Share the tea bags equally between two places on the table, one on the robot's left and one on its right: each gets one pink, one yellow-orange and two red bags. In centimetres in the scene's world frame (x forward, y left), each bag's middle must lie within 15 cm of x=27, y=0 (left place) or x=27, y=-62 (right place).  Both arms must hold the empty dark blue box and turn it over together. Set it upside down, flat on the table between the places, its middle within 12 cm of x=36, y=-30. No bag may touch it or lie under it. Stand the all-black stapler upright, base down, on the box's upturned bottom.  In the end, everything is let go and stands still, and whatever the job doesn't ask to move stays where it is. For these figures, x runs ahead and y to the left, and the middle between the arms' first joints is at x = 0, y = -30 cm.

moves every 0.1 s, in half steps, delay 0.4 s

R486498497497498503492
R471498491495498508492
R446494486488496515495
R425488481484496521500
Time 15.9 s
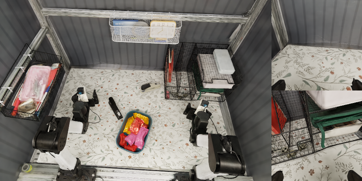C555 R595720368528532591594508468088 L428709390494510599600501506088

R431490481482498521500
R432496478479502523500
R435504473472504523500
R429508471470504524500
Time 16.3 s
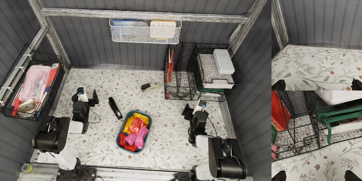C555 R587719366522536591595512472080 L428709390494510599600501506088

R429504469470506522500
R431504468467508521500
R433504467466508519500
R434504467468510516500
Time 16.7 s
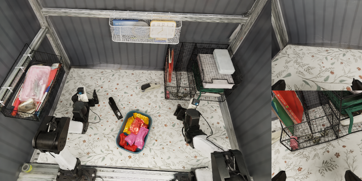C555 R573717364513547588595520476080 L428709390494510599600501506088

R434506465467510514500
R434512465464510513500
R434516465463512509500
R436518464462514508500
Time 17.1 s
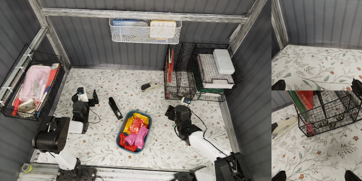C555 R559716361505559580593527474080 L428709390494510599600501506088

R438516465463514505500
R438514465462516501500
R438514465463516497500
R438514465464516494500
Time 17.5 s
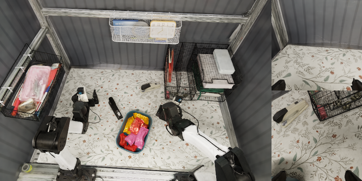C555 R544716357499572570591530470080 L428709390494510599600501506088

R441514462464516490500
R445514461463516486500
R445512461464516483500
R453512460469516479500
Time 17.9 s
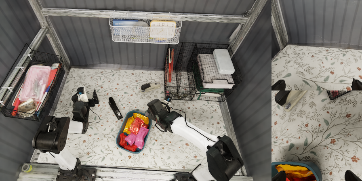C555 R529717354498582557589527463080 L428709390494510599600501506088

R466512459473516478500
R482512462476514477500
R492508467479512478500
R498506473484510480500
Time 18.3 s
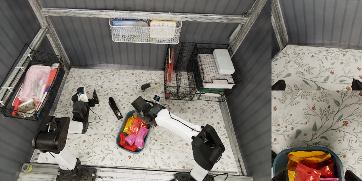C555 R515718351503590544588518456080 L428709390494510599600501506088

R504504475487508481500
R504504477489506483500
R505504479489506483500
R504504482492504484500
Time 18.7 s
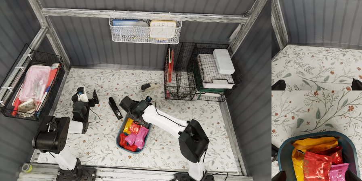C555 R508719348509593536587510451080 L428709390494510599600501506088

R502504482492504484500
R503504484492504484500
R507502485492504484500
R514502486494502485500
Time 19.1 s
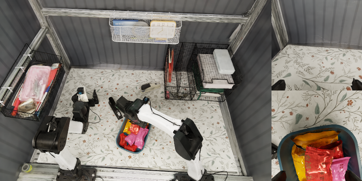C555 R506719347513594532586506449080 L428709390494510599600501506088

R520502486495502487500
R519502487495500487500
R517502489498500488500
R517502489498500488500
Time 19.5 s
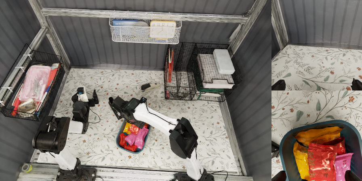C555 R504719346515594530585503448080 L428709390494510599600501506088

R514502493498500490500
R511500496499500492500
R508500499
hold
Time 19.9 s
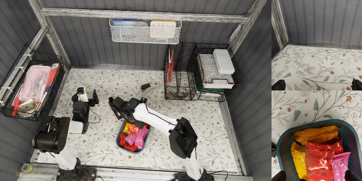C555 R505719345516594529585501448080 L428709390494510599600501506088

hold
hold
hold
hold
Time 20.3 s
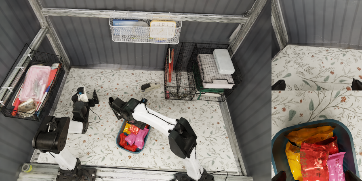C555 R506720345520594528585497448080 L428709390494510599600501506088

R499508503496502501500
R498514507492502501500
R500534513484504502500
R506552515474504503500
R511562513474504503500
R514564510477502502500
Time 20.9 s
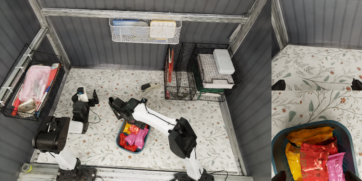C555 R506720345520594529585497448080 L428709390494510599600501506088

R510558505484498504500
R505558502489498506500
R504554500491498505500
R505546502493498505500
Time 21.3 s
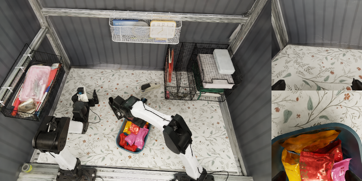C555 R507728348522596519583491445080 L428709390494510599600501506088

R504532505495498504500
R505524502495500504500
R504520499495500504495
R506518498494500502495
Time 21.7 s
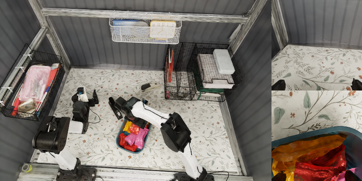C555 R508734348521596517584491446080 L428709390494510599600501506088

R508518497492500503492
R509516495492500501492
R509514495494500500492
R507510495496500500492
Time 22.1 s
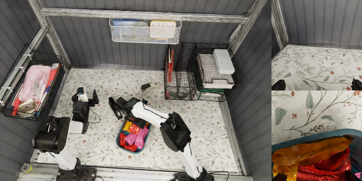C555 R507735349520596518584492447076 L428709390494510599600501506088

R504508494496500500492
R504504494497500499492
R502504495497500499492
R504502494497500497492
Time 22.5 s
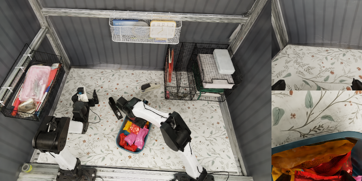C555 R508736349519597516584492446064 L428709390494510599600501506088

R504502494497500497492
R505502496497500497492
R504498494497500497495
R504494494497500497506
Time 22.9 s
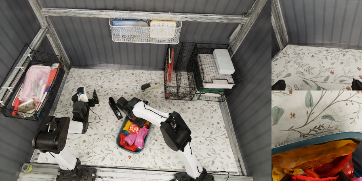C555 R508736349519597516584493447057 L428709390494510599600501506088

R503476497
R503458497
R500428500
R497404503
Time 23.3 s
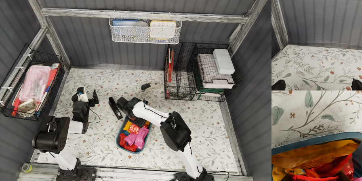C555 R508736349519597516584492447056 L428709390494510599600501506088

R494406507506500504500
R496418506506500504500
R501446502
R497458503506500504500
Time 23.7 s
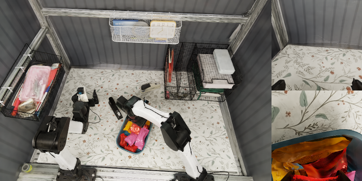C555 R509730348521597513584488447056 L428709390494510599600501506088

R494466507507500506500
R489468510509500507500
R488468513510500509500
R486468514512500508500
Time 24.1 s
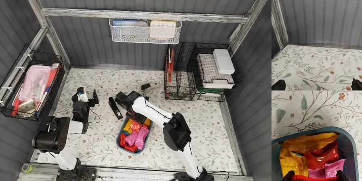C555 R509724347523597511584486447056 L428709390494510599600501506088

R488472513510500509500
R491476510509500507500
R492480507508500505500
R494482507506500504500
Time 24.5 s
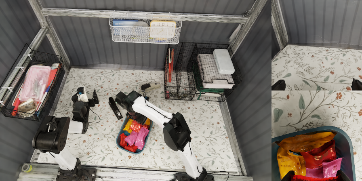C555 R509723347523597511584486447056 L428709390494510599600501506088

R496488506505500502500
R500496504
hold
hold
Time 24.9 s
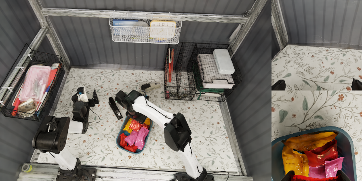C555 R508721348520597513584490447056 L428709390494510599600501506088

hold
hold
hold
hold
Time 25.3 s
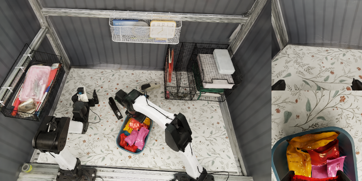C555 R508720349519597515584491447056 L428709390494510599600501506088

hold
hold
hold
hold
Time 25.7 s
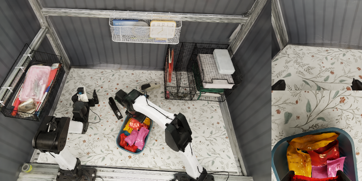C555 R508720349520597515584491447056 L428709390494510599600501506088

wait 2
R514500497499498503500 L508502493496504500473
R530498493 L516504486491506499473
R555496486498494505500 L530506472484512497486
R569492490497492510500 L545500460482516496500
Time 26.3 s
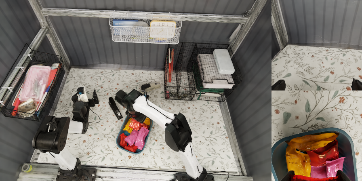C555 R508720349520597515584491447056 L428709390494510599600501506088

R569492490498490511500 L549502459479518495500
R565494491499488515500 L550514456473520495500
R560500490499486515500 L550526456468520495500
R565502487499484515500 L554530450464520496500
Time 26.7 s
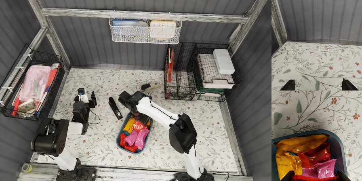C555 R517720346521597514585489448056 L430710387497516599600501503062

R537502497500486513500 L541528461471516498500
R537502495500486513500 L539526460471514498500
R543502495502484512500 L540524459471514498500
R562506483500484511500 L551514453471518496500
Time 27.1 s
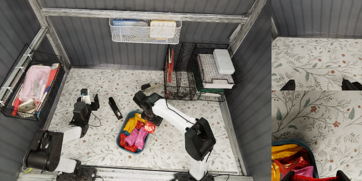C555 R532719343517598514586493450056 L438709381506526596600499494062

R547500493501488508500 L538502469480514497500
R542502497503486509500 L536498472480512497500
R545512494503482508500 L541500468476514498500
R563518485503482508500 L551498460474516499500
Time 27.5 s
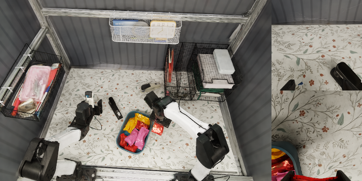C555 R543719340513598515589496454056 L444713374514540591599498486062

R543510495505486507500 L536492472482512498500
R538512499507484506500 L536496470480510499500
R541522502507482506500 L538498465477512500500
R560532495507482506500 L549494459475514501500
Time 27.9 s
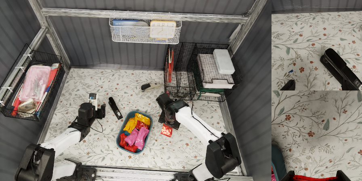C555 R554719337511598517590497457056 L450715369520550584598496479062

R540522500507486506500 L534486470482510498500
R536518504508482505500 L532492467481508501500
R539522507510482505500 L535496462477510502500
R559532499510482505500 L546494457474512503500
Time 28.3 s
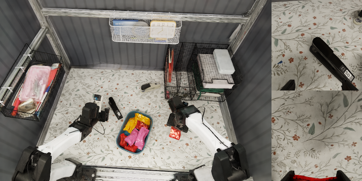C555 R565722334511597520592498460056 L456716363525560576596495473062

R540522504508484504500 L532490471482508502500
R538520510511482502500 L531498467478506504500
R543520512513480501500 L532506460475508507500
R563528502513482501500 L543506454471510509500
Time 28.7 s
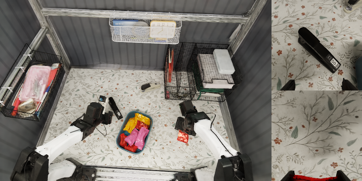C555 R575726332510597522593499463056 L462716358528568568594494467062

R541518508511484502500 L529500468479506506500
R537522514511480502500 L529502464476506509500
R540530515513480500500 L535504455473508512500
R547534511513484500500 L542502452473510512500
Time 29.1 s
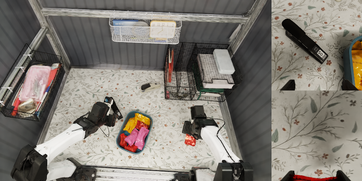C555 R585730329511596525594498465056 L469717352530576558592493461062

R535546513511484500500 L546504445469510516500
R519554523513482501500 L545508438467510521500
R507546525511484502500 L533506451473508519500
R499538526510488503500 L530506448473506520500
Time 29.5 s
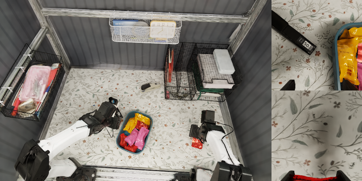C555 R594736326513595527595496468056 L476718347530583547590492456062

R497522533512490504500 L527506447472506523500
R497518531510494505500 L529504451475506520500
R494514524508494505500 L526504454477506519500
R494508519507496506500 L514504457479502518500
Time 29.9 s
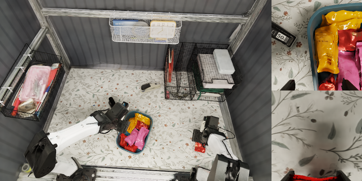C555 R597743325513595528596495472056 L483719339525591533587494451062

R494506517507496506500 L514500463481502518500
R492506514505496507500 L511500466485502516500
R492506514505496507500 L507498472486502514500
R492506512503496508500 L504498475487500511500
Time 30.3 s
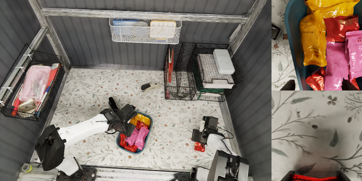C555 R598745327513594531596495473056 L490720334518596523585496447062

R493506509502496506500 L502498478489500510500
R493504509504498505500 L503498480489500510500
R493502509 L505498479489502510500
R494500507 L506496481491502510500
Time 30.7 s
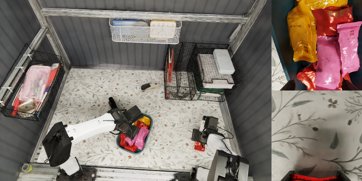C555 R598745328513594532596496474056 L493721330513598517583498445062

R495500504 L502496482492500507500
L497494486494500507500
L494494489496498506500
R499502496 L495494491496498506500
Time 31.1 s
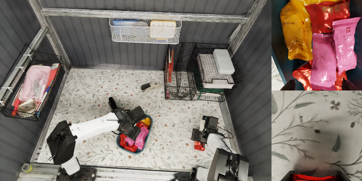C555 R597746329511594533597497475056 L495721329511598514583499444062

R500502496 L495494493
R502502495 L495494493
R502502495 L496496495
R502502495 L496498495
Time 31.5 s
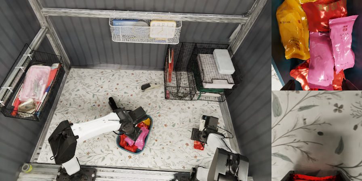C555 R597745330510593534597499475056 L495721328510599513583499444062

R500502496 L497500497
R502502495
R502502495
R502502495
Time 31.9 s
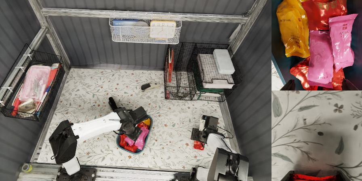C555 R597745330510593534597499475056 L495721327508599512583500444062

R500502496
R500502496
R500500496
R500500496
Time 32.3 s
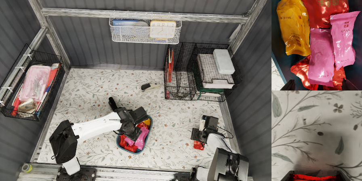C555 R597746330510593534597499475056 L494721327507599511583500444062

R499502496
R499500496
R500502496
R500500496
R500500496
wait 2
R499500498498498501520 L503506503496500501500
R499498498498498501520 L504514505491500505500
R501496502500498500513 L505530509485500510500
R504490511 L503546508480500514500
R504480511508498497500 L496560506483500513500
R503468508508500497500 L491564503488500509500
R500442500506500498500 L490562502495502504500
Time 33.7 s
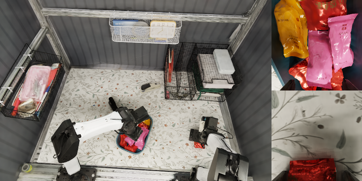C555 R596747327509595530597499475075 L497722327507599509583499444062

R500420494 L490568502
R501432497 L488554502
R501426497 L491542503
R499426492 L491534503
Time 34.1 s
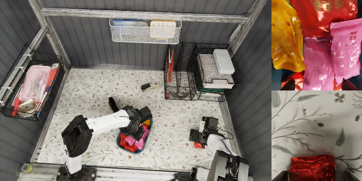C555 R596744326509594531597499475075 L498731328502600503583500445062

R499426496 L490534502
R501428502 L487532500
R500442500 L487530500
R499462498 L487528500497500503495
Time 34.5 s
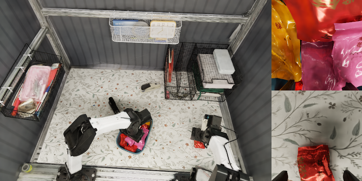C555 R595733325509594532597499475075 L497735328501600503583500444061

R501472504 L487526499495500504495
R502482506 L485526499495500504492
R504482511506500498500 L485526499498500505492
R506480515508498497500 L483524500498500507492
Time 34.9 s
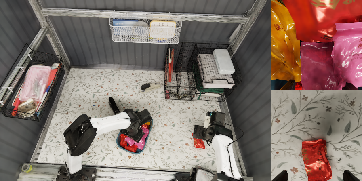C555 R595725325509594531597499475075 L498736328502600503583500444059

R506480517508498497500 L481522501498500507492
R506482515508498497500 L479522501499500509492
R504488511506500500500 L482520502499500509492
R502494506 L483520500500500506492
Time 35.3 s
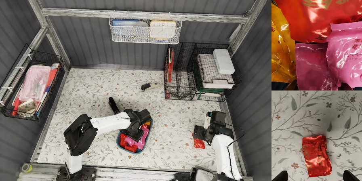C555 R595725323509595530597499475075 L498737328504600501583497444048

R501498504 L485518499500500506492
R500498504 L485514499500500506492
R500498504 L485508499500500506495
R500498504 L485490499500500506495
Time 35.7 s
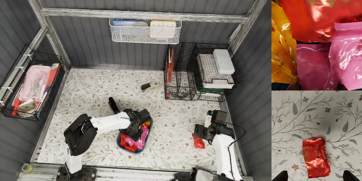C555 R596723325510594532597499475075 L498737328504600501583497444039

R500498504 L485470499500500506506
L487442500500500506500
L488416502
L490410502
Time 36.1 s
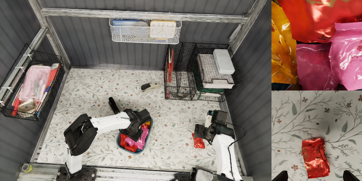C555 R596723325510594532597499475075 L498737328504600501583497444039

L487412500
L486416497
L486418497
L486422497
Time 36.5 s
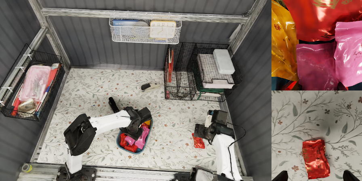C555 R596722325510594533597499475075 L498731329502600500583499444039

L486430497
L488438496
L489442498
L489444498
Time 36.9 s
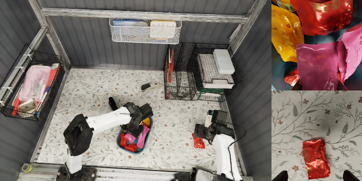C555 R596722325510594533597499475075 L498724329501600499583499444039

L490442497
L490442497
L490444497505500496500
L490452497505500496500
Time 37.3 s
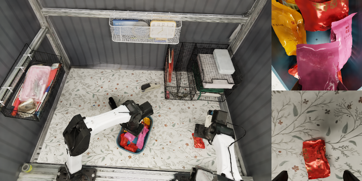C555 R596722325510594533597499475075 L498721329500600499583500444039

L490456497
L493458498505500496500
L493460498505500496500
L494460500505500496500
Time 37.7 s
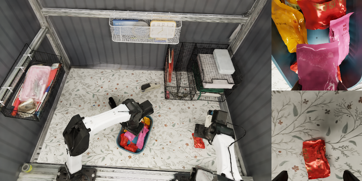C555 R596722325510594533597499475075 L497718329500600499583500444039

L494466500505500496500
L496478500
L496494500
hold
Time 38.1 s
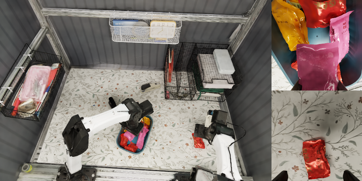C555 R596722325510594533597499475075 L497716329500600499583499444039

L500504500
L502504499
L502504499
L501504502
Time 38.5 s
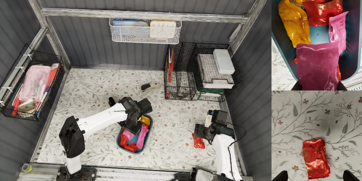C555 R596722325510594533597499475075 L496713329501600501583499444039

L501504502
L502504499
L502504499
L500504500
L501504502
L501504502
L502504499
L502504499
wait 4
R487500500498500501495 L485504506502498499500
R475498501498500501495 L473504512502496499500
R451496499495502504492 L446502522505492496500
R433496497491504505492 L425490534510490492500
R434494495489506506492 L426480536515492488500
R435496492489510506492 L429476539517494487500
R436498489487514505492 L431482538517496489500
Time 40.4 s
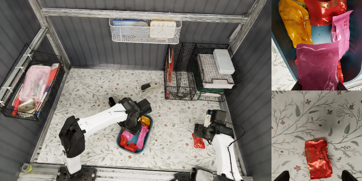C555 R592722326508594533597500476069 L493716329500600500584500446039

R434500488485514506494 L427488540515496490500
R434498488484514504500 L421490540516496492500
R434498488485516501500 L422488542519498493500
R434498488485516499500 L425488540519498493500
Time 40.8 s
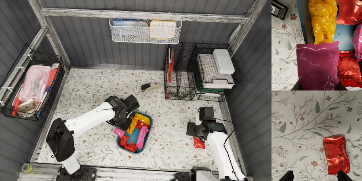C555 R580721327503595530598503478057 L481714335504600505588499453039

R436500489485516499500 L425492540519498495500
R436500489484516497500 L423496541520498497500
R440502488486516497500 L425500538518498498500
R438504489487514494500 L425506540519498499500
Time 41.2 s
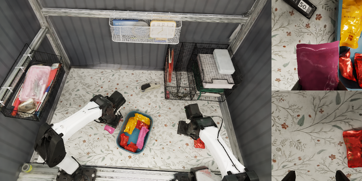C555 R566720327501597524597505477054 L467714340505599511591500458039

R440504488486514492500 L428510542519498499500
R441506490486514490500 L430514541522500501500
R441506490488514490500 L431514543522500501500
R441506490489514487500 L429514545522500502500
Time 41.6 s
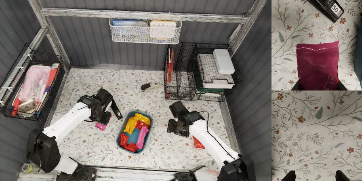C555 R554719328500598518596505474054 L454716346505598517593501464039

R443506489488512485500 L430514547522498502500
R443506489490512485500 L430514547523498504500
R446506488489512483500 L428516548524498506500
R448506487490510480500 L429514550524498506500
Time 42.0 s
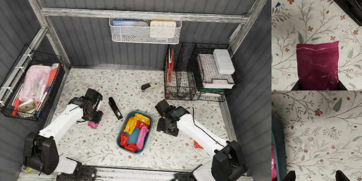C555 R541720328501599512596502471054 L441721350503597522595504469039

R445506488492510477500 L431522549522498507500
R444508487494510477500 L434528548520500508500
R454508485495510476500 L447532541515500507500
R467506485495508476500 L465532532513502506500
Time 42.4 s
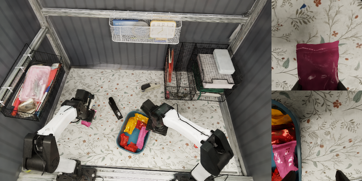C555 R528720329504600508595498469054 L429725355499596529597509475039

R477506485498508477500 L480528527512504504500
R484504487498506477500 L489526521511504502500
R493506486498504477500 L490522519510504503500
R499506485499504479500 L491516516509502501500
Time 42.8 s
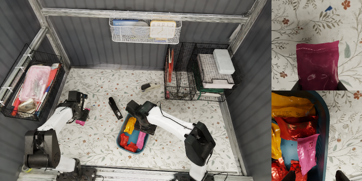C555 R514721329509599506594493467054 L420731360495594533597512479039

R506506487497502480500 L493512515509502501500
R508504486498502482500 L494510513507502502500
R506504487499500481500 L495512510506502500500
R506506487499500481500 L496512508506502500500
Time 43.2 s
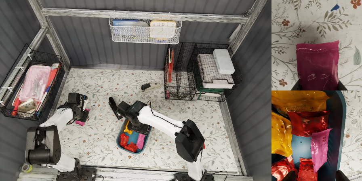C555 R508721330512599506593490465054 L419735361494594535597514478039

R505506485499500481500 L496514506
R510508488498500482500 L498510507
R517506487498500484500 L498506507
R521506488498500484500 L498502507
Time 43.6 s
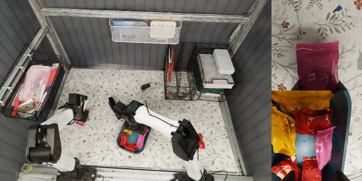C555 R506721330514599506593489464054 L418737362494593536597514479039

R521506488498500484500 L498502505
R521506488499498485500 L498502505
R519506489499498485500 L498502505
R517504489500498487500 L499502503
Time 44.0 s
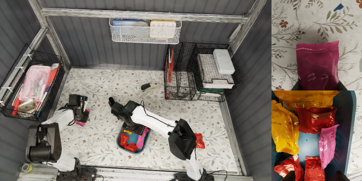C555 R504721329515599505592488463054 L418738362494593537597514479039

R514506493498500490500
R511504494500500494500
R508504497
R504502499
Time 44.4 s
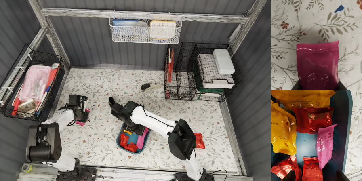C555 R505721329519598505592484464054 L418738362494592538597515479039

hold
hold
hold
hold
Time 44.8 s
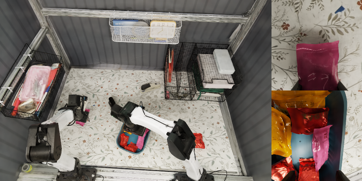C555 R507722328522597505591481464054 L418738362494592538596515478039

hold
hold
hold
R500508500 L501500497498500501520
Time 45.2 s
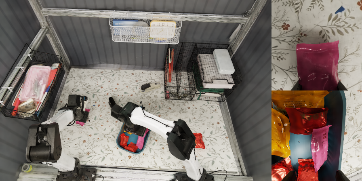C555 R507722328522597505591481464054 L418738362494592538596515478039

R502516499 L501500497498500501520
R504536500 L501498497498500501512
R504548505
R503556509504500505500 L500488496
R502556516505500509500 L502480493
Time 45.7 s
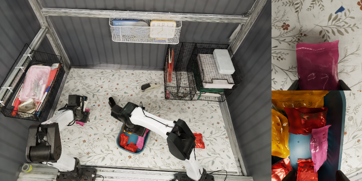C555 R508724327524597504591479464054 L418739362494592538596515478058

R498554522505500509500 L503458486
R498554524507500508500 L505434483
R496544525507500508500 L506408487
R498538522505498507500 L505398492
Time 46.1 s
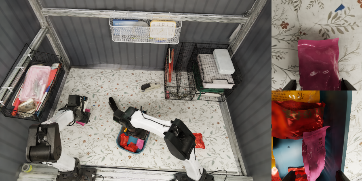C555 R511733325526597503590477464054 L418739361494593537596515478058

R496524518504498505500 L505412496
R498516518 L504432492
R499512513501500502495 L505460492
R500510513500500500495 L504472494
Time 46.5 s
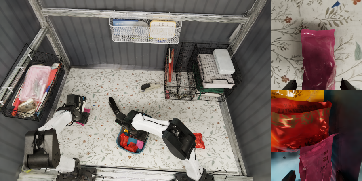C555 R511740326524597504591480464054 L418729359494592538596515478058

R502510510500500500492 L504476499
R502508510500500500492 L504474505
R502506510501500502492 L503472509506500500500
R498502507501500502492 L504472511508500499500
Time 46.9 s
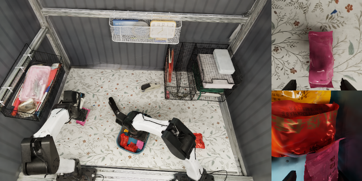C555 R511741327522597505591481464050 L418724357494593536596514478058

R498502505501500502492 L502474510508500499500
R498502501500498500492 L502484506
R498502501500500500492 L503494501
R500500500500500500492
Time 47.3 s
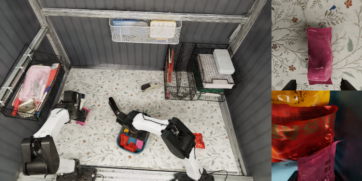C555 R511742328522597505591481464038 L418723357495593536596514477058

R500496500500500500492
R500490500500500500492
R500472500500500500495
R500454500500500500495
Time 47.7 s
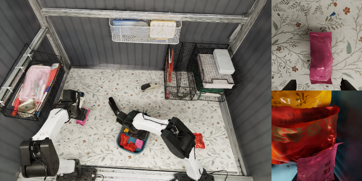C555 R511742328522597505591482464031 L418721358495592538596515478058

R500426500500500500506
R499406498
R503406497
R508406493
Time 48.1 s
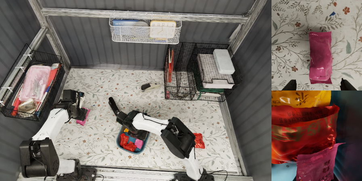C555 R511741328522597505591481464030 L418721358495592538596515478058

R511414490
R511420490
R511428490
R509434490
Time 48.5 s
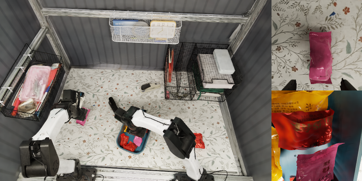C555 R509732330522597505591481464030 L418721358495592538596515478058

R509442490
R507444491
R506446493
R504446494
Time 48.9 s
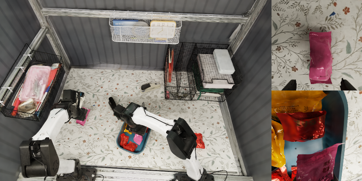C555 R510725329523597505591480464030 L418721358495592538596515478058

R504446494
R505450492
R505456492
R506460493
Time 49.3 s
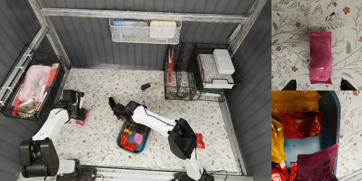C555 R510722329524597504591479464029 L418721358495592538596515478058

R504462494
R502464495504500505500
R502464495504500505500
R503464497504500505500
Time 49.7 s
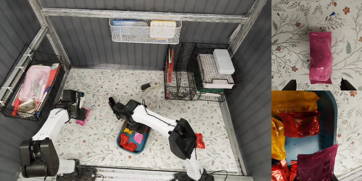C555 R510720329524597504591479465029 L418721358495592538596515478058

R503468497504500505500
R501480497
R501494497
hold
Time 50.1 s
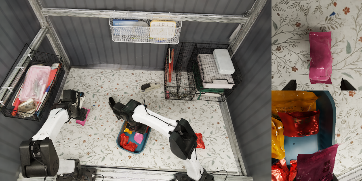C555 R511718329523597504591480464029 L418721358495592538596515478058

R500506500
R498506501
R498506501
R498506501
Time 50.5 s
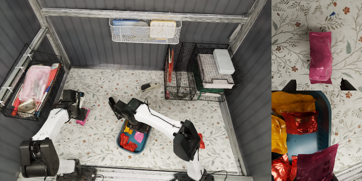C555 R511715329522597506592482464029 L418721358495592538596515478058

R498506501
R498504501
R498506501
R498504501
R498504501
R498504501
R498504501
R498504501
R498504501
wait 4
R515500505 L511500494497500499512
R529500510496498501500 L521500488497502497512
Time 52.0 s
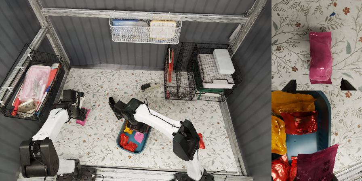C555 R511716329522597505591481464029 L418721358495592538596515478058

R558500517492496501500 L542498476495504491506
R582496521490492502500 L555496465491504488500
R586488519491490505500 L557494458489502487500
R582480519491488510500 L560496450486502486500
R577482518492484512500 L562498447486502486500
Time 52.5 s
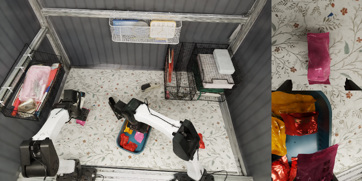C555 R513717330523597504591480464029 L421721358496592538596514476070

R582488519489484510500 L565498446484502485500
R557490509491486510500 L546498457487500488500
R554490508491484510500 L544500456485498488500
R558490508490484512500 L549498454485498488500
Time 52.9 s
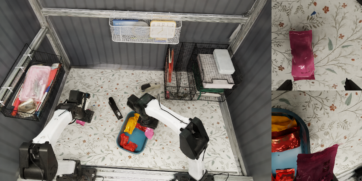C555 R528717335523597500591478466029 L430720353502594535596509472070

R574490511490482512500 L562494449484502487500
R560490508492488512500 L545492460488500490500
R556494507494484513500 L543492461486498490500
R558500506492482514500 L549492459486498490500
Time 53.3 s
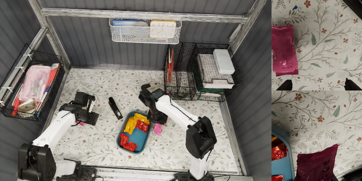C555 R538717338522598496593478471029 L438720348507595530595503470070

R570504510493482515500 L562492454483500489500
R579512518493484515500 L564496449479500491500
R575518517495482517500 L560498450478500493500
R568522517496480518500 L560504448476498494500
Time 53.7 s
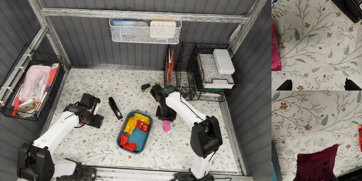C555 R550717342519598492595479475029 L446719344511596525595497468070

R542516510497482516500 L539506460480496497500
R541520513499482515500 L538506458480496497500
R547528512497482516500 L542504459480498499500
R559538515495482517500 L555504452478500498500
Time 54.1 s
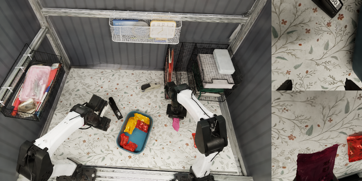C555 R564720345515598489596483478029 L457718338516597518593491465070

R547532511497486514500 L539504460480498499500
R545536511497484514500 L537504461481496501500
R546536515497482516500 L540504458479498501500
R558542519498482518500 L553504453477500502500
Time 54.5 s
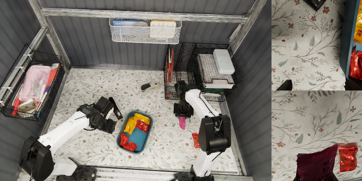C555 R574723349511599489598487483029 L465719333518598512592487464070

R546532515499488515500 L537504461480498503500
R543532518502486516500 L537504456479498506500
R541534523504484516500 L542504452477498506500
R543538525504484516500 L550506450477500506500
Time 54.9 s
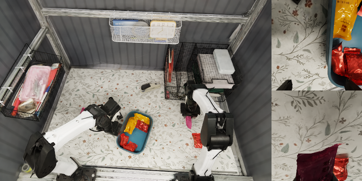C555 R584729351508599487599490487029 L473719329519598505592484463070

R535542521505488513500 L546506451477498508500
R517536517506490511500 L533506456480496510500
R501532515506490511500 L526504461482496509500
R497532510504492511500 L517504464482496509500
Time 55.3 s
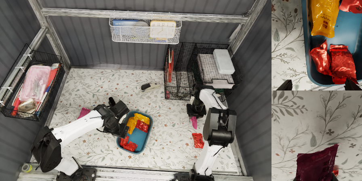C555 R593735353505599486599494491029 L482720325519598498591482462070

R494532502502494510500 L512504468484498508500
R495528498502496510500 L507504472486498509500
R493524494501498508500 L503504473486498509500
R493524494501498508500 L503504473486498509500
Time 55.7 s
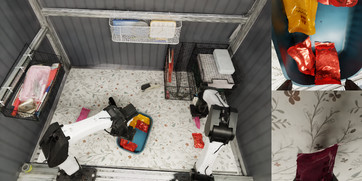C555 R597739355504599488600495494029 L489720321517598493591481463070

R493524494499498509500 L503504473486500509500
R493526494499498509500 L503504473486500509500
R493522492499498509500 L498504477488500509500
R493516492499500509500 L492504479490498508500
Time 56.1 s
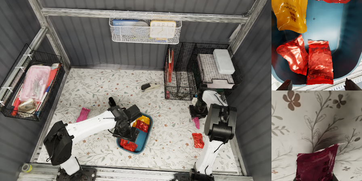C555 R597742356504599489600496495029 L492720319517598490591481464070

R493512492499500509500 L489504481490498508500
R493510492499500509500 L487504483492500507500
R493510492499500509500 L487504483493500509500
R493510492499500509500 L487504483493500509500
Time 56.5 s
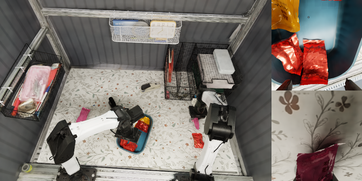C555 R597744356504599489600496496029 L494720318516598488591481464070

R493508492498498507500 L488504485492500507500
R493506492498498505500 L492502490495500504500
R493506492 L496500495
R493506492
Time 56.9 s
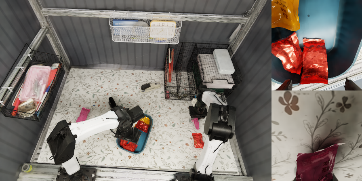C555 R597745356503599489600497495029 L494720317515598487592482465070

R493504494
R493502494
R495502493
R495502493499500503520 L503506501504498499500
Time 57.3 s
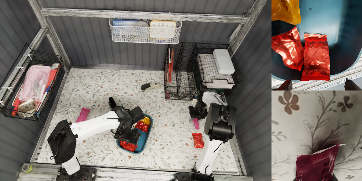C555 R597745356502599489600498496029 L493721315513598485592483465070

R493500494499500503520 L504512500509498497500
R497498499498500501512 L508528499517498494500
R503490509 L508542499523496492500
R506478511 L510548503523496492500
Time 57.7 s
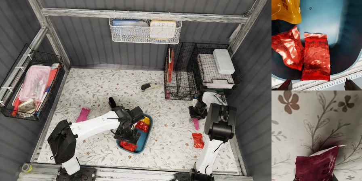C555 R596746355501599489600499496036 L493721315513598485592483465070

R506468511 L516548513520496490500
R505440513 L521550518515496490500
R505416513 L519556516514496491500
R505424513 L513546512511498494500
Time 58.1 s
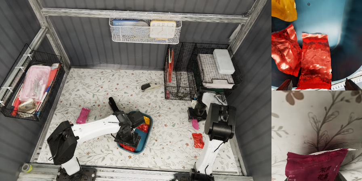C555 R595746354499599487600501496048 L493727312513598488592484465070

R505414507 L510546509508498497500
R502402499 L512544510508498499500
R503402501505500496500 L508542510506500500500
R503404503507500495500 L504540505506500500500
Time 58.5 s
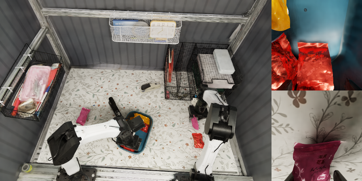C555 R596740356499599487600501496048 L495734313517598492592482465070

R503416497507500495500 L500534506
R502438495 L498526505
R501452497 L496520506
R503462501505500496500 L493516505505500502495
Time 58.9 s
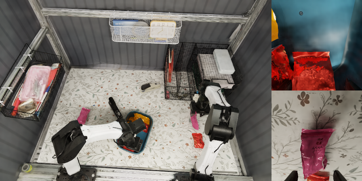C555 R596730357498599486600501496048 L497739313517598493592482465070

R504464505507500495500 L492514503503500503495
R505466507509500495500 L491514503503500503492
R505470507509500495500 L492514503503500503492
R505472507509500495500 L492512503503500503492
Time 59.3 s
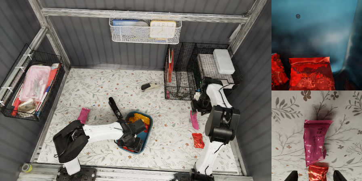C555 R596727355498599485600501496048 L498740313518598493592481465068

R505478507507500495500 L497506503503500501492
R503488503 L498502501503500501492
L498502501502500499492
R503504497 L500500500500500500492
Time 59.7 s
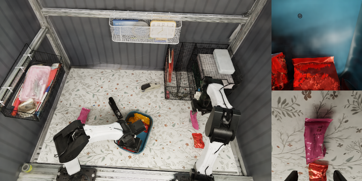C555 R596724356499599487600501496048 L497742313517598494592482465057

R502504499 L500500500500500500492
R502504499 L500496500500500500492
R499504498 L500492500500500500492
L498478501500500500492
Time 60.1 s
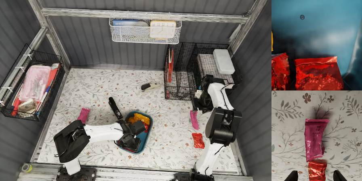C555 R596722357500599489600500496048 L497742314517598495592482465047

L500464500500500500492
L501436502500500500495
L503416501502500499506
L505416502
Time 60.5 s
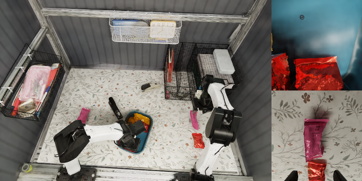C555 R596722357500599489600499496048 L497742314517598495592482465044

L502422499
L497436497
L497440497
L500442500
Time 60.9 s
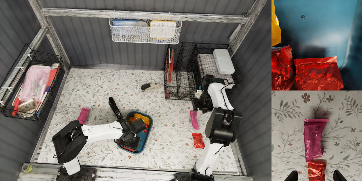C555 R596722356500599489600500496048 L497735314517598496592483464044

L500444500
L502450499
L502454499
L503454501
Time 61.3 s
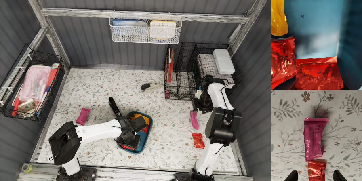C555 R596722356500599488600500496048 L497729314515599495592484465044

L505452502
L505452502502498493500
L505458502502498493500
L503464501502498493500
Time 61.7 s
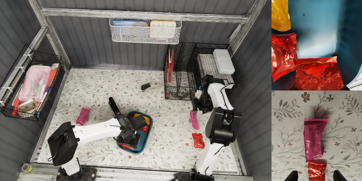C555 R596723356500599488600500496048 L496726314514599495592485465044

L504468500
L505470502502500493500
L507470502502500493500
L505470502502500493500
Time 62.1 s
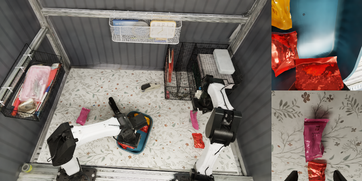C555 R596723356500599488600500496048 L496724314514599495592485465044

L505472502502500493500
L504482500
L502494499
hold
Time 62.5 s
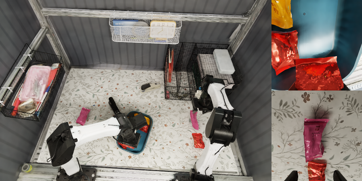C555 R596723356500599488600500496048 L496723314515599495592484465044

hold
hold
hold
hold
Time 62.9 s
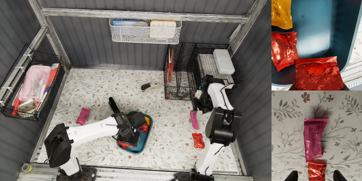C555 R596723356500599488600500496048 L497720314517598496592482465044

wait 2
R485498495500502500517 L486502503500498500500
R471498490502504499517 L470502507504496499500
R444494480503504497510 L443502513508492497500
R425488476508506493500 L417502518509490497500
R421484478510508492500 L412500522513490495500
R424486479512510491500 L413502524514492497500
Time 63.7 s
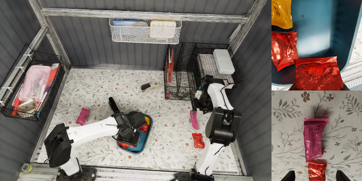C555 R595723355500599487600499495064 L496720314518598496592482465044

R429488481512514491500 L413506526516494498500
R426492478510514492500 L410508527517494500500
R446492488509512495500 L433508521515496501500
R446492486509512495500 L433506521515496501500
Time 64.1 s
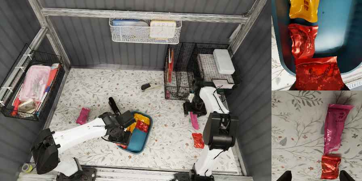C555 R582722350502599490600497495065 L483719316521598501594480471044

R441492484511514494500 L427508523514496503500
R429492475511514494500 L409510525517494505500
R443490485509510497500 L432510517513498506500
R446492486511514496500 L430514513512500508500
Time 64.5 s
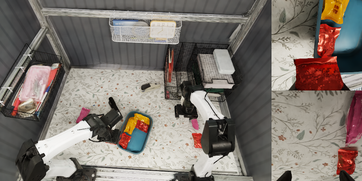C555 R570721346504600492600495491065 L472718319523597508595480475044

R443496485511514496500 L425518515512498510500
R427496476511514496500 L406522518512494510500
R443494485510512498500 L429516511510498509500
R446496486512514498500 L433522510510502511500
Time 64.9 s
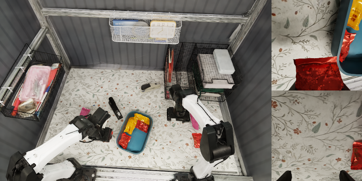C555 R560720342505600496599494488065 L461718322523596516596481478044

R441498485512516498500 L429534511509502512500
R428500478512514498500 L414542515511496513500
R441498485511512500500 L439530514512500508500
R446498486511514500500 L442530517512504508500
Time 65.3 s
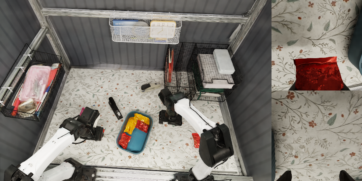C555 R549720338506600499599494485065 L449719325520596522597484483044

R441500485511514500500 L438532523514502510500
R427500480513514500500 L422542525513498512500
R441500485511510500500 L445532518512502508500
R441500490511514500500 L452532520512506508500
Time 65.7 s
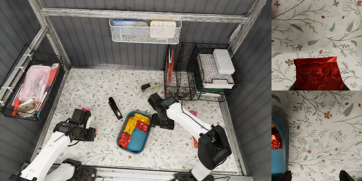C555 R538720333506600502598495481065 L438724326514596526599489488044

R435502492511514502500 L453536522514506508500
R419502489511514502500 L442546521512502510500
R434502495510510503500 L458538518509504507500
R433502497510514503500 L475538520508506505500
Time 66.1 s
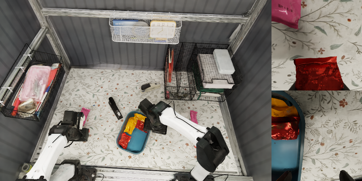C555 R528720328504600505598497478065 L427728328508595530600494493044

R431504493511514502500 L485542518510506505500
R415504489512514504500 L486556514508504504500
R433504491510510503500 L487544511507502502500
R439502497510512503500 L490530514509502501500
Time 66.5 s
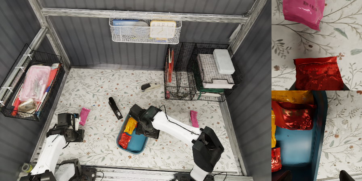C555 R517721324503600507597499475065 L419734329504595532600498495044

R447502500510512503500 L495518517511504500500
R444502499510510503500 L500520511507504502500
R449504495508506504500 L501522504
R457504499507506502500 L501520502
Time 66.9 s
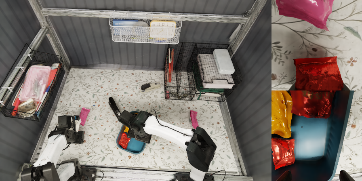C555 R506721320501600510596502472065 L417741330503595532600499494044

R465504504507506502500 L501516502
R468504505506506500500 L501514502
R472504506506504500500 L502512499
R472504506506504500500 L501512497
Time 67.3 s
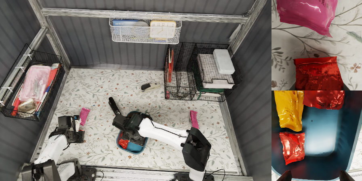C555 R500721317499599511595505469065 L417742331503594534600499494044

R474504505506502500500 L500512496
R474504505506502500500 L500512496
R477504506506502500500 L501510497
R482504509506502498500 L501504502
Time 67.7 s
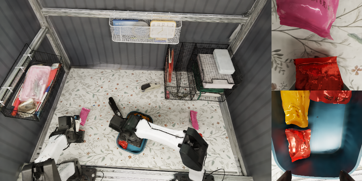C555 R496721316498599512594506467065 L417742332503594535600499494044

R486504509506502498500
R489504510506500498500
R491506510506500498500
R491506510506500498500
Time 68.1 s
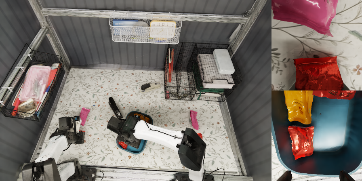C555 R494721316497599512594507466065 L417744331503594535600499493044

R493504509
R494502507
R497500503
R499500503
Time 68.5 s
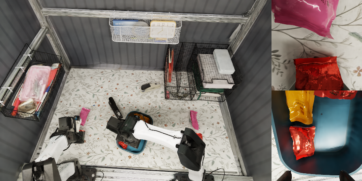C555 R493722316497599513594507465065 L417744331503593535600500492044

R498500501
hold
hold
hold
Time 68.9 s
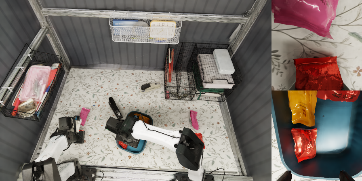C555 R493722317498599515594507466065 L417744331503593535600500492044

hold
R494506502 L501500497499498498520
R489512504 L501500497499498498520
R478528510499498498500 L501500497500498500512
R471540515 L499498496
R474550516 L499488492
R480550514 L498476490
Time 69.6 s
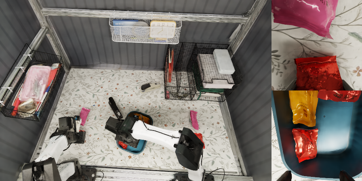C555 R492723317498599515594507466065 L417744331503593535600499492063

R487544511 L498450484
R493544511 L497426480
R502536506 L495434487
R508536505 L496428489
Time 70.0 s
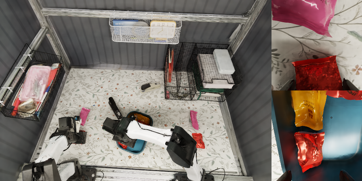C555 R488730319499599514594506465065 L418743330504593535600499492063

R512536504 L498430484493500498500
R512532504 L498428488
R516536503 L498430494
R517540505 L501444491
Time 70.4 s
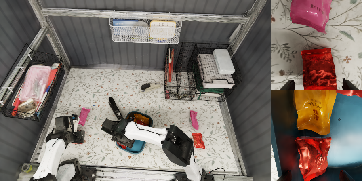C555 R486734320498599515594507466065 L417733329503593537600500493063

R524546502 L501464491
R527544503 L499476496
R524538502 L499484498
R525530499 L497484503
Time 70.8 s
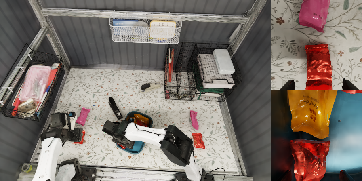C555 R487738320498599515594507466065 L417724328503593536600499494063

R524522495 L496484506
R524518491496496495500 L497482510505502502500
R524512489496496495495 L497484510505502502500
R517504494497496497495 L498490507
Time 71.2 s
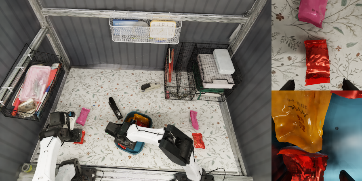C555 R488743321496599517593509466065 L418723326504594533600498494063

R516502496497498497492 L499496503
R514502497497498499492
R511500496497498499492
R508498497498500501492
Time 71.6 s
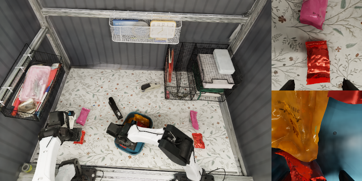C555 R490745321497599516594508466061 L417721327503594535600499493063

R504496500498500501492
R502496499498500501492
R500496500499500503492
R497496499499500503492
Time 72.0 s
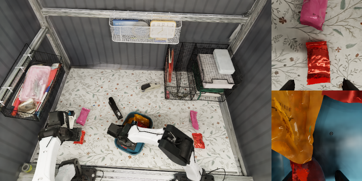C555 R491746320499599515594506467049 L417721327503594535600499493063

R497496499501500502492
R496496501501500502492
R496492501501500502492
R496488501501500502492
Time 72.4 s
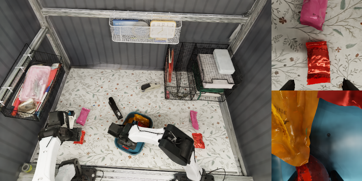C555 R492746320499599514594506467038 L417721327503594535600499493063

R496474501501500502492
R498462501500500500492
R496436501500500500492
R494420502503500501492
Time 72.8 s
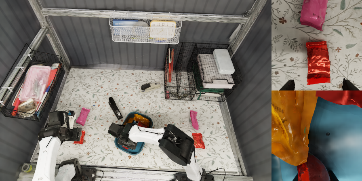C555 R492746320498599514594507467028 L417721327503594535600499493063

R494430502503500501492
R502440499499500498495
R506452498499500496495
R505458496499500496506
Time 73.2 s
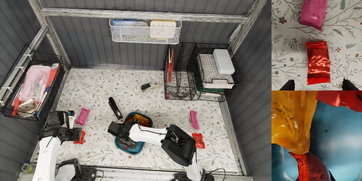C555 R491739320497599514594507467022 L417721327503594535600499493063

R503460497
R500462500
R498468501
R498470501
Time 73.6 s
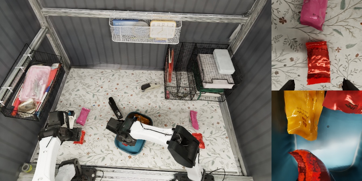C555 R491731320497599515594507467022 L417721327503594535600499493063

R498472501
R496470501
R496470501
R496474501
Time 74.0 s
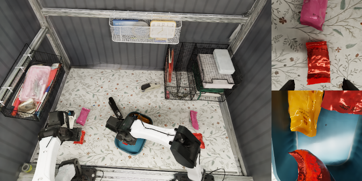C555 R492727320498599514594507467022 L417721327503594535600499493063

R496480501
R496486501
R494488502
R494488502
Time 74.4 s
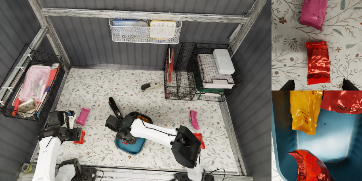C555 R492724320498599514594506467022 L417721327503594535600499493063

R494488502
R494490502
R496494501
hold
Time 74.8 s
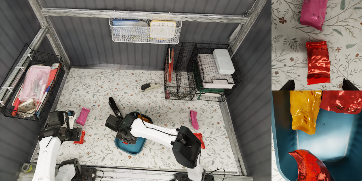C555 R492724320498599514594506467022 L417721327503594535600499493063

hold
hold
R515498501499500498500 L513498501499502498507
R532498499499498496500 L526498501497502499507
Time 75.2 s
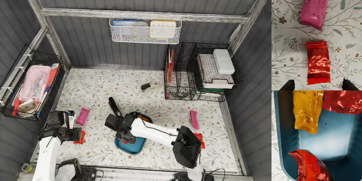C555 R491723320498599514594507467022 L417721327503594535600499493063

R561498497495494493500 L546496504495504498500
R588504495494492489500 L561496503491504499500
R596510494491490488500 L563498502489502498500
R595512492490488489500 L561498503489498498500
R590512490488486490500 L558502502487496500500
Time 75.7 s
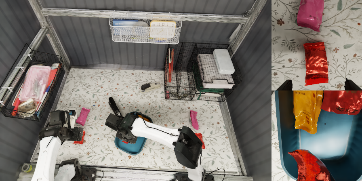C555 R494721320497599515594508468022 L421720328505593535599499489070

R594514489488484490500 L562500501487496500500
R568514488490486491500 L542500499492494501500
R570514487488486492500 L540500500492492503500
R574514487486486492500 L545502500491494503500
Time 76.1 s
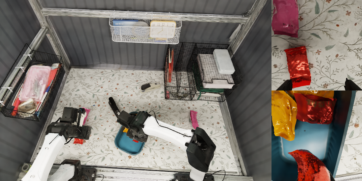C555 R509720321501599512595503470022 L433719330509595530598497481070

R591514486485486493500 L561502503489500504500
R572512486487488494500 L541502502492498503500
R571512484487484494500 L541504502493498505500
R575516483485482495500 L548504502494498507500
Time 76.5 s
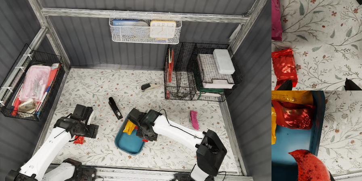C555 R521719321503600509597500474022 L442718330509596527598497479070

R589520482483482495500 L563506504492502507500
R569518485485486495500 L543506501493500505500
R564524483484484497500 L539508503494498507500
R568534483485482499500 L548508504495500508500
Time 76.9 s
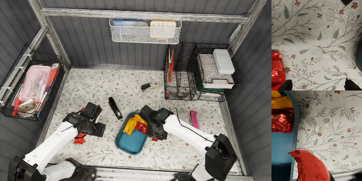C555 R533719320504600506597498477022 L451718331509597523597497476070

R582544480483482500500 L563508504493504509500
R557534487487484500500 L543510501495502508500
R550536490489482504500 L539510501495500508500
R553544493489482506500 L543510501495502510500
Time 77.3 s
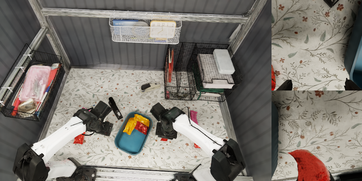C555 R545720320505600501598495481022 L460717332508598520596498472070

R571554489488482507500 L558510502495506510500
R550544492489484506500 L540512500495504510500
R545546494492480507500 L540512498496502512500
R545552496493480509500 L548512502497504514500
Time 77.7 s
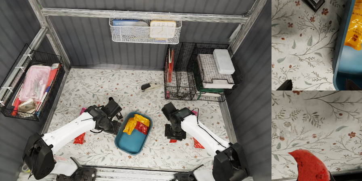C555 R556724319505600496599495485022 L469718334507598518595499469070

R555562493491482510500 L560514501497506514500
R540562494492484507500 L553516500497506514500
R518562498494484507500 L540514498497504514500
R505558496494488507500 L528514496497502514500
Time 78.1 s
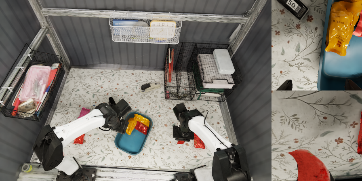C555 R567730318503600493599496489022 L479718335506598517593500464070

R503550497496492506500 L520514497499502513500
R502544495496494506500 L512516493499502513500
R500538494495496504500 L506516493499502513500
R497536492493496505500 L504514494498502511500
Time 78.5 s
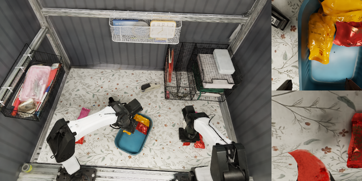C555 R573737318502600491600497494022 L490718337505598517592502460070

R497536491493498505500 L504514494498500511500
R498538488493498505500 L505514496498500511500
R496538484493498505500 L507516495498502511500
R496534484492498503500 L502516493496502512500
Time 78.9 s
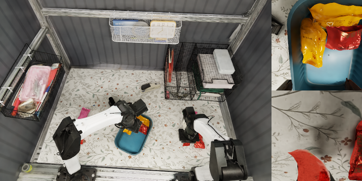C555 R574740319502600492600498495022 L494718337504598517591504458070

R495528487492500503500 L497516492496500512500
R495522487492500503500 L490516491498500511500
R496520484492500503500 L490516491498500511500
R496520484492500503500 L488516492498500511500
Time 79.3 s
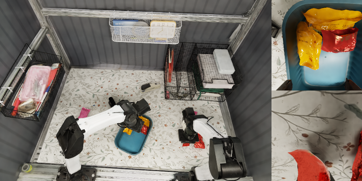C555 R574743319502600492600498496022 L497718337504598517590504458070

R496520484492500503500 L488516492498498511500
R496516484492500503500 L489514493497498510500
R496510489495500504500 L492510495498498505500
R497506491 L495504498
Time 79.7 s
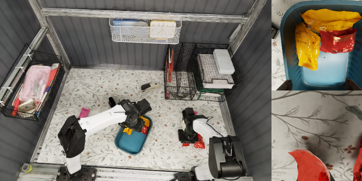C555 R574743319502600492600498496022 L497718337503599517590505457070

R497504491
R497504491
R497504491
R497504491
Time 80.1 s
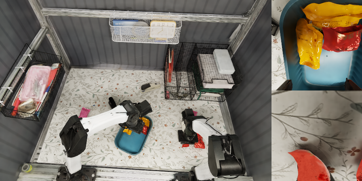C555 R574745319501600491600498495022 L496720337499599516590508458070

R497504491496498501520 L494510502
R497502491496498501520 L491518503
R499498498498498501512 L485538510
R503490509 L484552514502502499500
R504480511 L486558520
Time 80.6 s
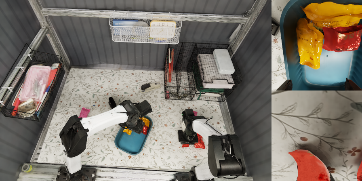C555 R573745318500599490600500495029 L496720336499599516590508458070

R503468514 L494554524502504495500
R502440518506500498500 L503548525504504494500
R504414522508500497500 L506546523504504494500
R504424518508500497500 L507534519502504495500
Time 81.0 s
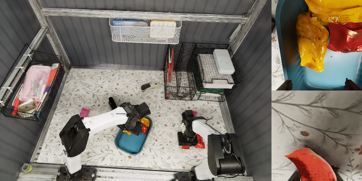C555 R573746316499599486600501496041 L492727336496599514590510458070

R505420509 L507532514
R506418498 L509530514
R504420499 L506530511
R504426500 L509538507
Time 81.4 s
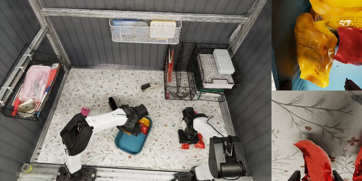C555 R573737319499599489600501496041 L492734338497599515590509458070

R505438496 L513542506
R504456494 L514540503
R504468499 L516534503
R504478500 L511522502
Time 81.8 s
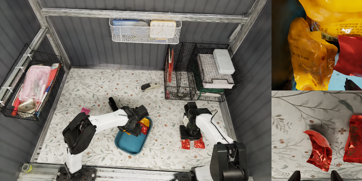C555 R573728319499599489600501496041 L493738339498599516590509458070

R504480505506502498500 L510514503
R503482509508502497500 L507510502501502497495
R504482511508502497500 L506508500501502497495
R504484511508502497500 L504508500501502497492
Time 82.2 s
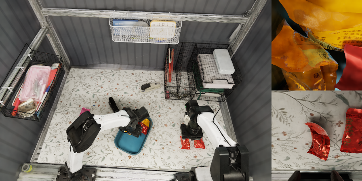C555 R573724317499599486600500497041 L494742339497599515590509458070

R503490508 L504508500501502497492
R503496503 L504506499499502498492
L504502500499502498492
L504502499500502500492
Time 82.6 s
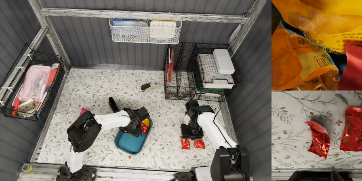C555 R573722318499599488600501497041 L494743339497599516590509458063

L502502499500500500492
L502500499500500500492
L501500497500500500492
L501500497500500500492
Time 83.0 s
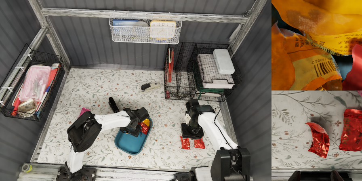C555 R573722318499599488600500496041 L494743340498599516590509458050

L500500500500500500492
L500496500500500500492
L500492500500500500492
L500478500500500500492
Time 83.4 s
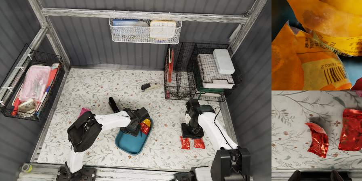C555 R573722319500599488600500496041 L495744339498599516590509457041

L500464500499500498495
L503434501499500498495
L503414501499500498506
L505412502
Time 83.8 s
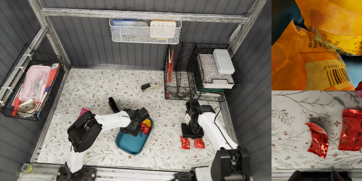C555 R573722319500599488600500496041 L495744339498599516590509457037

L502414499
L496424495
L494428496
L495432498
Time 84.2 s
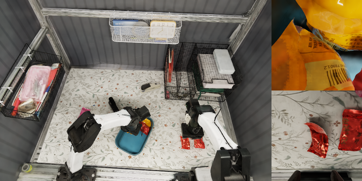C555 R573722319500599488600500496041 L496737340497599516590509457037

L497436497
L497444497
L497446497
L497448499
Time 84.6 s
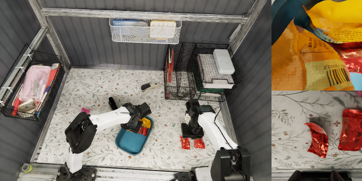C555 R573722319500599489600500496041 L495731340497599515590510457037

L500446500502500495500
L501444502504498492500
L500450500504498492500
L500454500504498494500
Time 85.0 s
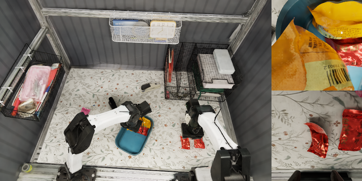C555 R573722319500599489600500496041 L495728340496599514590510457037

L500460500502498495500
L501462502504498494500
L501466502504498494500
L501466502504498494500
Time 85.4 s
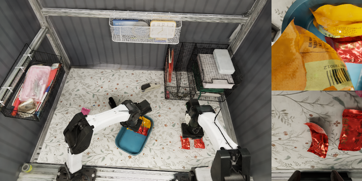C555 R573722319500599489600500496041 L495726340496599515590510457037

L501470502502498495500
L501478502
L500490500
hold
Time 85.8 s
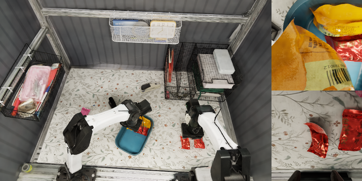C555 R573722319500599489600500496041 L495724340497599515590510457037

hold
hold
hold
hold
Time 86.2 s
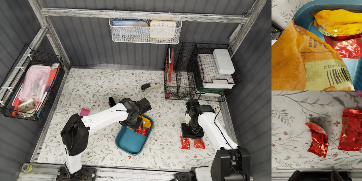C555 R573722319500599489600500496041 L495721340498599516590509457037

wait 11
R489500504502494499529 L485502506502500499500
R477498508503488501529 L470502511504498499500
R461496516504480500516 L443502519508496497500
R446496522506472500500 L418498526509494497500
R442496521506472500500 L413492530513494495500
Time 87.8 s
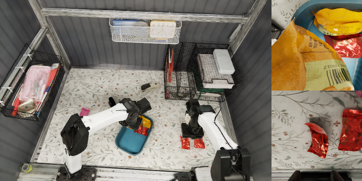C555 R573722319500599489600500496054 L495720340498599516590508457037

R442494521506472500500 L415490536515496494500
R443494523508472499500 L417494535516498496500
R441494524509470501500 L413498536515498499500
R458496518506478500500 L436498528513500501500
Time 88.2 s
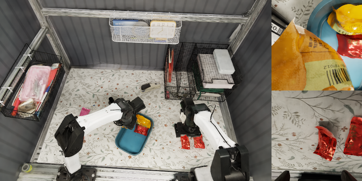C555 R566721322501600491600500509070 L485721342499599517592508463037

R458498518506478500500 L436502528514500503500
R452496520506474500500 L429506528516500503500
R441496524508468499500 L411510531516496503500
R456496519506474500500 L432504525514498503500
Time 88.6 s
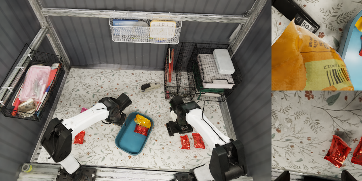C555 R557720325501600495597501523070 L472720347500598522594507468037

R458500518508474499500 L439510527515500505500
R456502519508472499500 L438522529515500505500
R441502524508466499500 L419536530515498507500
R454502521506474500500 L437524525515498505500
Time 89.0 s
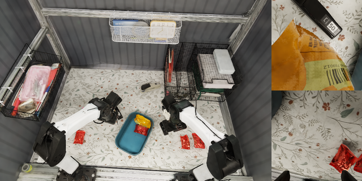C555 R549719329500600498594500535070 L461722350499596526596508473037

R453502522508472499500 L446526526517502505500
R448502521508470499500 L447532530517502505500
R438504523509466501500 L438542529517498505500
R428504529511460500500 L451554524515500505500
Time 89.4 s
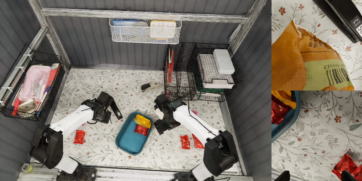C555 R542720332500600501588499547070 L451727353496596529597511476037

R422506531511458502500 L468562523512502504500
R435504526511464500500 L482554520510504505500
R431504528511462500500 L487546516508502504500
R435504526511462500500 L494534513508502504500
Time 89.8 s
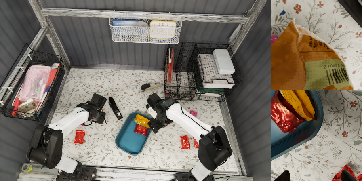C555 R533720335499600504580498559070 L443733356495594533597513479037

R437504525509464501500 L493526509507502502500
R443506519509468501500 L491522505505502502500
R453504517508470499500 L489516500
R456504514506474500500 L491512499
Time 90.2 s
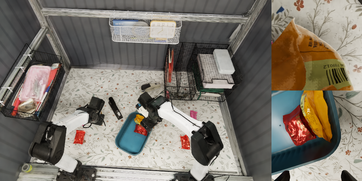C555 R523720340498600508568496573070 L442740358495593536597514479037

R462504512506476500500 L490512495
R467504508504480500500 L489514493
R474504505504484500500 L489514493
R474504505504486500500 L492510495
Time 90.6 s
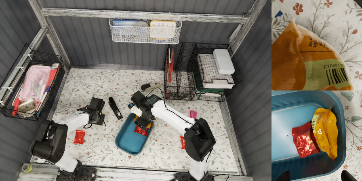C555 R515721344496599511558494581070 L442741359495592538597514479037

R474506505504486500500 L496506500
R472506506504486500500
R472506504504486500500
R479504501502488499500
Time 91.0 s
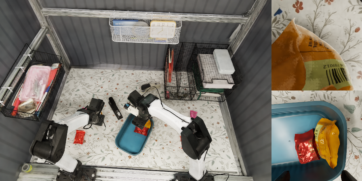C555 R512721345494599512552493585070 L441742358495593538597514478037

R485502499502492499500
R489502500502494499500
R492504496
R492504496
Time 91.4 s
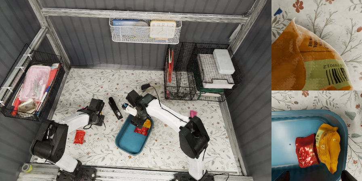C555 R509721346493599513548492587070 L441742358494592538596515478037

R492504496
R492504496
R495504498
R496502501
hold
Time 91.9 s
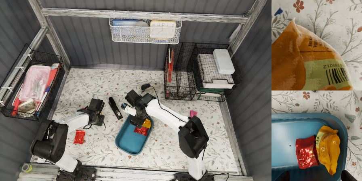C555 R509721346493599513547491588070 L441742358494592538596515478037

hold
hold
hold
hold
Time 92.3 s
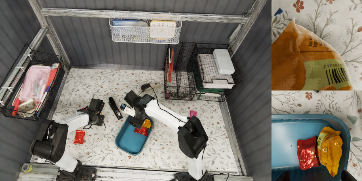C555 R508722346493599513546491588070 L441742358494592538596515478037

R502508506 L499498498500500500520
R504516511 L499498498498500501520
R505536519 L499498498500500500512
R508554523 L499496498
R512560521 L500486496
R516558520 L501476491
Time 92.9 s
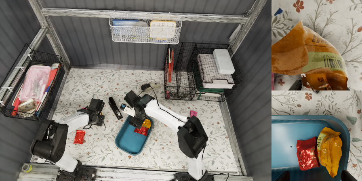C555 R507722347493599514545491589070 L441742358494592538596515478056

R512548515 L505450483
R509540512 L507424478
R506544504 L509402484
R504550499 L510392492
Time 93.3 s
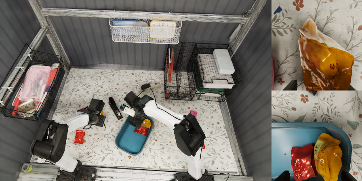C555 R508729350493599514545490589070 L440742357494593537596515478056

R505544496 L507416495
R503552490 L503436490
R498558488 L504450488
R498556488 L506460493
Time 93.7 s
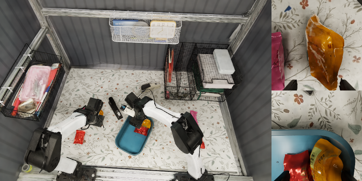C555 R507734352493599515545490589070 L440731355494592538596515478056

R497550486 L509464501
R498532490 L507474502
R503520490 L508476504
R507514489496504500495 L509476507506500498500
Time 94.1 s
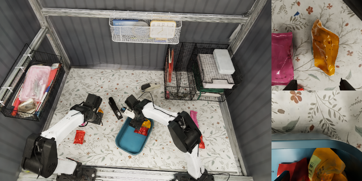C555 R507741351493599515544490589070 L440724354493593536596516478056

R508514488495504498495 L510474509508500497500
R508514486495504498492 L508478510508500497500
R510514488495504498492 L505484507
R508514488495504498492 L501494504
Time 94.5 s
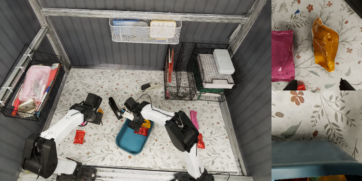C555 R505744352492598515544490589068 L440724353493593535596516477056

R507510489495502498492
R506506493497502499492
R504504494497500499492
R503502497499500498492
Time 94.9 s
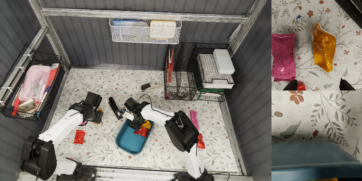C555 R506745351493599515546490588057 L441721354494592538596515478056

R501498497500500500492
R501498497500500500492
R501500497500500500492
R500498500500500500492
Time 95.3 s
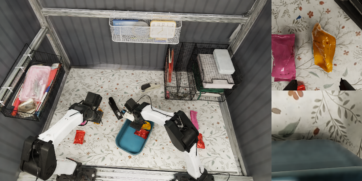C555 R506745350493599514546490588046 L441721354494592538596515478056

R500496500500500500492
R500494500500500500492
R500490500500500500492
R500476500500500500492
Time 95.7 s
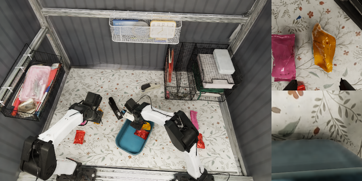C555 R506746350493599514546490588035 L441721354494592538596515478056

R498460501500500500492
R497432503501500502495
R494410507503500503506
R493410509506500504500
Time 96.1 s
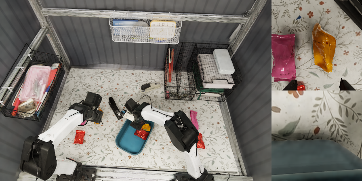C555 R507746350494599514546491588032 L441721354494592538596515478056

R491410510507500506500
R492416507507500506500
R494424507507500506500
R494428507507500506500
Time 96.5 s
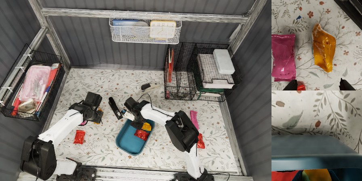C555 R507740349496599511546492588032 L441721354494592538596515478056

R492432507507500506500
R491436510507500508500
R491440510509500507500
R493442509509500507500
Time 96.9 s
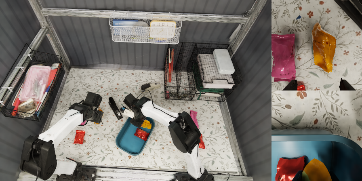C555 R507734349496599511546492588032 L441721354494592538596515478056

R491440510509500507500
R490438512510500509500
R490444512510500509500
R492450512510500509500
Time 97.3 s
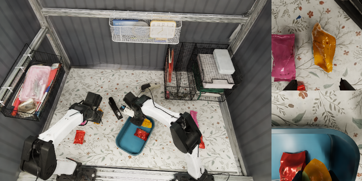C555 R508731349497599510546492588032 L441721354494592538596515478056

R492454512509500507500
R490456512509500507500
R490456514510500509500
R490460512510500509500
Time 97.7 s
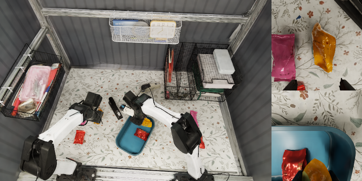C555 R508728349497599510546492588031 L441721354494592538596515478056

R492466512509500507500
R493474509507500506500
R496488506
hold
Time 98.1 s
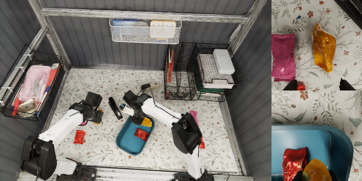C555 R507726349496599511546492588031 L441721354494592538596515478056

R500504500
R500504500
R500504500
R500504500
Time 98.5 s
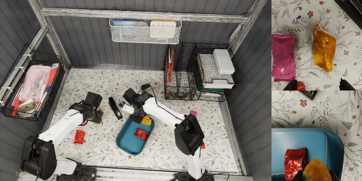C555 R506722350493599514546491588031 L441721354494592538596515478056

R502504499
R502504499
R502504499
R502504499
R502504499
R502504499
R502504499
R502504499
R502504499
R502504499
R502504499
R511504500499504498500 L508500497498504501512
R522504502497510499500 L513498495496510501512
R546502504498522501500 L527498492494522502506
R566498512499536503500 L538498486490534502500
R583488516501546504500 L547498478486544503500
R583480523505550507500 L552500474482550504500
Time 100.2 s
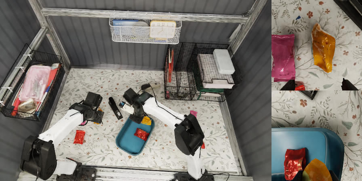C555 R507723350494599513547491588031 L442721354494592538596515477067

R582482521505550507500 L555500469482552502500
R582486521505552507500 L554502467482554502500
R584490520502552506500 L553502465482554502500
R584490520502552506500 L554500467482556502500
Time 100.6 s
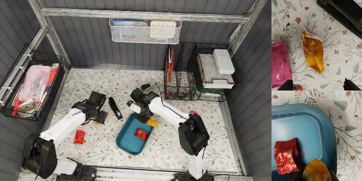C555 R519724351497599511563493578031 L449719354499593537590517460067

R584490520504552505500 L554500467482556502500
R583490516504552505500 L554500467483556500500
R583490516504552505500 L553502465483556500500
R583490518504552505500 L553504464483556500500
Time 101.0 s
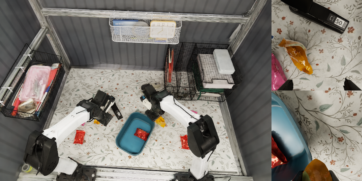C555 R534723353499599512581494559031 L458718352507595531576515437067

R583498518504552505500 L554506463483556500500
R581506517504550505500 L554506463485556499500
R576520515504550505500 L554508463484556497500
R572528516504550505500 L553506465484556497500
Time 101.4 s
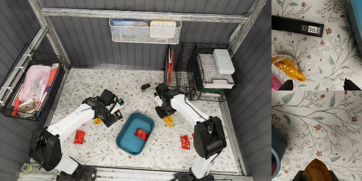C555 R548723355501599511593495535031 L466718350513596523556512418067

R571534519506552504500 L553506465483556495500
R572538520506552504500 L553506464485556495500
R565546521506548504500 L554508461485558495500
R561556520504544505500 L553508459485558495500
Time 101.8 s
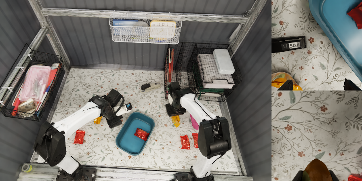C555 R562727356503599510599496510031 L476718348518597515532508406067

R540572517503532503500 L554506461485558493500
R525584514503522501500 L552506462485556493500
R509572512503512501500 L551506460484556491500
R504556516504508500500 L553506459484558491500
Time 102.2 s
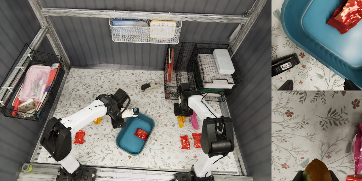C555 R573732357504599511599497485031 L485719345523597506506505400067

R502532516505504502500 L551506458484556491500
R501518515504504500500 L544504458484552491500
R501514508 L530504461485542493500
R503512503 L523504464483536495500
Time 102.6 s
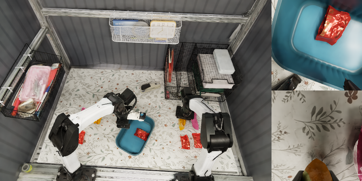C555 R576743357504599510597498477031 L495719344527596498479503402067

R503514501 L519504465483530495500
R503514501 L517504466483526495500
R502512499 L513504465484524497500
R502506499 L512502468486522497500
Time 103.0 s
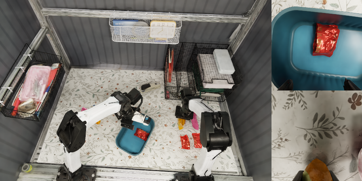C555 R576743359504599512597499477030 L502720342528595490459503409067

L512504470486520497500
L512504468486520497500
L506504470484516497500
L500504472485510499500
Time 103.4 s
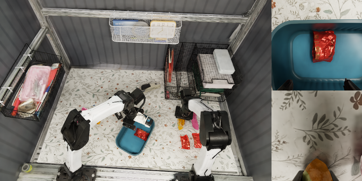C555 R576745359504599511597499476030 L505720341529595486449503414067

L497502474485506499500
L495502476485504501500
L495502476485504501500
L495504476487504500500
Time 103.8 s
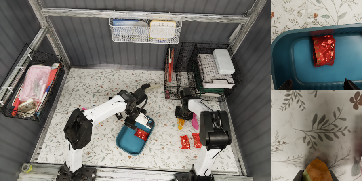C555 R576745359504599512597499475030 L507720340529594483443503418067

L494504479487502500500
L496504484492502501500
L496504489494500502500
L496504495
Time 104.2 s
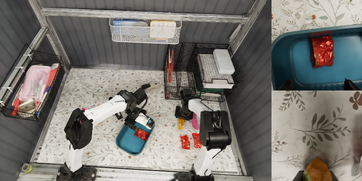C555 R576745359504599511597499475030 L507720339529594481442501419067

L497504497
L497504499
L497504499
L497504499
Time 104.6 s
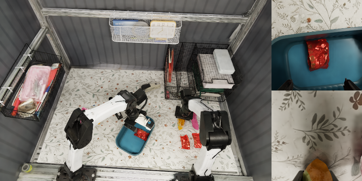C555 R576745359504599511597499475030 L507720337529593477441498419067

L498504501
hold
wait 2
R500500500500500500520 L502510499
R500500500500500500520 L504520499
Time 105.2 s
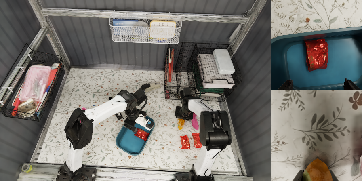C555 R576745359504599511597499475030 L507720337529593477441498419067

R500498500500500500512 L512538498
L520550497
R499486498 L525558497
R499476498 L527560498505496496500
R499448496 L530558502504496494500
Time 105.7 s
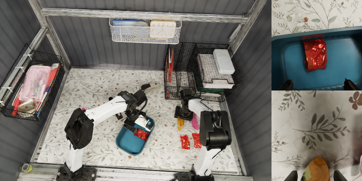C555 R576745359504599511597499475049 L507723336527593476441496419067

R499418496 L533556503506494493500
R497390503506500500500 L533552503506496493500
R498376507509500501500 L530546502506496493500
R498402501 L526532507506496493500
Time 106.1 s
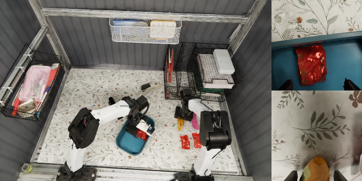C555 R576745357504600509597498475049 L509733333526593474441494420067

R497426492 L522522509505496496500
R498440488 L519518510505496496500
R497454492 L514512508505496496500
R498460501 L511506507
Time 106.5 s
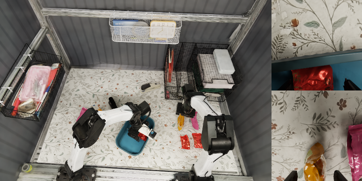C555 R576730359504599513597499475049 L512742331527593475441495419067

R496468501 L507502508504498499495
R498472505 L505500507502498499495
R496470508507500502500 L504500505502498499492
R497470510509500501500 L504502505502498499492
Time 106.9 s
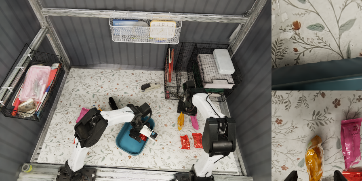C555 R576726357504599510597498475049 L513744331528593476441497419067

R497474510507500502500 L504500505502498499492
R498484505 L502500506503498501492
R497494503 L501500504503500501492
L501500504503500501492
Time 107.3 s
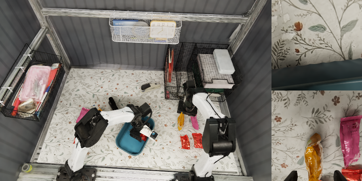C555 R576725357504599510597498475049 L514744331529593476442497419057

L501500502503500501492
L501500502501500502492
L499500503500500500492
L498500501500500500495
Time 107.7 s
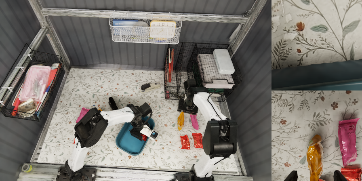C555 R576722358504599512597499475049 L514744332529593477442498418046

L500496500500500500495
L500492500500500500506
L498478501
L498464501
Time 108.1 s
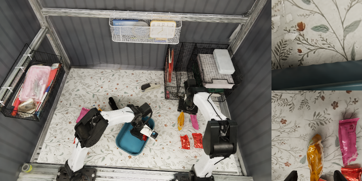C555 R576722358504599512597499475049 L514744332529593477442498418044

L501434502
L503414503
L503416501
L499416498
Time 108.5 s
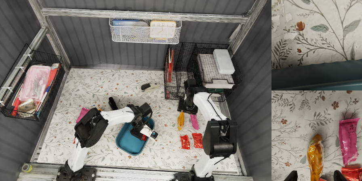C555 R575722358504599512597499475049 L513744332528593477442497418044

L497420497
L499422498
L499426498
L499432498502500495500
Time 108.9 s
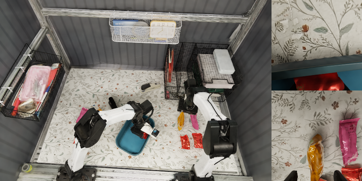C555 R575722358504599512597499475049 L514737332527593476442496418044

L499440498502500495500
L499444498504500494500
L499444498504500492500
L500442500504500492500
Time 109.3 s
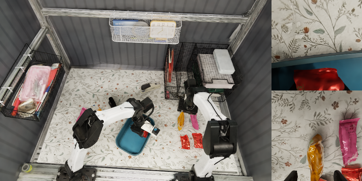C555 R575722358504599512597499475049 L514731332526593476442495419044

L503440501504500492500
L503444503505500492500
L502452499504500492500
L500460500504500492500
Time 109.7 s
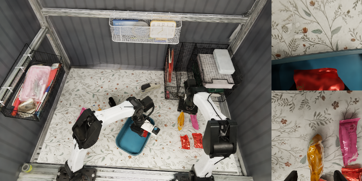C555 R575723358504599512597499475049 L514728332525594475442494419044

L502460499504500492500
L503460501505500490500
L503460503505500490500
L505464502505500492500
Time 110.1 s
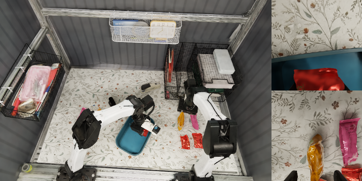C555 R575723358504599512597499475049 L514726332525594475442494419043

L503478501502500495500
L502494499
hold
L499504498
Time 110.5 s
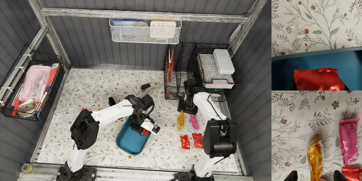C555 R575723358504599512597499475049 L514722332528593477442497419043

hold
hold
hold
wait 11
R491500493502496499495 L489504500500494500500
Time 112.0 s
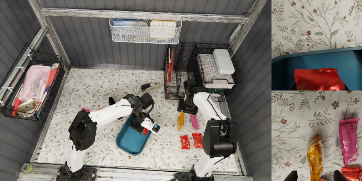C555 R575723358504599512597499475049 L514721332529593478442498419043

R483500487504492499495 L479502501500490500500
R461498470505480496495 L456500501501476502500
R442494453509470495500 L439486508504464499500
R429484445512464493500 L426476514508454497500
R429480447517462494500 L425476521509450497500
R453484466513472495500 L449484523509462497500
R457490465513472495500 L447492524510462498500
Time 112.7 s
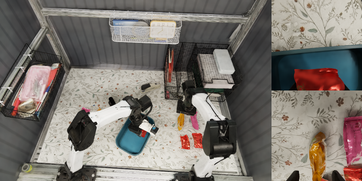C555 R570724354503599511598499482043 L508724330527593476448493415043

R452492462513470495500 L438496523509458501500
R462494465511474494500 L446494520510464503500
R450488463513472495500 L440488522511462502500
R448490464515470494500 L436490524511458500500
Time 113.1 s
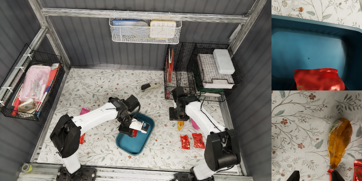C555 R560722348502598517600498499043 L497721330532593483466494406043

R462494465511476496500 L441496520507464502500
R454492462512472498500 L436494522510462503500
R449492461514472497500 L433494521510460503500
R460496466514476497500 L440498516508466504500
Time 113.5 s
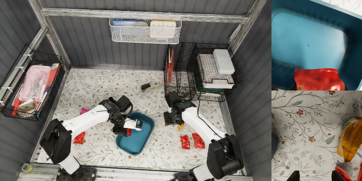C555 R551721342501598522599496514043 L488721330534594489484494401043

R452496462515472499500 L436494517508462504500
R452498462515472499500 L432496519508458504500
R461498470514478497500 L439500514508464504500
R453498466515474499500 L433496516508462504500
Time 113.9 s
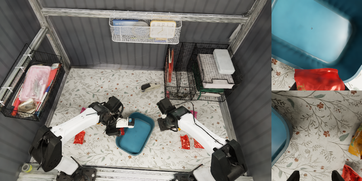C555 R541720335497597525595495530043 L477720331534594496502495400043

R449498466515474501500 L429496516508460504500
R460498472513478501500 L437498515506466504500
R454498468514476503500 L431498510506464504500
R449498466516474503500 L427500510506462504500
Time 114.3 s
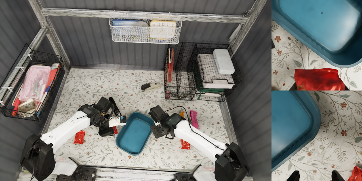C555 R534721329494596528590493542043 L469719332534594502519495402043

R457498471516478503500 L434502507504466505500
R450498467515476505500 L438510506504464505500
R448498468517476505500 L441522507503462503500
R458498473514480503500 L447524507504466505500
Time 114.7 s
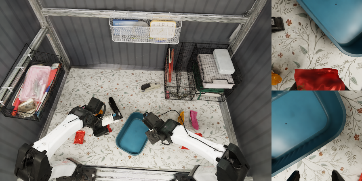C555 R525721323489594531583491555043 L458719333534594510538496407043

R450498469515476505500 L454534513508464504500
R448502468515474505500 L459546517510462503500
R456504474512478504500 L464542518510466503500
R450508469511474502500 L466546523510466505500
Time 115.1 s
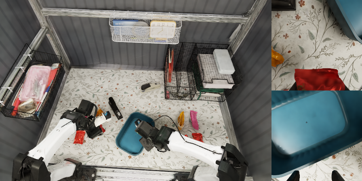C555 R516721317482593534574490567043 L450721331531594513554494416043

R451508471511476502500 L471544530514468503500
R452506473512476504500 L472544527514470503500
R454502474513478506500 L476542528514476503500
R460496483513482506500 L483534530514482503500
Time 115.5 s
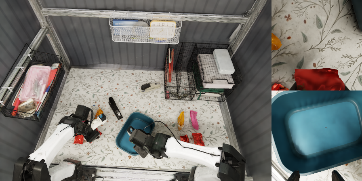C555 R508721312476591535566489574043 L445729330529594516565493425043

R463498486512482504500 L485532529515488505500
R468498488510484505500 L486528526511490507500
R470494494508488505500 L486524525510490505500
R475492496508490505500 L487518524510492505500
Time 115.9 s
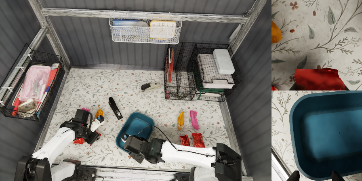C555 R501722306471589534556487582043 L443736330527594520573494432043

R475492496508490505500 L486518520510492505500
R475490494508490505500 L487518517508494505500
R473490495509490507500 L487518516508494505500
R473488495509492507500 L488518515508494505500
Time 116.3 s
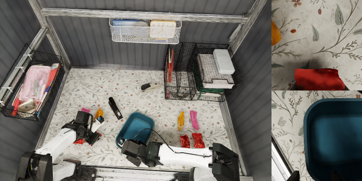C555 R498723304469589534551486585043 L443741331527594522574494434043

R478488499507494508500 L487512516508494505500
R484488502507496506500 L487506516507494506500
R487488505507498506500 L487502516507494506500
R487490505506498504500 L488502515507494506500
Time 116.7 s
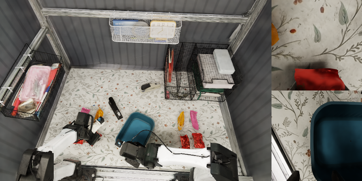C555 R496723302467588533548485587043 L443743331527594523575495434043

R489490504506498504500 L488502515507494506500
R489490504506498504500 L488502515507496506500
R491490503506498504500 L489502510506496504500
R492492503 L492502507
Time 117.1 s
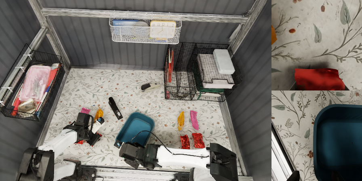C555 R495723302466588533547485587043 L443744332527594523575495434043

R494494502 L494502502
R498496501
hold
hold
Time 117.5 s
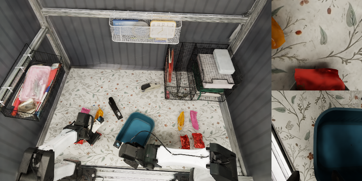C555 R494723302465587535546484587043 L441744333525593526576498435043

hold
R497504503 L500498500500500500520
R496512506 L502498499500500500520
R488528513 L502496499500500500511
R484546519 L500496500
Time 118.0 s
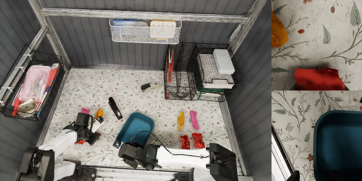C555 R494722303465586536546483587043 L441744333524593526576499436043

R482562521 L499484496
R483566523 L495474491
R485566523 L491450486502504499500
R486566520 L486430484503506497500
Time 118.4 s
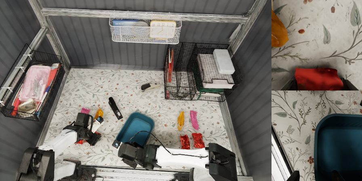C555 R491724304463586536546483587043 L441744333524593527577499436062

R492556514 L489424487510516492500
R497546510 L497430486514526486500
R504532505 L506444483519536482500
R507526502495500498500 L516446486525544480500
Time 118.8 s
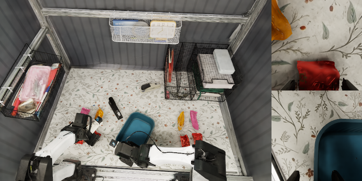C555 R487732307464585537546482587043 L439739332524593529577500437062

R513526500494500496500 L521442492531548480500
R514526497494500496500 L524440495535550479500
R516528496493500494460 L525438499537552478500
R516528498493500494460 L526434501539552479500
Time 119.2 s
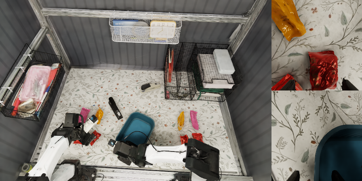C555 R485734309462585538546482587043 L436729331531588537572503431062

R516524498493500494480 L529430502544554480500
R515522494495500493495 L530430502546552481500
R515512494495500493495 L537436503548552480526
R515500494495500493495 L543440506548552480526
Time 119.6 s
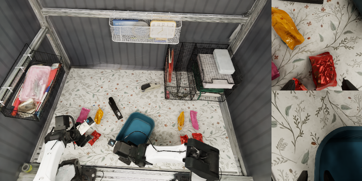C555 R485735309462585537547483587006 L436723331545578543560509421062

R515474494495500493495 L551448511548550480513
R516448496495500493495 L555452516551546481500
R518420498498498494495 L556456520551544483500
R516398498499496498495 L560464518551544483500
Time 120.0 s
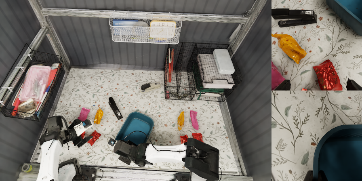C555 R485735309461584537547483587006 L439716332559566547544522413087

R522388507503488503495 L560468518551542481500
R531390514507478506495 L556470520551542483500
R549404518507466506495 L554468520551540483500
R559416516506456504495 L555464522554540484500
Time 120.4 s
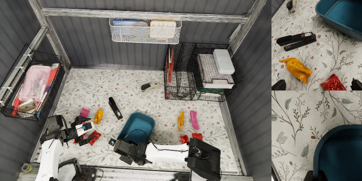C555 R488731308466588533544484588006 L445712334571553547529539412087

R564426512508450504495 L554464520555538486500
R568434505507444502495 L554464519555538486500
R564438500507444502495 L552462519557538487500
R561438499507442502495 L551464517557538487500
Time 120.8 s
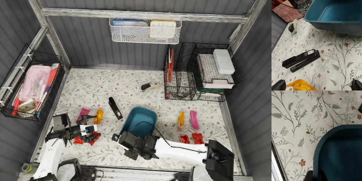C555 R495718312461587529535485592006 L452711337582539542516554418087

R545446494506450504495 L550464515557538487500
R529450491506458504495 L550464514557536487500
R507452491507470508495 L549464512560536489500
R493452494509480512495 L550468509560536489500
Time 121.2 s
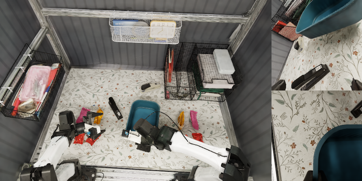C555 R507711315457588521515484598006 L460709341589527535506571430087

R489452498509488514495 L550472503560536489500
R488452502509492514495 L552476496558536489500
R487452505511494513495 L550478490559534491500
R488452507511496513495 L545480488555530493500
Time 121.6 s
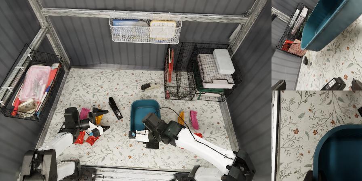C555 R512711314457589512500487599006 L467707344595516526500585448087

R488458507509498512495 L536480489547524493500
R491474505505498509495 L531482491540522494500
R496492501 L527484492536520493500
L526488495532518495500
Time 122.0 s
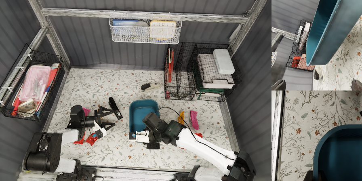C555 R511708314454588512498485599006 L474706344599508515497595469087

L524488495532518495500
L520486497528514496500
L518490498525514497500
L519492495523514498500
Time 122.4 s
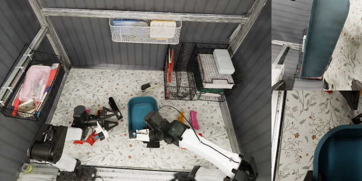C555 R510705314451586514497482598006 L478706343600504508497598482087

L518494496518512498500
L514498497512510498500
L508498497508508499500
L508496497506506500500
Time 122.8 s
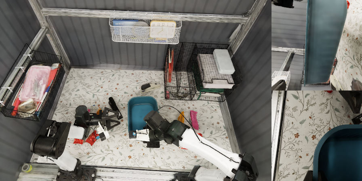C555 R510705314451586514497482598006 L480705343600502504498600493087

L508496497506506500500
L506496498504506499500
L506496498502506499500
hold
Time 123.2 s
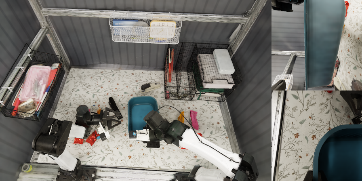C555 R510705314451586514497482598006 L481705343600502502498600497087

hold
L500506500
L500506500
L501504502
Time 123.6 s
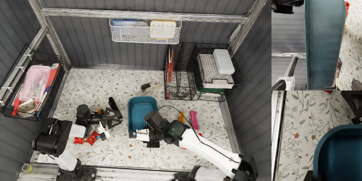C555 R510705314451586514497482598006 L481704343600501500499600499087

hold
hold
hold
hold
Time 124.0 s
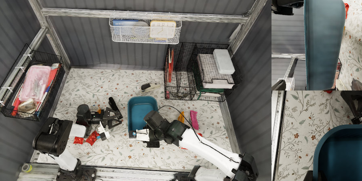C555 R510705314451586514497482598006 L482704342600501499499600499087

L504502500
L511506500
L526512501
L538514505
L552510508504494499500
L554502514504492499500
L540496515506490498500
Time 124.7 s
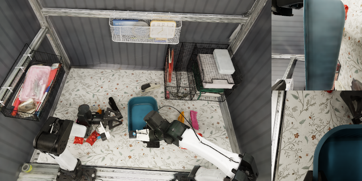C555 R510705314451586514497482598006 L483706342600502497498600497087

L532490518504490499500
L526492518501490497500
L527492516501492497500
L524496513499492498500
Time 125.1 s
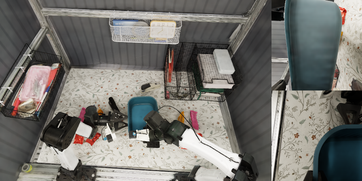C555 R510705314451586514497482598006 L492708341600503495497600498087

L519494512499492498500
L513494512499492498500
L511494513499494498500
L512494510499494498500
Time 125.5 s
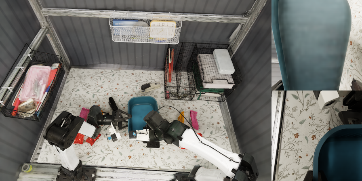C555 R510705314451586514497482598006 L497708342600502496497600499087

L516494509
L512494508
L505496509
L500496511499494498463
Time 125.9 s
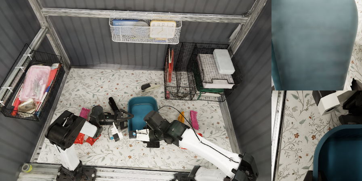C555 R510705314451586514497482598006 L499708342600502497498600499087

L499496509499494498463
L498496507499496498481
L500496506499496498486
L500496506499496498486
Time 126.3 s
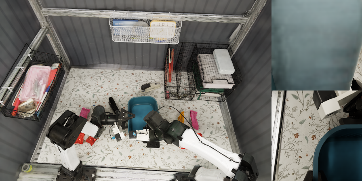C555 R510705314451586514497482598006 L500708342600502497498600499069

L498496507499496498486
L498494507
L498494507
L500494504
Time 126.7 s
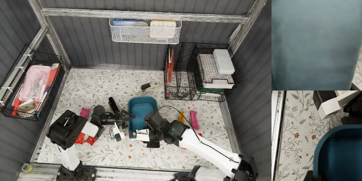C555 R510705314451586514497483598006 L501708342600502497498600499066

L500494504
L500494504
L500496504
L500496504
R498498501500500500529 L500496504
R498498501500502500529 L501496504
R501498497499500498521 L500496500
R504500494 L501498491506506500490
R514486493 L500500487509508501490
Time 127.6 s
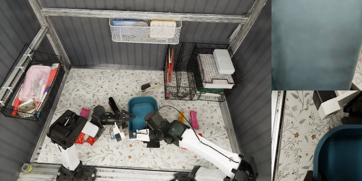C555 R510705315451586515497482598013 L501708342600502498498600498066

R523472492 L501500487509508501490
R537448491498500501500 L500500487507508502490
R551428488502498506500 L500500489504506500490
R546438485 L500500494
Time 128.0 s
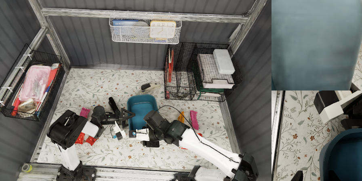C555 R510704315450586515497481598034 L501708344600502502499600495065

R544456486503490514500
R544476492505486519500
R546490502510482528500 L498498501
R537496503518476536500 L496496501500502500490
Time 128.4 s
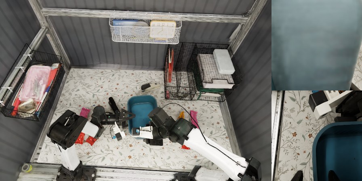C555 R515695316448583519500478598034 L501708343600502499498600498065

R525494506523470540500 L492494503500504500490
R520490508530468542500 L489490506500506500490
R516484509537466542500 L486488509500508500490
R516482509541466540500 L485486510500508500490
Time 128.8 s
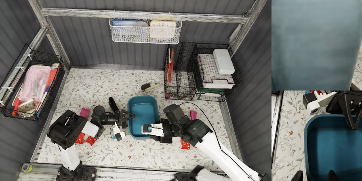C555 R524692318438575522502474596034 L501708343600502498498600498065

R516480509544464539500 L484488508500510500490
R516480509547466536500 L485490506500512500490
R518480508549466533500 L485490506500512500490
R518480508550468531500 L484490504498512501490
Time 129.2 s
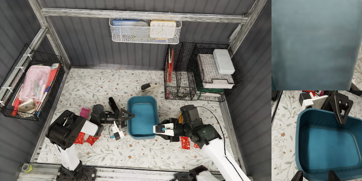C555 R530692323424559527501460592034 L499706343600502495498600499065

R516486509551468528540 L482490504498512501490
R514492508553470527540 L482490504498512501490
R505504507554472525535 L486492503498508501490
R498512507555474522515 L490496502498506501490
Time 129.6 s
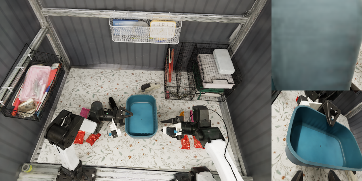C555 R535690328414540530500440580034 L497705344599501489499600499065

R491516510556476520508 L494498500
R489518517559478516500 L495500504
R489518521561480514500 L496498506
R489516523562482511500 L496498506
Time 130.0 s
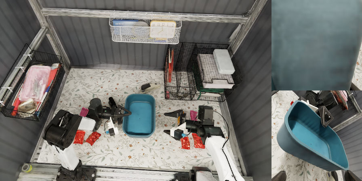C555 R537692331407524528499423564087 L495703344599501485499600500065

R489514523561482509500 L498500505
R490508519558484506500
R490500512548486504500
R489498506543488501500
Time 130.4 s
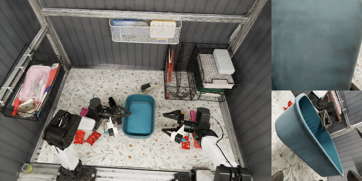C555 R536698335404511525501409542087 L495703345599501484499600499065

R490500502534490500500
R492510501526490501500
R492514501522492501500
R493514498515494501500
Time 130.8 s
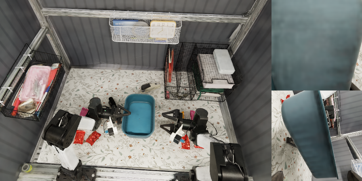C555 R535700339402503521501402518087 L495703345599501484499600499065

R492510496515494501500
R493512498515494499500
R492512496508496499500
R494508496
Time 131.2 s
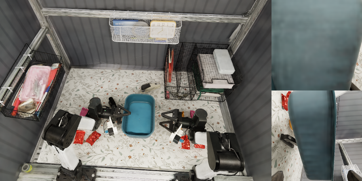C555 R535701340402500518500400505087 L495703345599501484499600499065

R495506498
R497508497
R495510498
R495510498494498500500
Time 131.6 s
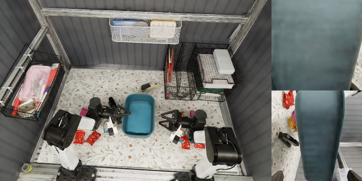C555 R534702340401499517500400497087 L495703345599501484499600499065

R497510497494498500500
R499508498
R499506498
R499504498
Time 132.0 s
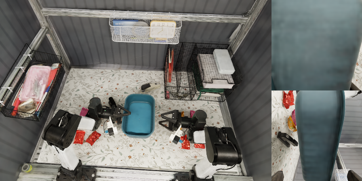C555 R534702340401499516500400496087 L495703345599501484499600499065

hold
hold
hold
hold
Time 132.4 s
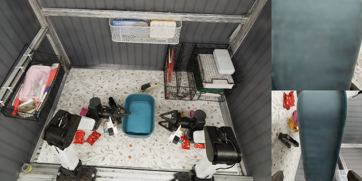C555 R534703340401500516500400498087 L495703345599501484499600499065

R497498503
R492496507
R481492513
R472488523
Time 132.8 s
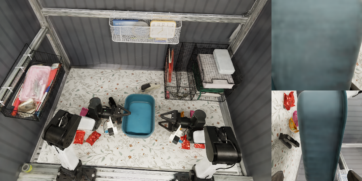C555 R534703340401500516500400499087 L495703345599501484499600499065

R462486529
R458490530500506500500
R467492525500508500500
R475494524498510501500
R479492525501510502500
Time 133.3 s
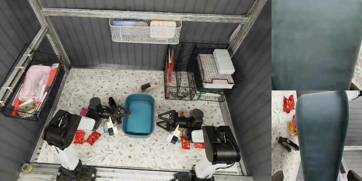C555 R529702340401500512500400498087 L495703345599501484499600499065

R479492523501508502500
R480490522503508501500
R484486521504508500500
R486486520504508500500
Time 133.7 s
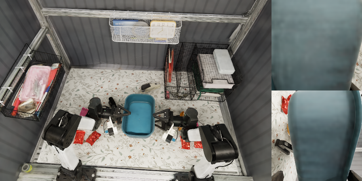C555 R524703341401500512500400500087 L495703345599501484499600499065

R485488518504506500500
R487488517505506502500
R492488518505506502500
R495488517505506502500
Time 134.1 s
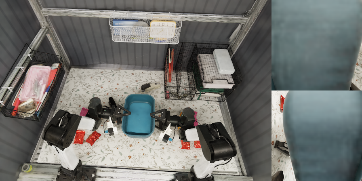C555 R520703342401501513500400501087 L495703345599501484498600499065

R499484515505506502463
R501484515507504502463
R500490513503504501479 L500496500
R501494508500504500483 L500494500
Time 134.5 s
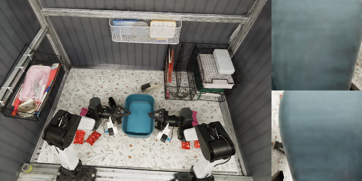C555 R519704342401501513499400501087 L495703345599501484498600499065

R502494510500504500483 L500494500
R501494508500504500483 L500494500
R501494508 L499494498
R500496506 L501496497
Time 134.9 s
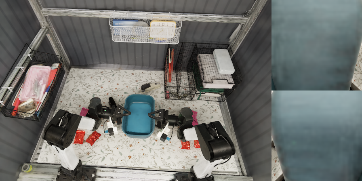C555 R519702343401500514500400499068 L495704345599502484498600497065

R501496504 L501496497
R501496504 L500496496
R501496502 L500496496
L500498496
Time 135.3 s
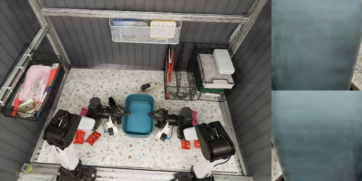C555 R518702343401500514500400499068 L495704345599502485498600498065

L500498496
L500498496
L500498496
hold
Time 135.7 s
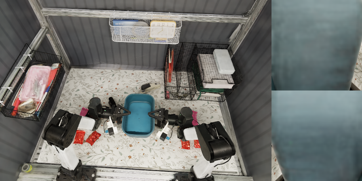C555 R519702344401500515500400499068 L495704346599502485498600498065

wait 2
R501500502484500504490 L499498498484502502490
R501500502468500505490 L499498498468502505490
R501498502440500510490 L499498498440502510490
R501498502418500513490 L499498498417502512490
R501500502387500518490 L501500497389502516490
R501498502367500521490 L501500497368502519490
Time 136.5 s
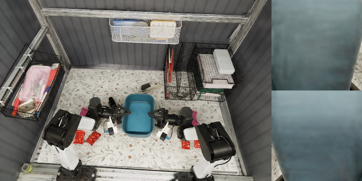C555 R519702344401500515500400504068 L495703345599501485498600493065

R501498502353500524490 L500500500353502522490
R501496502345500525490 L501500502344500523490
R501496502341500525490 L501502502341500525490
R501496502337500526490 L501504502337498526490
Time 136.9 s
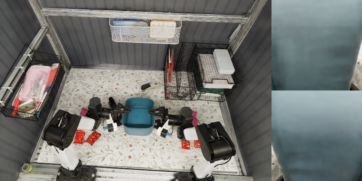C555 R519703344401501515507413548068 L494703345599501484491586449065

R501496502335500527490 L500506504335498527490
R501496502333502528490 L501510504333498528490
R501496502333502526490 L501514504331498528490
R501498502331502526490 L501516502331498528490
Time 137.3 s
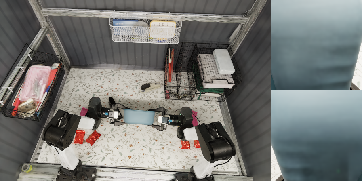C555 R519704344401501515514469594068 L494703345599499483484528405065

R501498504334502525490 L499520503333498528490
R502498506337502526490 L501520502336498529490
R502498506355502522490 L501524502352498527490
R502500506368502519490 L502526499368498523490
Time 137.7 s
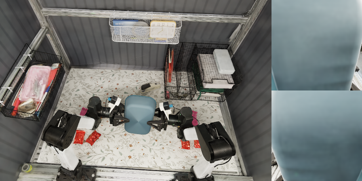C555 R518704342401502514513546588068 L494702345599498484485452414065

R502502506393502516490 L502528499392498521490
R502504506411504512490 L501528497411498518490
R504520505439502508490 L505544496438496512490
R508536504459500504490 L506560493459494509490
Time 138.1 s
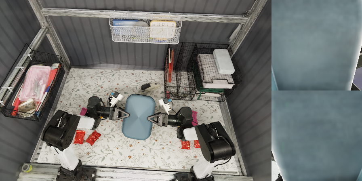C555 R518703341401501513506592539068 L494701345599498486493407464065

R511566500474498499514 L512588491474492510514
R514588497482496496509 L515608490483490511512
R515578494488496496507 L516598492487490511509
R508574486501492491500 L511596502491486516500
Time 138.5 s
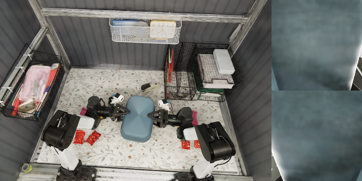C555 R518704341401501512502600509068 L494702345599498487497400494065

R500566483510490488500 L510594509497486520500
R501556485512490487500 L508588510492486520500
R497562486509490484511 L508598510488486526511
R496560489508490482511 L506594511489488528511
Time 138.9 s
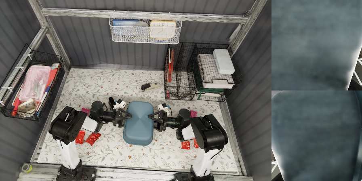C555 R519716342401505514504600494077 L496713342599500486500400498077

R494558489506490483507 L506592511490488529506
R494544485506488487500 L505580509490490525500
R491538482506488487500 L504578505489490528500
R491532482506488487500 L503576503487490528500
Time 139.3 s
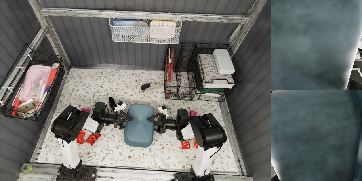C555 R520724342402513514513599495087 L497720342599506488506400495087

R490528485507488489500 L503572503488490530500
R491522486507488489500 L501568502489490528500
R490516489507488491500 L500564500489492528500
R491506488509488495500 L498556501489492523500
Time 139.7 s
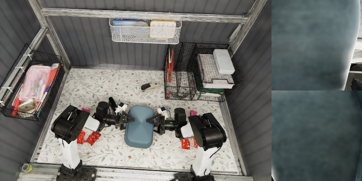C555 R519731342404523513522597494087 L498725343599513489513401494087

R491506488509490495500 L500552500492492524500
R491506486509490495500 L500550500492494524500
R491502486508490497500 L500546500493494522500
R491500488506490500500 L499538503494494517500
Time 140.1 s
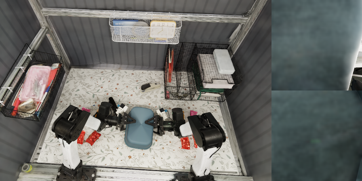C555 R519735342405530512529595493088 L499729343597521490520402495087

R491498488504490500500 L495536498493494515500
R493498488505490502500 L497532497492494514500
R493498488505490502500 L497532497492494514500
R493498488505490502500 L497530497492494512500
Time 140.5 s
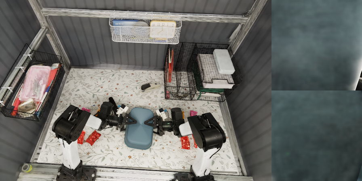C555 R519736342406533512533594494088 L499732343596526491525403495088

R494498489503492503500 L495526498491496510500
R494498489501494504500 L495522498492498507500
R497498491500496504500 L497516497494498507500
R497498492 L499512498
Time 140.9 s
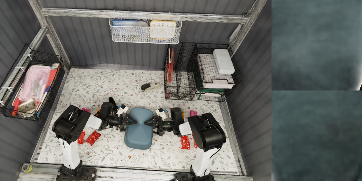C555 R518736342407534512533594496088 L499733343596528492528404495088

R500498494 L499508498
R500498496 L500504500
hold
hold
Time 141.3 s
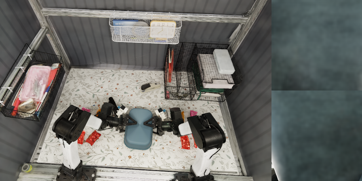C555 R518736341406534510533594497088 L499735343595531492531405498088

hold
hold
hold
hold
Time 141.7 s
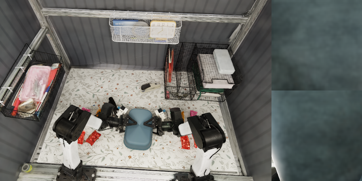C555 R518736340406533509532595497088 L499736343595532492532405499088

hold
hold
R502502499500500496500 L497500499501500502500
R506502500499500492500 L494500500502500506500
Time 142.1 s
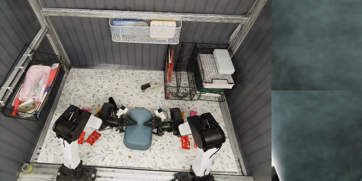C555 R517736340406532509532595498088 L499736343595532492532405499088

R515504499498500484500 L485502501501500515500
R522502501499500475500 L477504500502500523500
R532502501498502467500 L466504500503498531500
R539504503499502462500 L457504499502498535500
R549500501500502460500 L447500500503498537500
R556500496497502458500 L437496504503498537500
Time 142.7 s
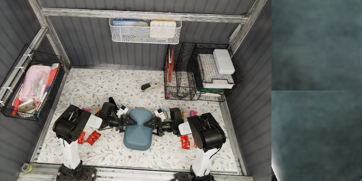C555 R518736339407535507535594497088 L498736343593535491535406498088

R561478492497502456500 L434474501502498540500
R562456490496500455500 L433454497503498542500
R571426489497498456500 L437438498500496545475
R579412482496498459500 L440432499496494548475
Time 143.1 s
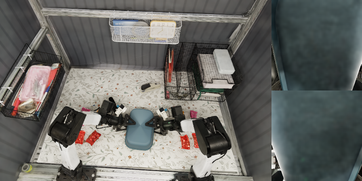C555 R524736340413549507549587496088 L493735344587549492549413496088

R588424472490498467500 L444456504488488549487
R587442459486498473500 L448480504483484547500
R580458456484496480500 L451500501482482543500
R565464457487494483500 L454504508481476546500
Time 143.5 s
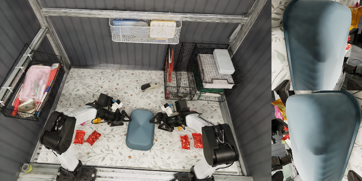C555 R532724343422562510562578498088 L487724348577563495563423492063

R552464462491494488500 L456506520482470549500
R535472468494494489500 L458504530483466551500
R521480471497494491500 L458506530483464553500
R511486477497494492500 L454510530486462554500
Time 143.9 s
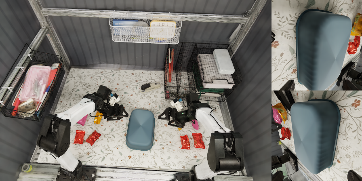C555 R544716342427568510568573494088 L482719352565576498576435498063

R508488482499496492500 L451514529488462555500
R508488486499498492500 L449520529491460557500
R508488488499498492500 L448522532493460556500
R507488491500498494500 L448524532497460555500
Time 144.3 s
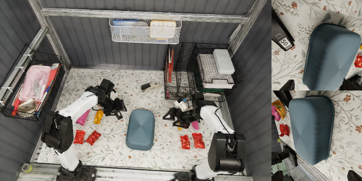C555 R548714339428569507569572494088 L480717359547588504587452511063

R506494493 L448522528499462549500
R503498497 L452516520501468542500
R501502497 L454512515501472538500
L460510513502476533500
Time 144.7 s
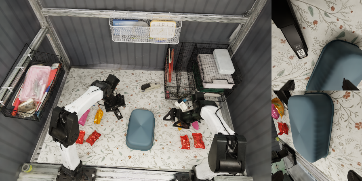C555 R548713338430571506571571495088 L477719366526596508593473525063

L464510511502478529500
L465508509502480527500
L468506505501482525500
L469506507501482525500
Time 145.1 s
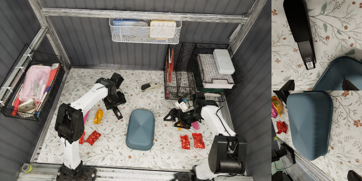C555 R549713337431572505572570495088 L474720371510599513593486535063

L470506507503482525500
L471506502501486521500
L473504497500488517500
L475502494499492513500
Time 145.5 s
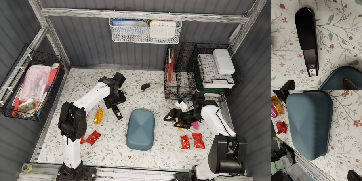C555 R549713337431572505572570495088 L473721373502599515591492541063

L476502494499492513500
L478504493498494511500
L478504493498494511500
L483502494497496510500
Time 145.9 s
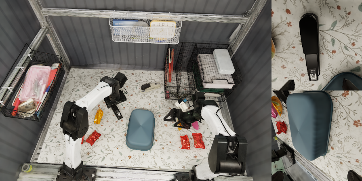C555 R549713337431572505572570495088 L472721375497599517590495544063

L487502494498496507500
L492502496
hold
hold
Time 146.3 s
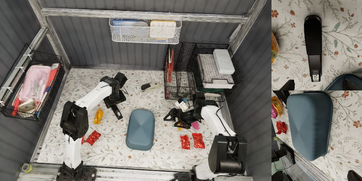C555 R549713338431572506572570495088 L471722374494598516589498545063

hold
hold
L502512499
L502524499498498501500
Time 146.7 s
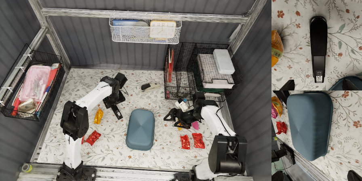C555 R549713338431572506572570495088 L469722374491598516589500546063

L501548504498496501500
L500572506498494501500
L499584509
L497584514
L498562518505498496500
L501544519507500495500
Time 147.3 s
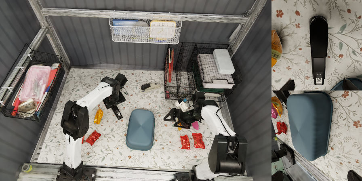C555 R549713338431572506572570495088 L469726374491598515588501548063

L501524519507500495500
L497516516
L495512510
L493512505
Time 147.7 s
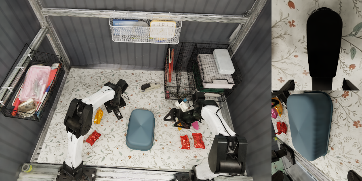C555 R549713338431572506572570495088 L470737374490599514588502548063

L491512503
L490512502
L492510501498500501460
L496506501498500501460
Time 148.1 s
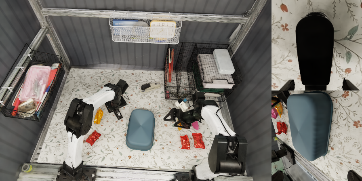C555 R549713338430572506571570495088 L470737375491598516588500548063

L500504500500502500460
L502502499499502498474
L502496499499502498475
L501492497498502501475
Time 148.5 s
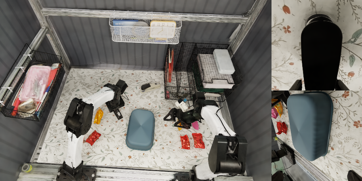C555 R549713338430572506571570495088 L469739375491598516587500549027

L501474497
L501456497
L497430492
L499404492
L498382488505500496490
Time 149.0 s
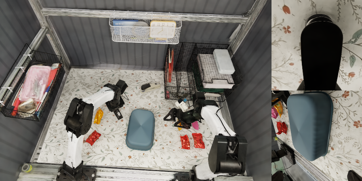C555 R549713338430572506571570495088 L469739375491598516587501549027

L496362484507500495490
L495350481509500495490
L495348481511500494490
L494372479509500495490
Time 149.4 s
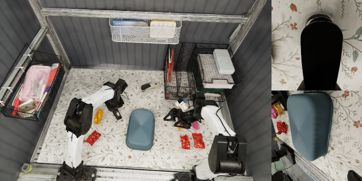C555 R549713338430572506571570495088 L468734374488599511588505548027

L494396477507500495490
L495424481
L500440487505498496490
L504444492509500495490
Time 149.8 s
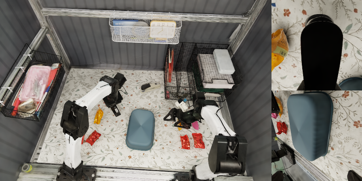C555 R549713338430572506571570495088 L467718373490599513588503548027

L506446498511500494490
L506448500511500494490
L506448500511498494490
L506452500511498494490
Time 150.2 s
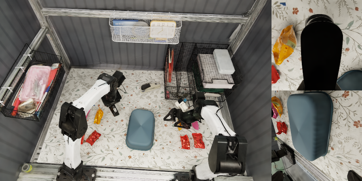C555 R549713338430572506571570495088 L466715370488599511588505548027

L504464500509498495490
L504484499
hold
L504508500
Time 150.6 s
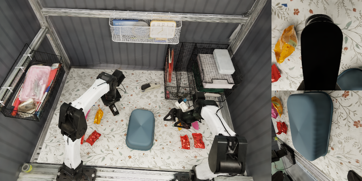C555 R549713338430572506571570495088 L466711371490599514588502548027

L503508501
L501508502
L501508502
L501508502
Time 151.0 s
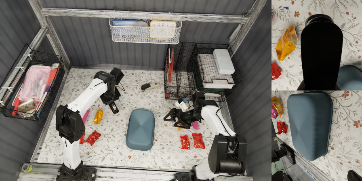C555 R549713338430572506571570495088 L466708370491598516587500549027

L501508502
L501508502
L501508502
L501508502
L501508502
L500508500
L500506500
L499504498
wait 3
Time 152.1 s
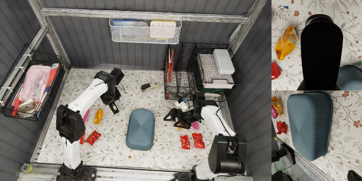C555 R549713338430572506571570495088 L466709370491598515587501549027

L508508493500504500490
L519514487500510500490
L540520470500518500490
L559516459500526500490
L556506462501524497490
L560494461505524496490
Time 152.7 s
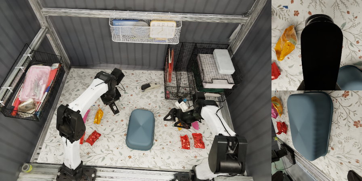C555 R549713338430572506571570495088 L467710370491598515588501548027

L560490461505524496490
L564486455505526496490
L569482451505528496490
L570484448505528496490
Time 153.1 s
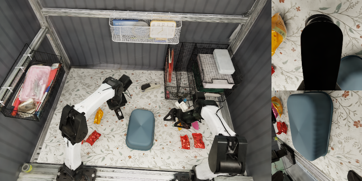C555 R549713338430572506571570495088 L477715363492599514593502537027

L567484450503526497490
L567486452503526497490
L568488454503526497490
L571488457503524497490
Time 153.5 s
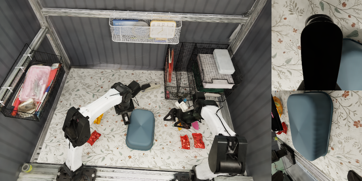C555 R549713338430572506571570495088 L488715355494599515597502524027

L550490475504518499490
L543498478502516499490
L535500481502514499490
L538502482502514499490
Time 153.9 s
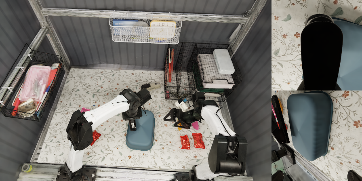C555 R549713338430572506571570495088 L499715346498599517599501510027

L537498484504514499490
L529502491503510497490
L519506499503506497490
L512510504503504497490
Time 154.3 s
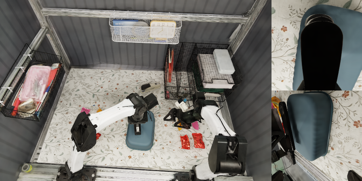C555 R549713338430572506571570495088 L505717342498599516600502503027

L510514503
L504518500
L504520499
L501522497
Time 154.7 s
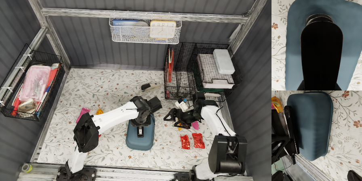C555 R549713338430572506571570495088 L508718340500599517600500500027

L502518499
L502512499
L504504499
L502504499
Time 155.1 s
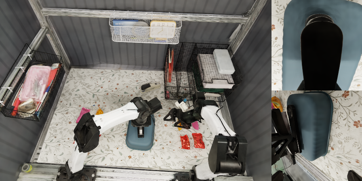C555 R549713338430572506571570495088 L508720340500599517600500500027

hold
L499504498
hold
hold
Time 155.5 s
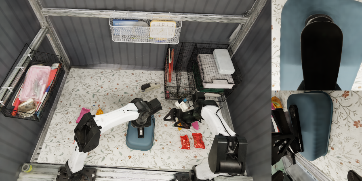C555 R549713338430572506571570495088 L509721340500598517600500500027

hold
L499502498501502502537
L499500498501502502537
L497500499500502500529
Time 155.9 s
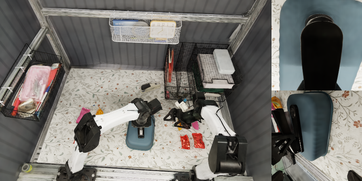C555 R549713338430572506571570495088 L509722340500598517600500499027

hold
L496490500
L497476499
L498448494
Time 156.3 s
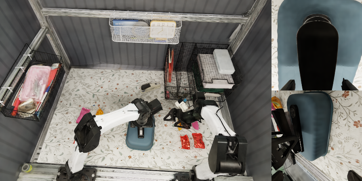C555 R549713338430572506571570495088 L510722340501598518600500497062

L498422490
L486408486
L465410481
L443428478
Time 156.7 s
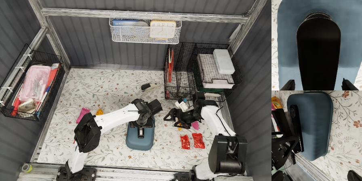C555 R549713338430572506571570495088 L509721340500598517600501497062

L439436484
L443450489
L446468492
L454478498
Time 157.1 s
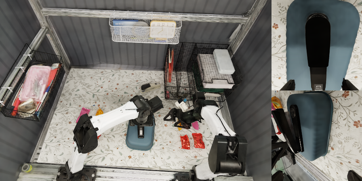C555 R549713338430572506571570495088 L507711338500598517600501496062

L465482498
L470480498
L471480498
L470478498
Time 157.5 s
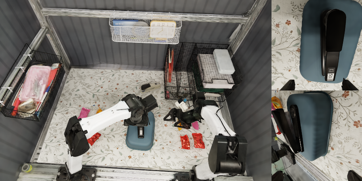C555 R549713338430572506571570495088 L501706336500598518600500496062

L470478500
L472478500
L478480499
L484482502
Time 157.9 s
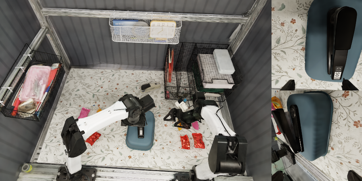C555 R549713338430572506571570495088 L498706335500598517600501496062

L487484500
L487486500
L487484500
L487484500
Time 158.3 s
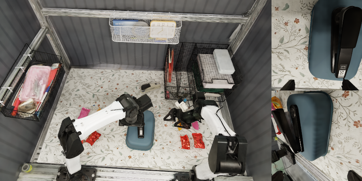C555 R549713338430572506571570495088 L496705335500598518600501496062

L490486502
L492490501
L496498500
hold
hold
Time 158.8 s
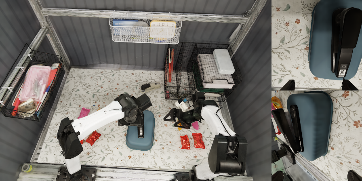C555 R549713338430572506571570495088 L495703336501598518600500497062

hold
hold
hold
hold
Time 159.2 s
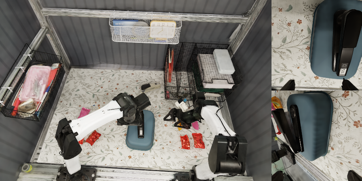C555 R549713338430572506571570495088 L494703336501598518600500497062

hold
hold
hold
hold
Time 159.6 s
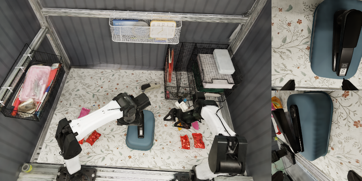C555 R549713338430572506571570495088 L494703336501598518600500497062

hold
hold
hold
hold
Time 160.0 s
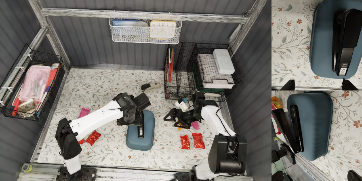C555 R549713338430572506571570495088 L494703336501598518600500497062

done
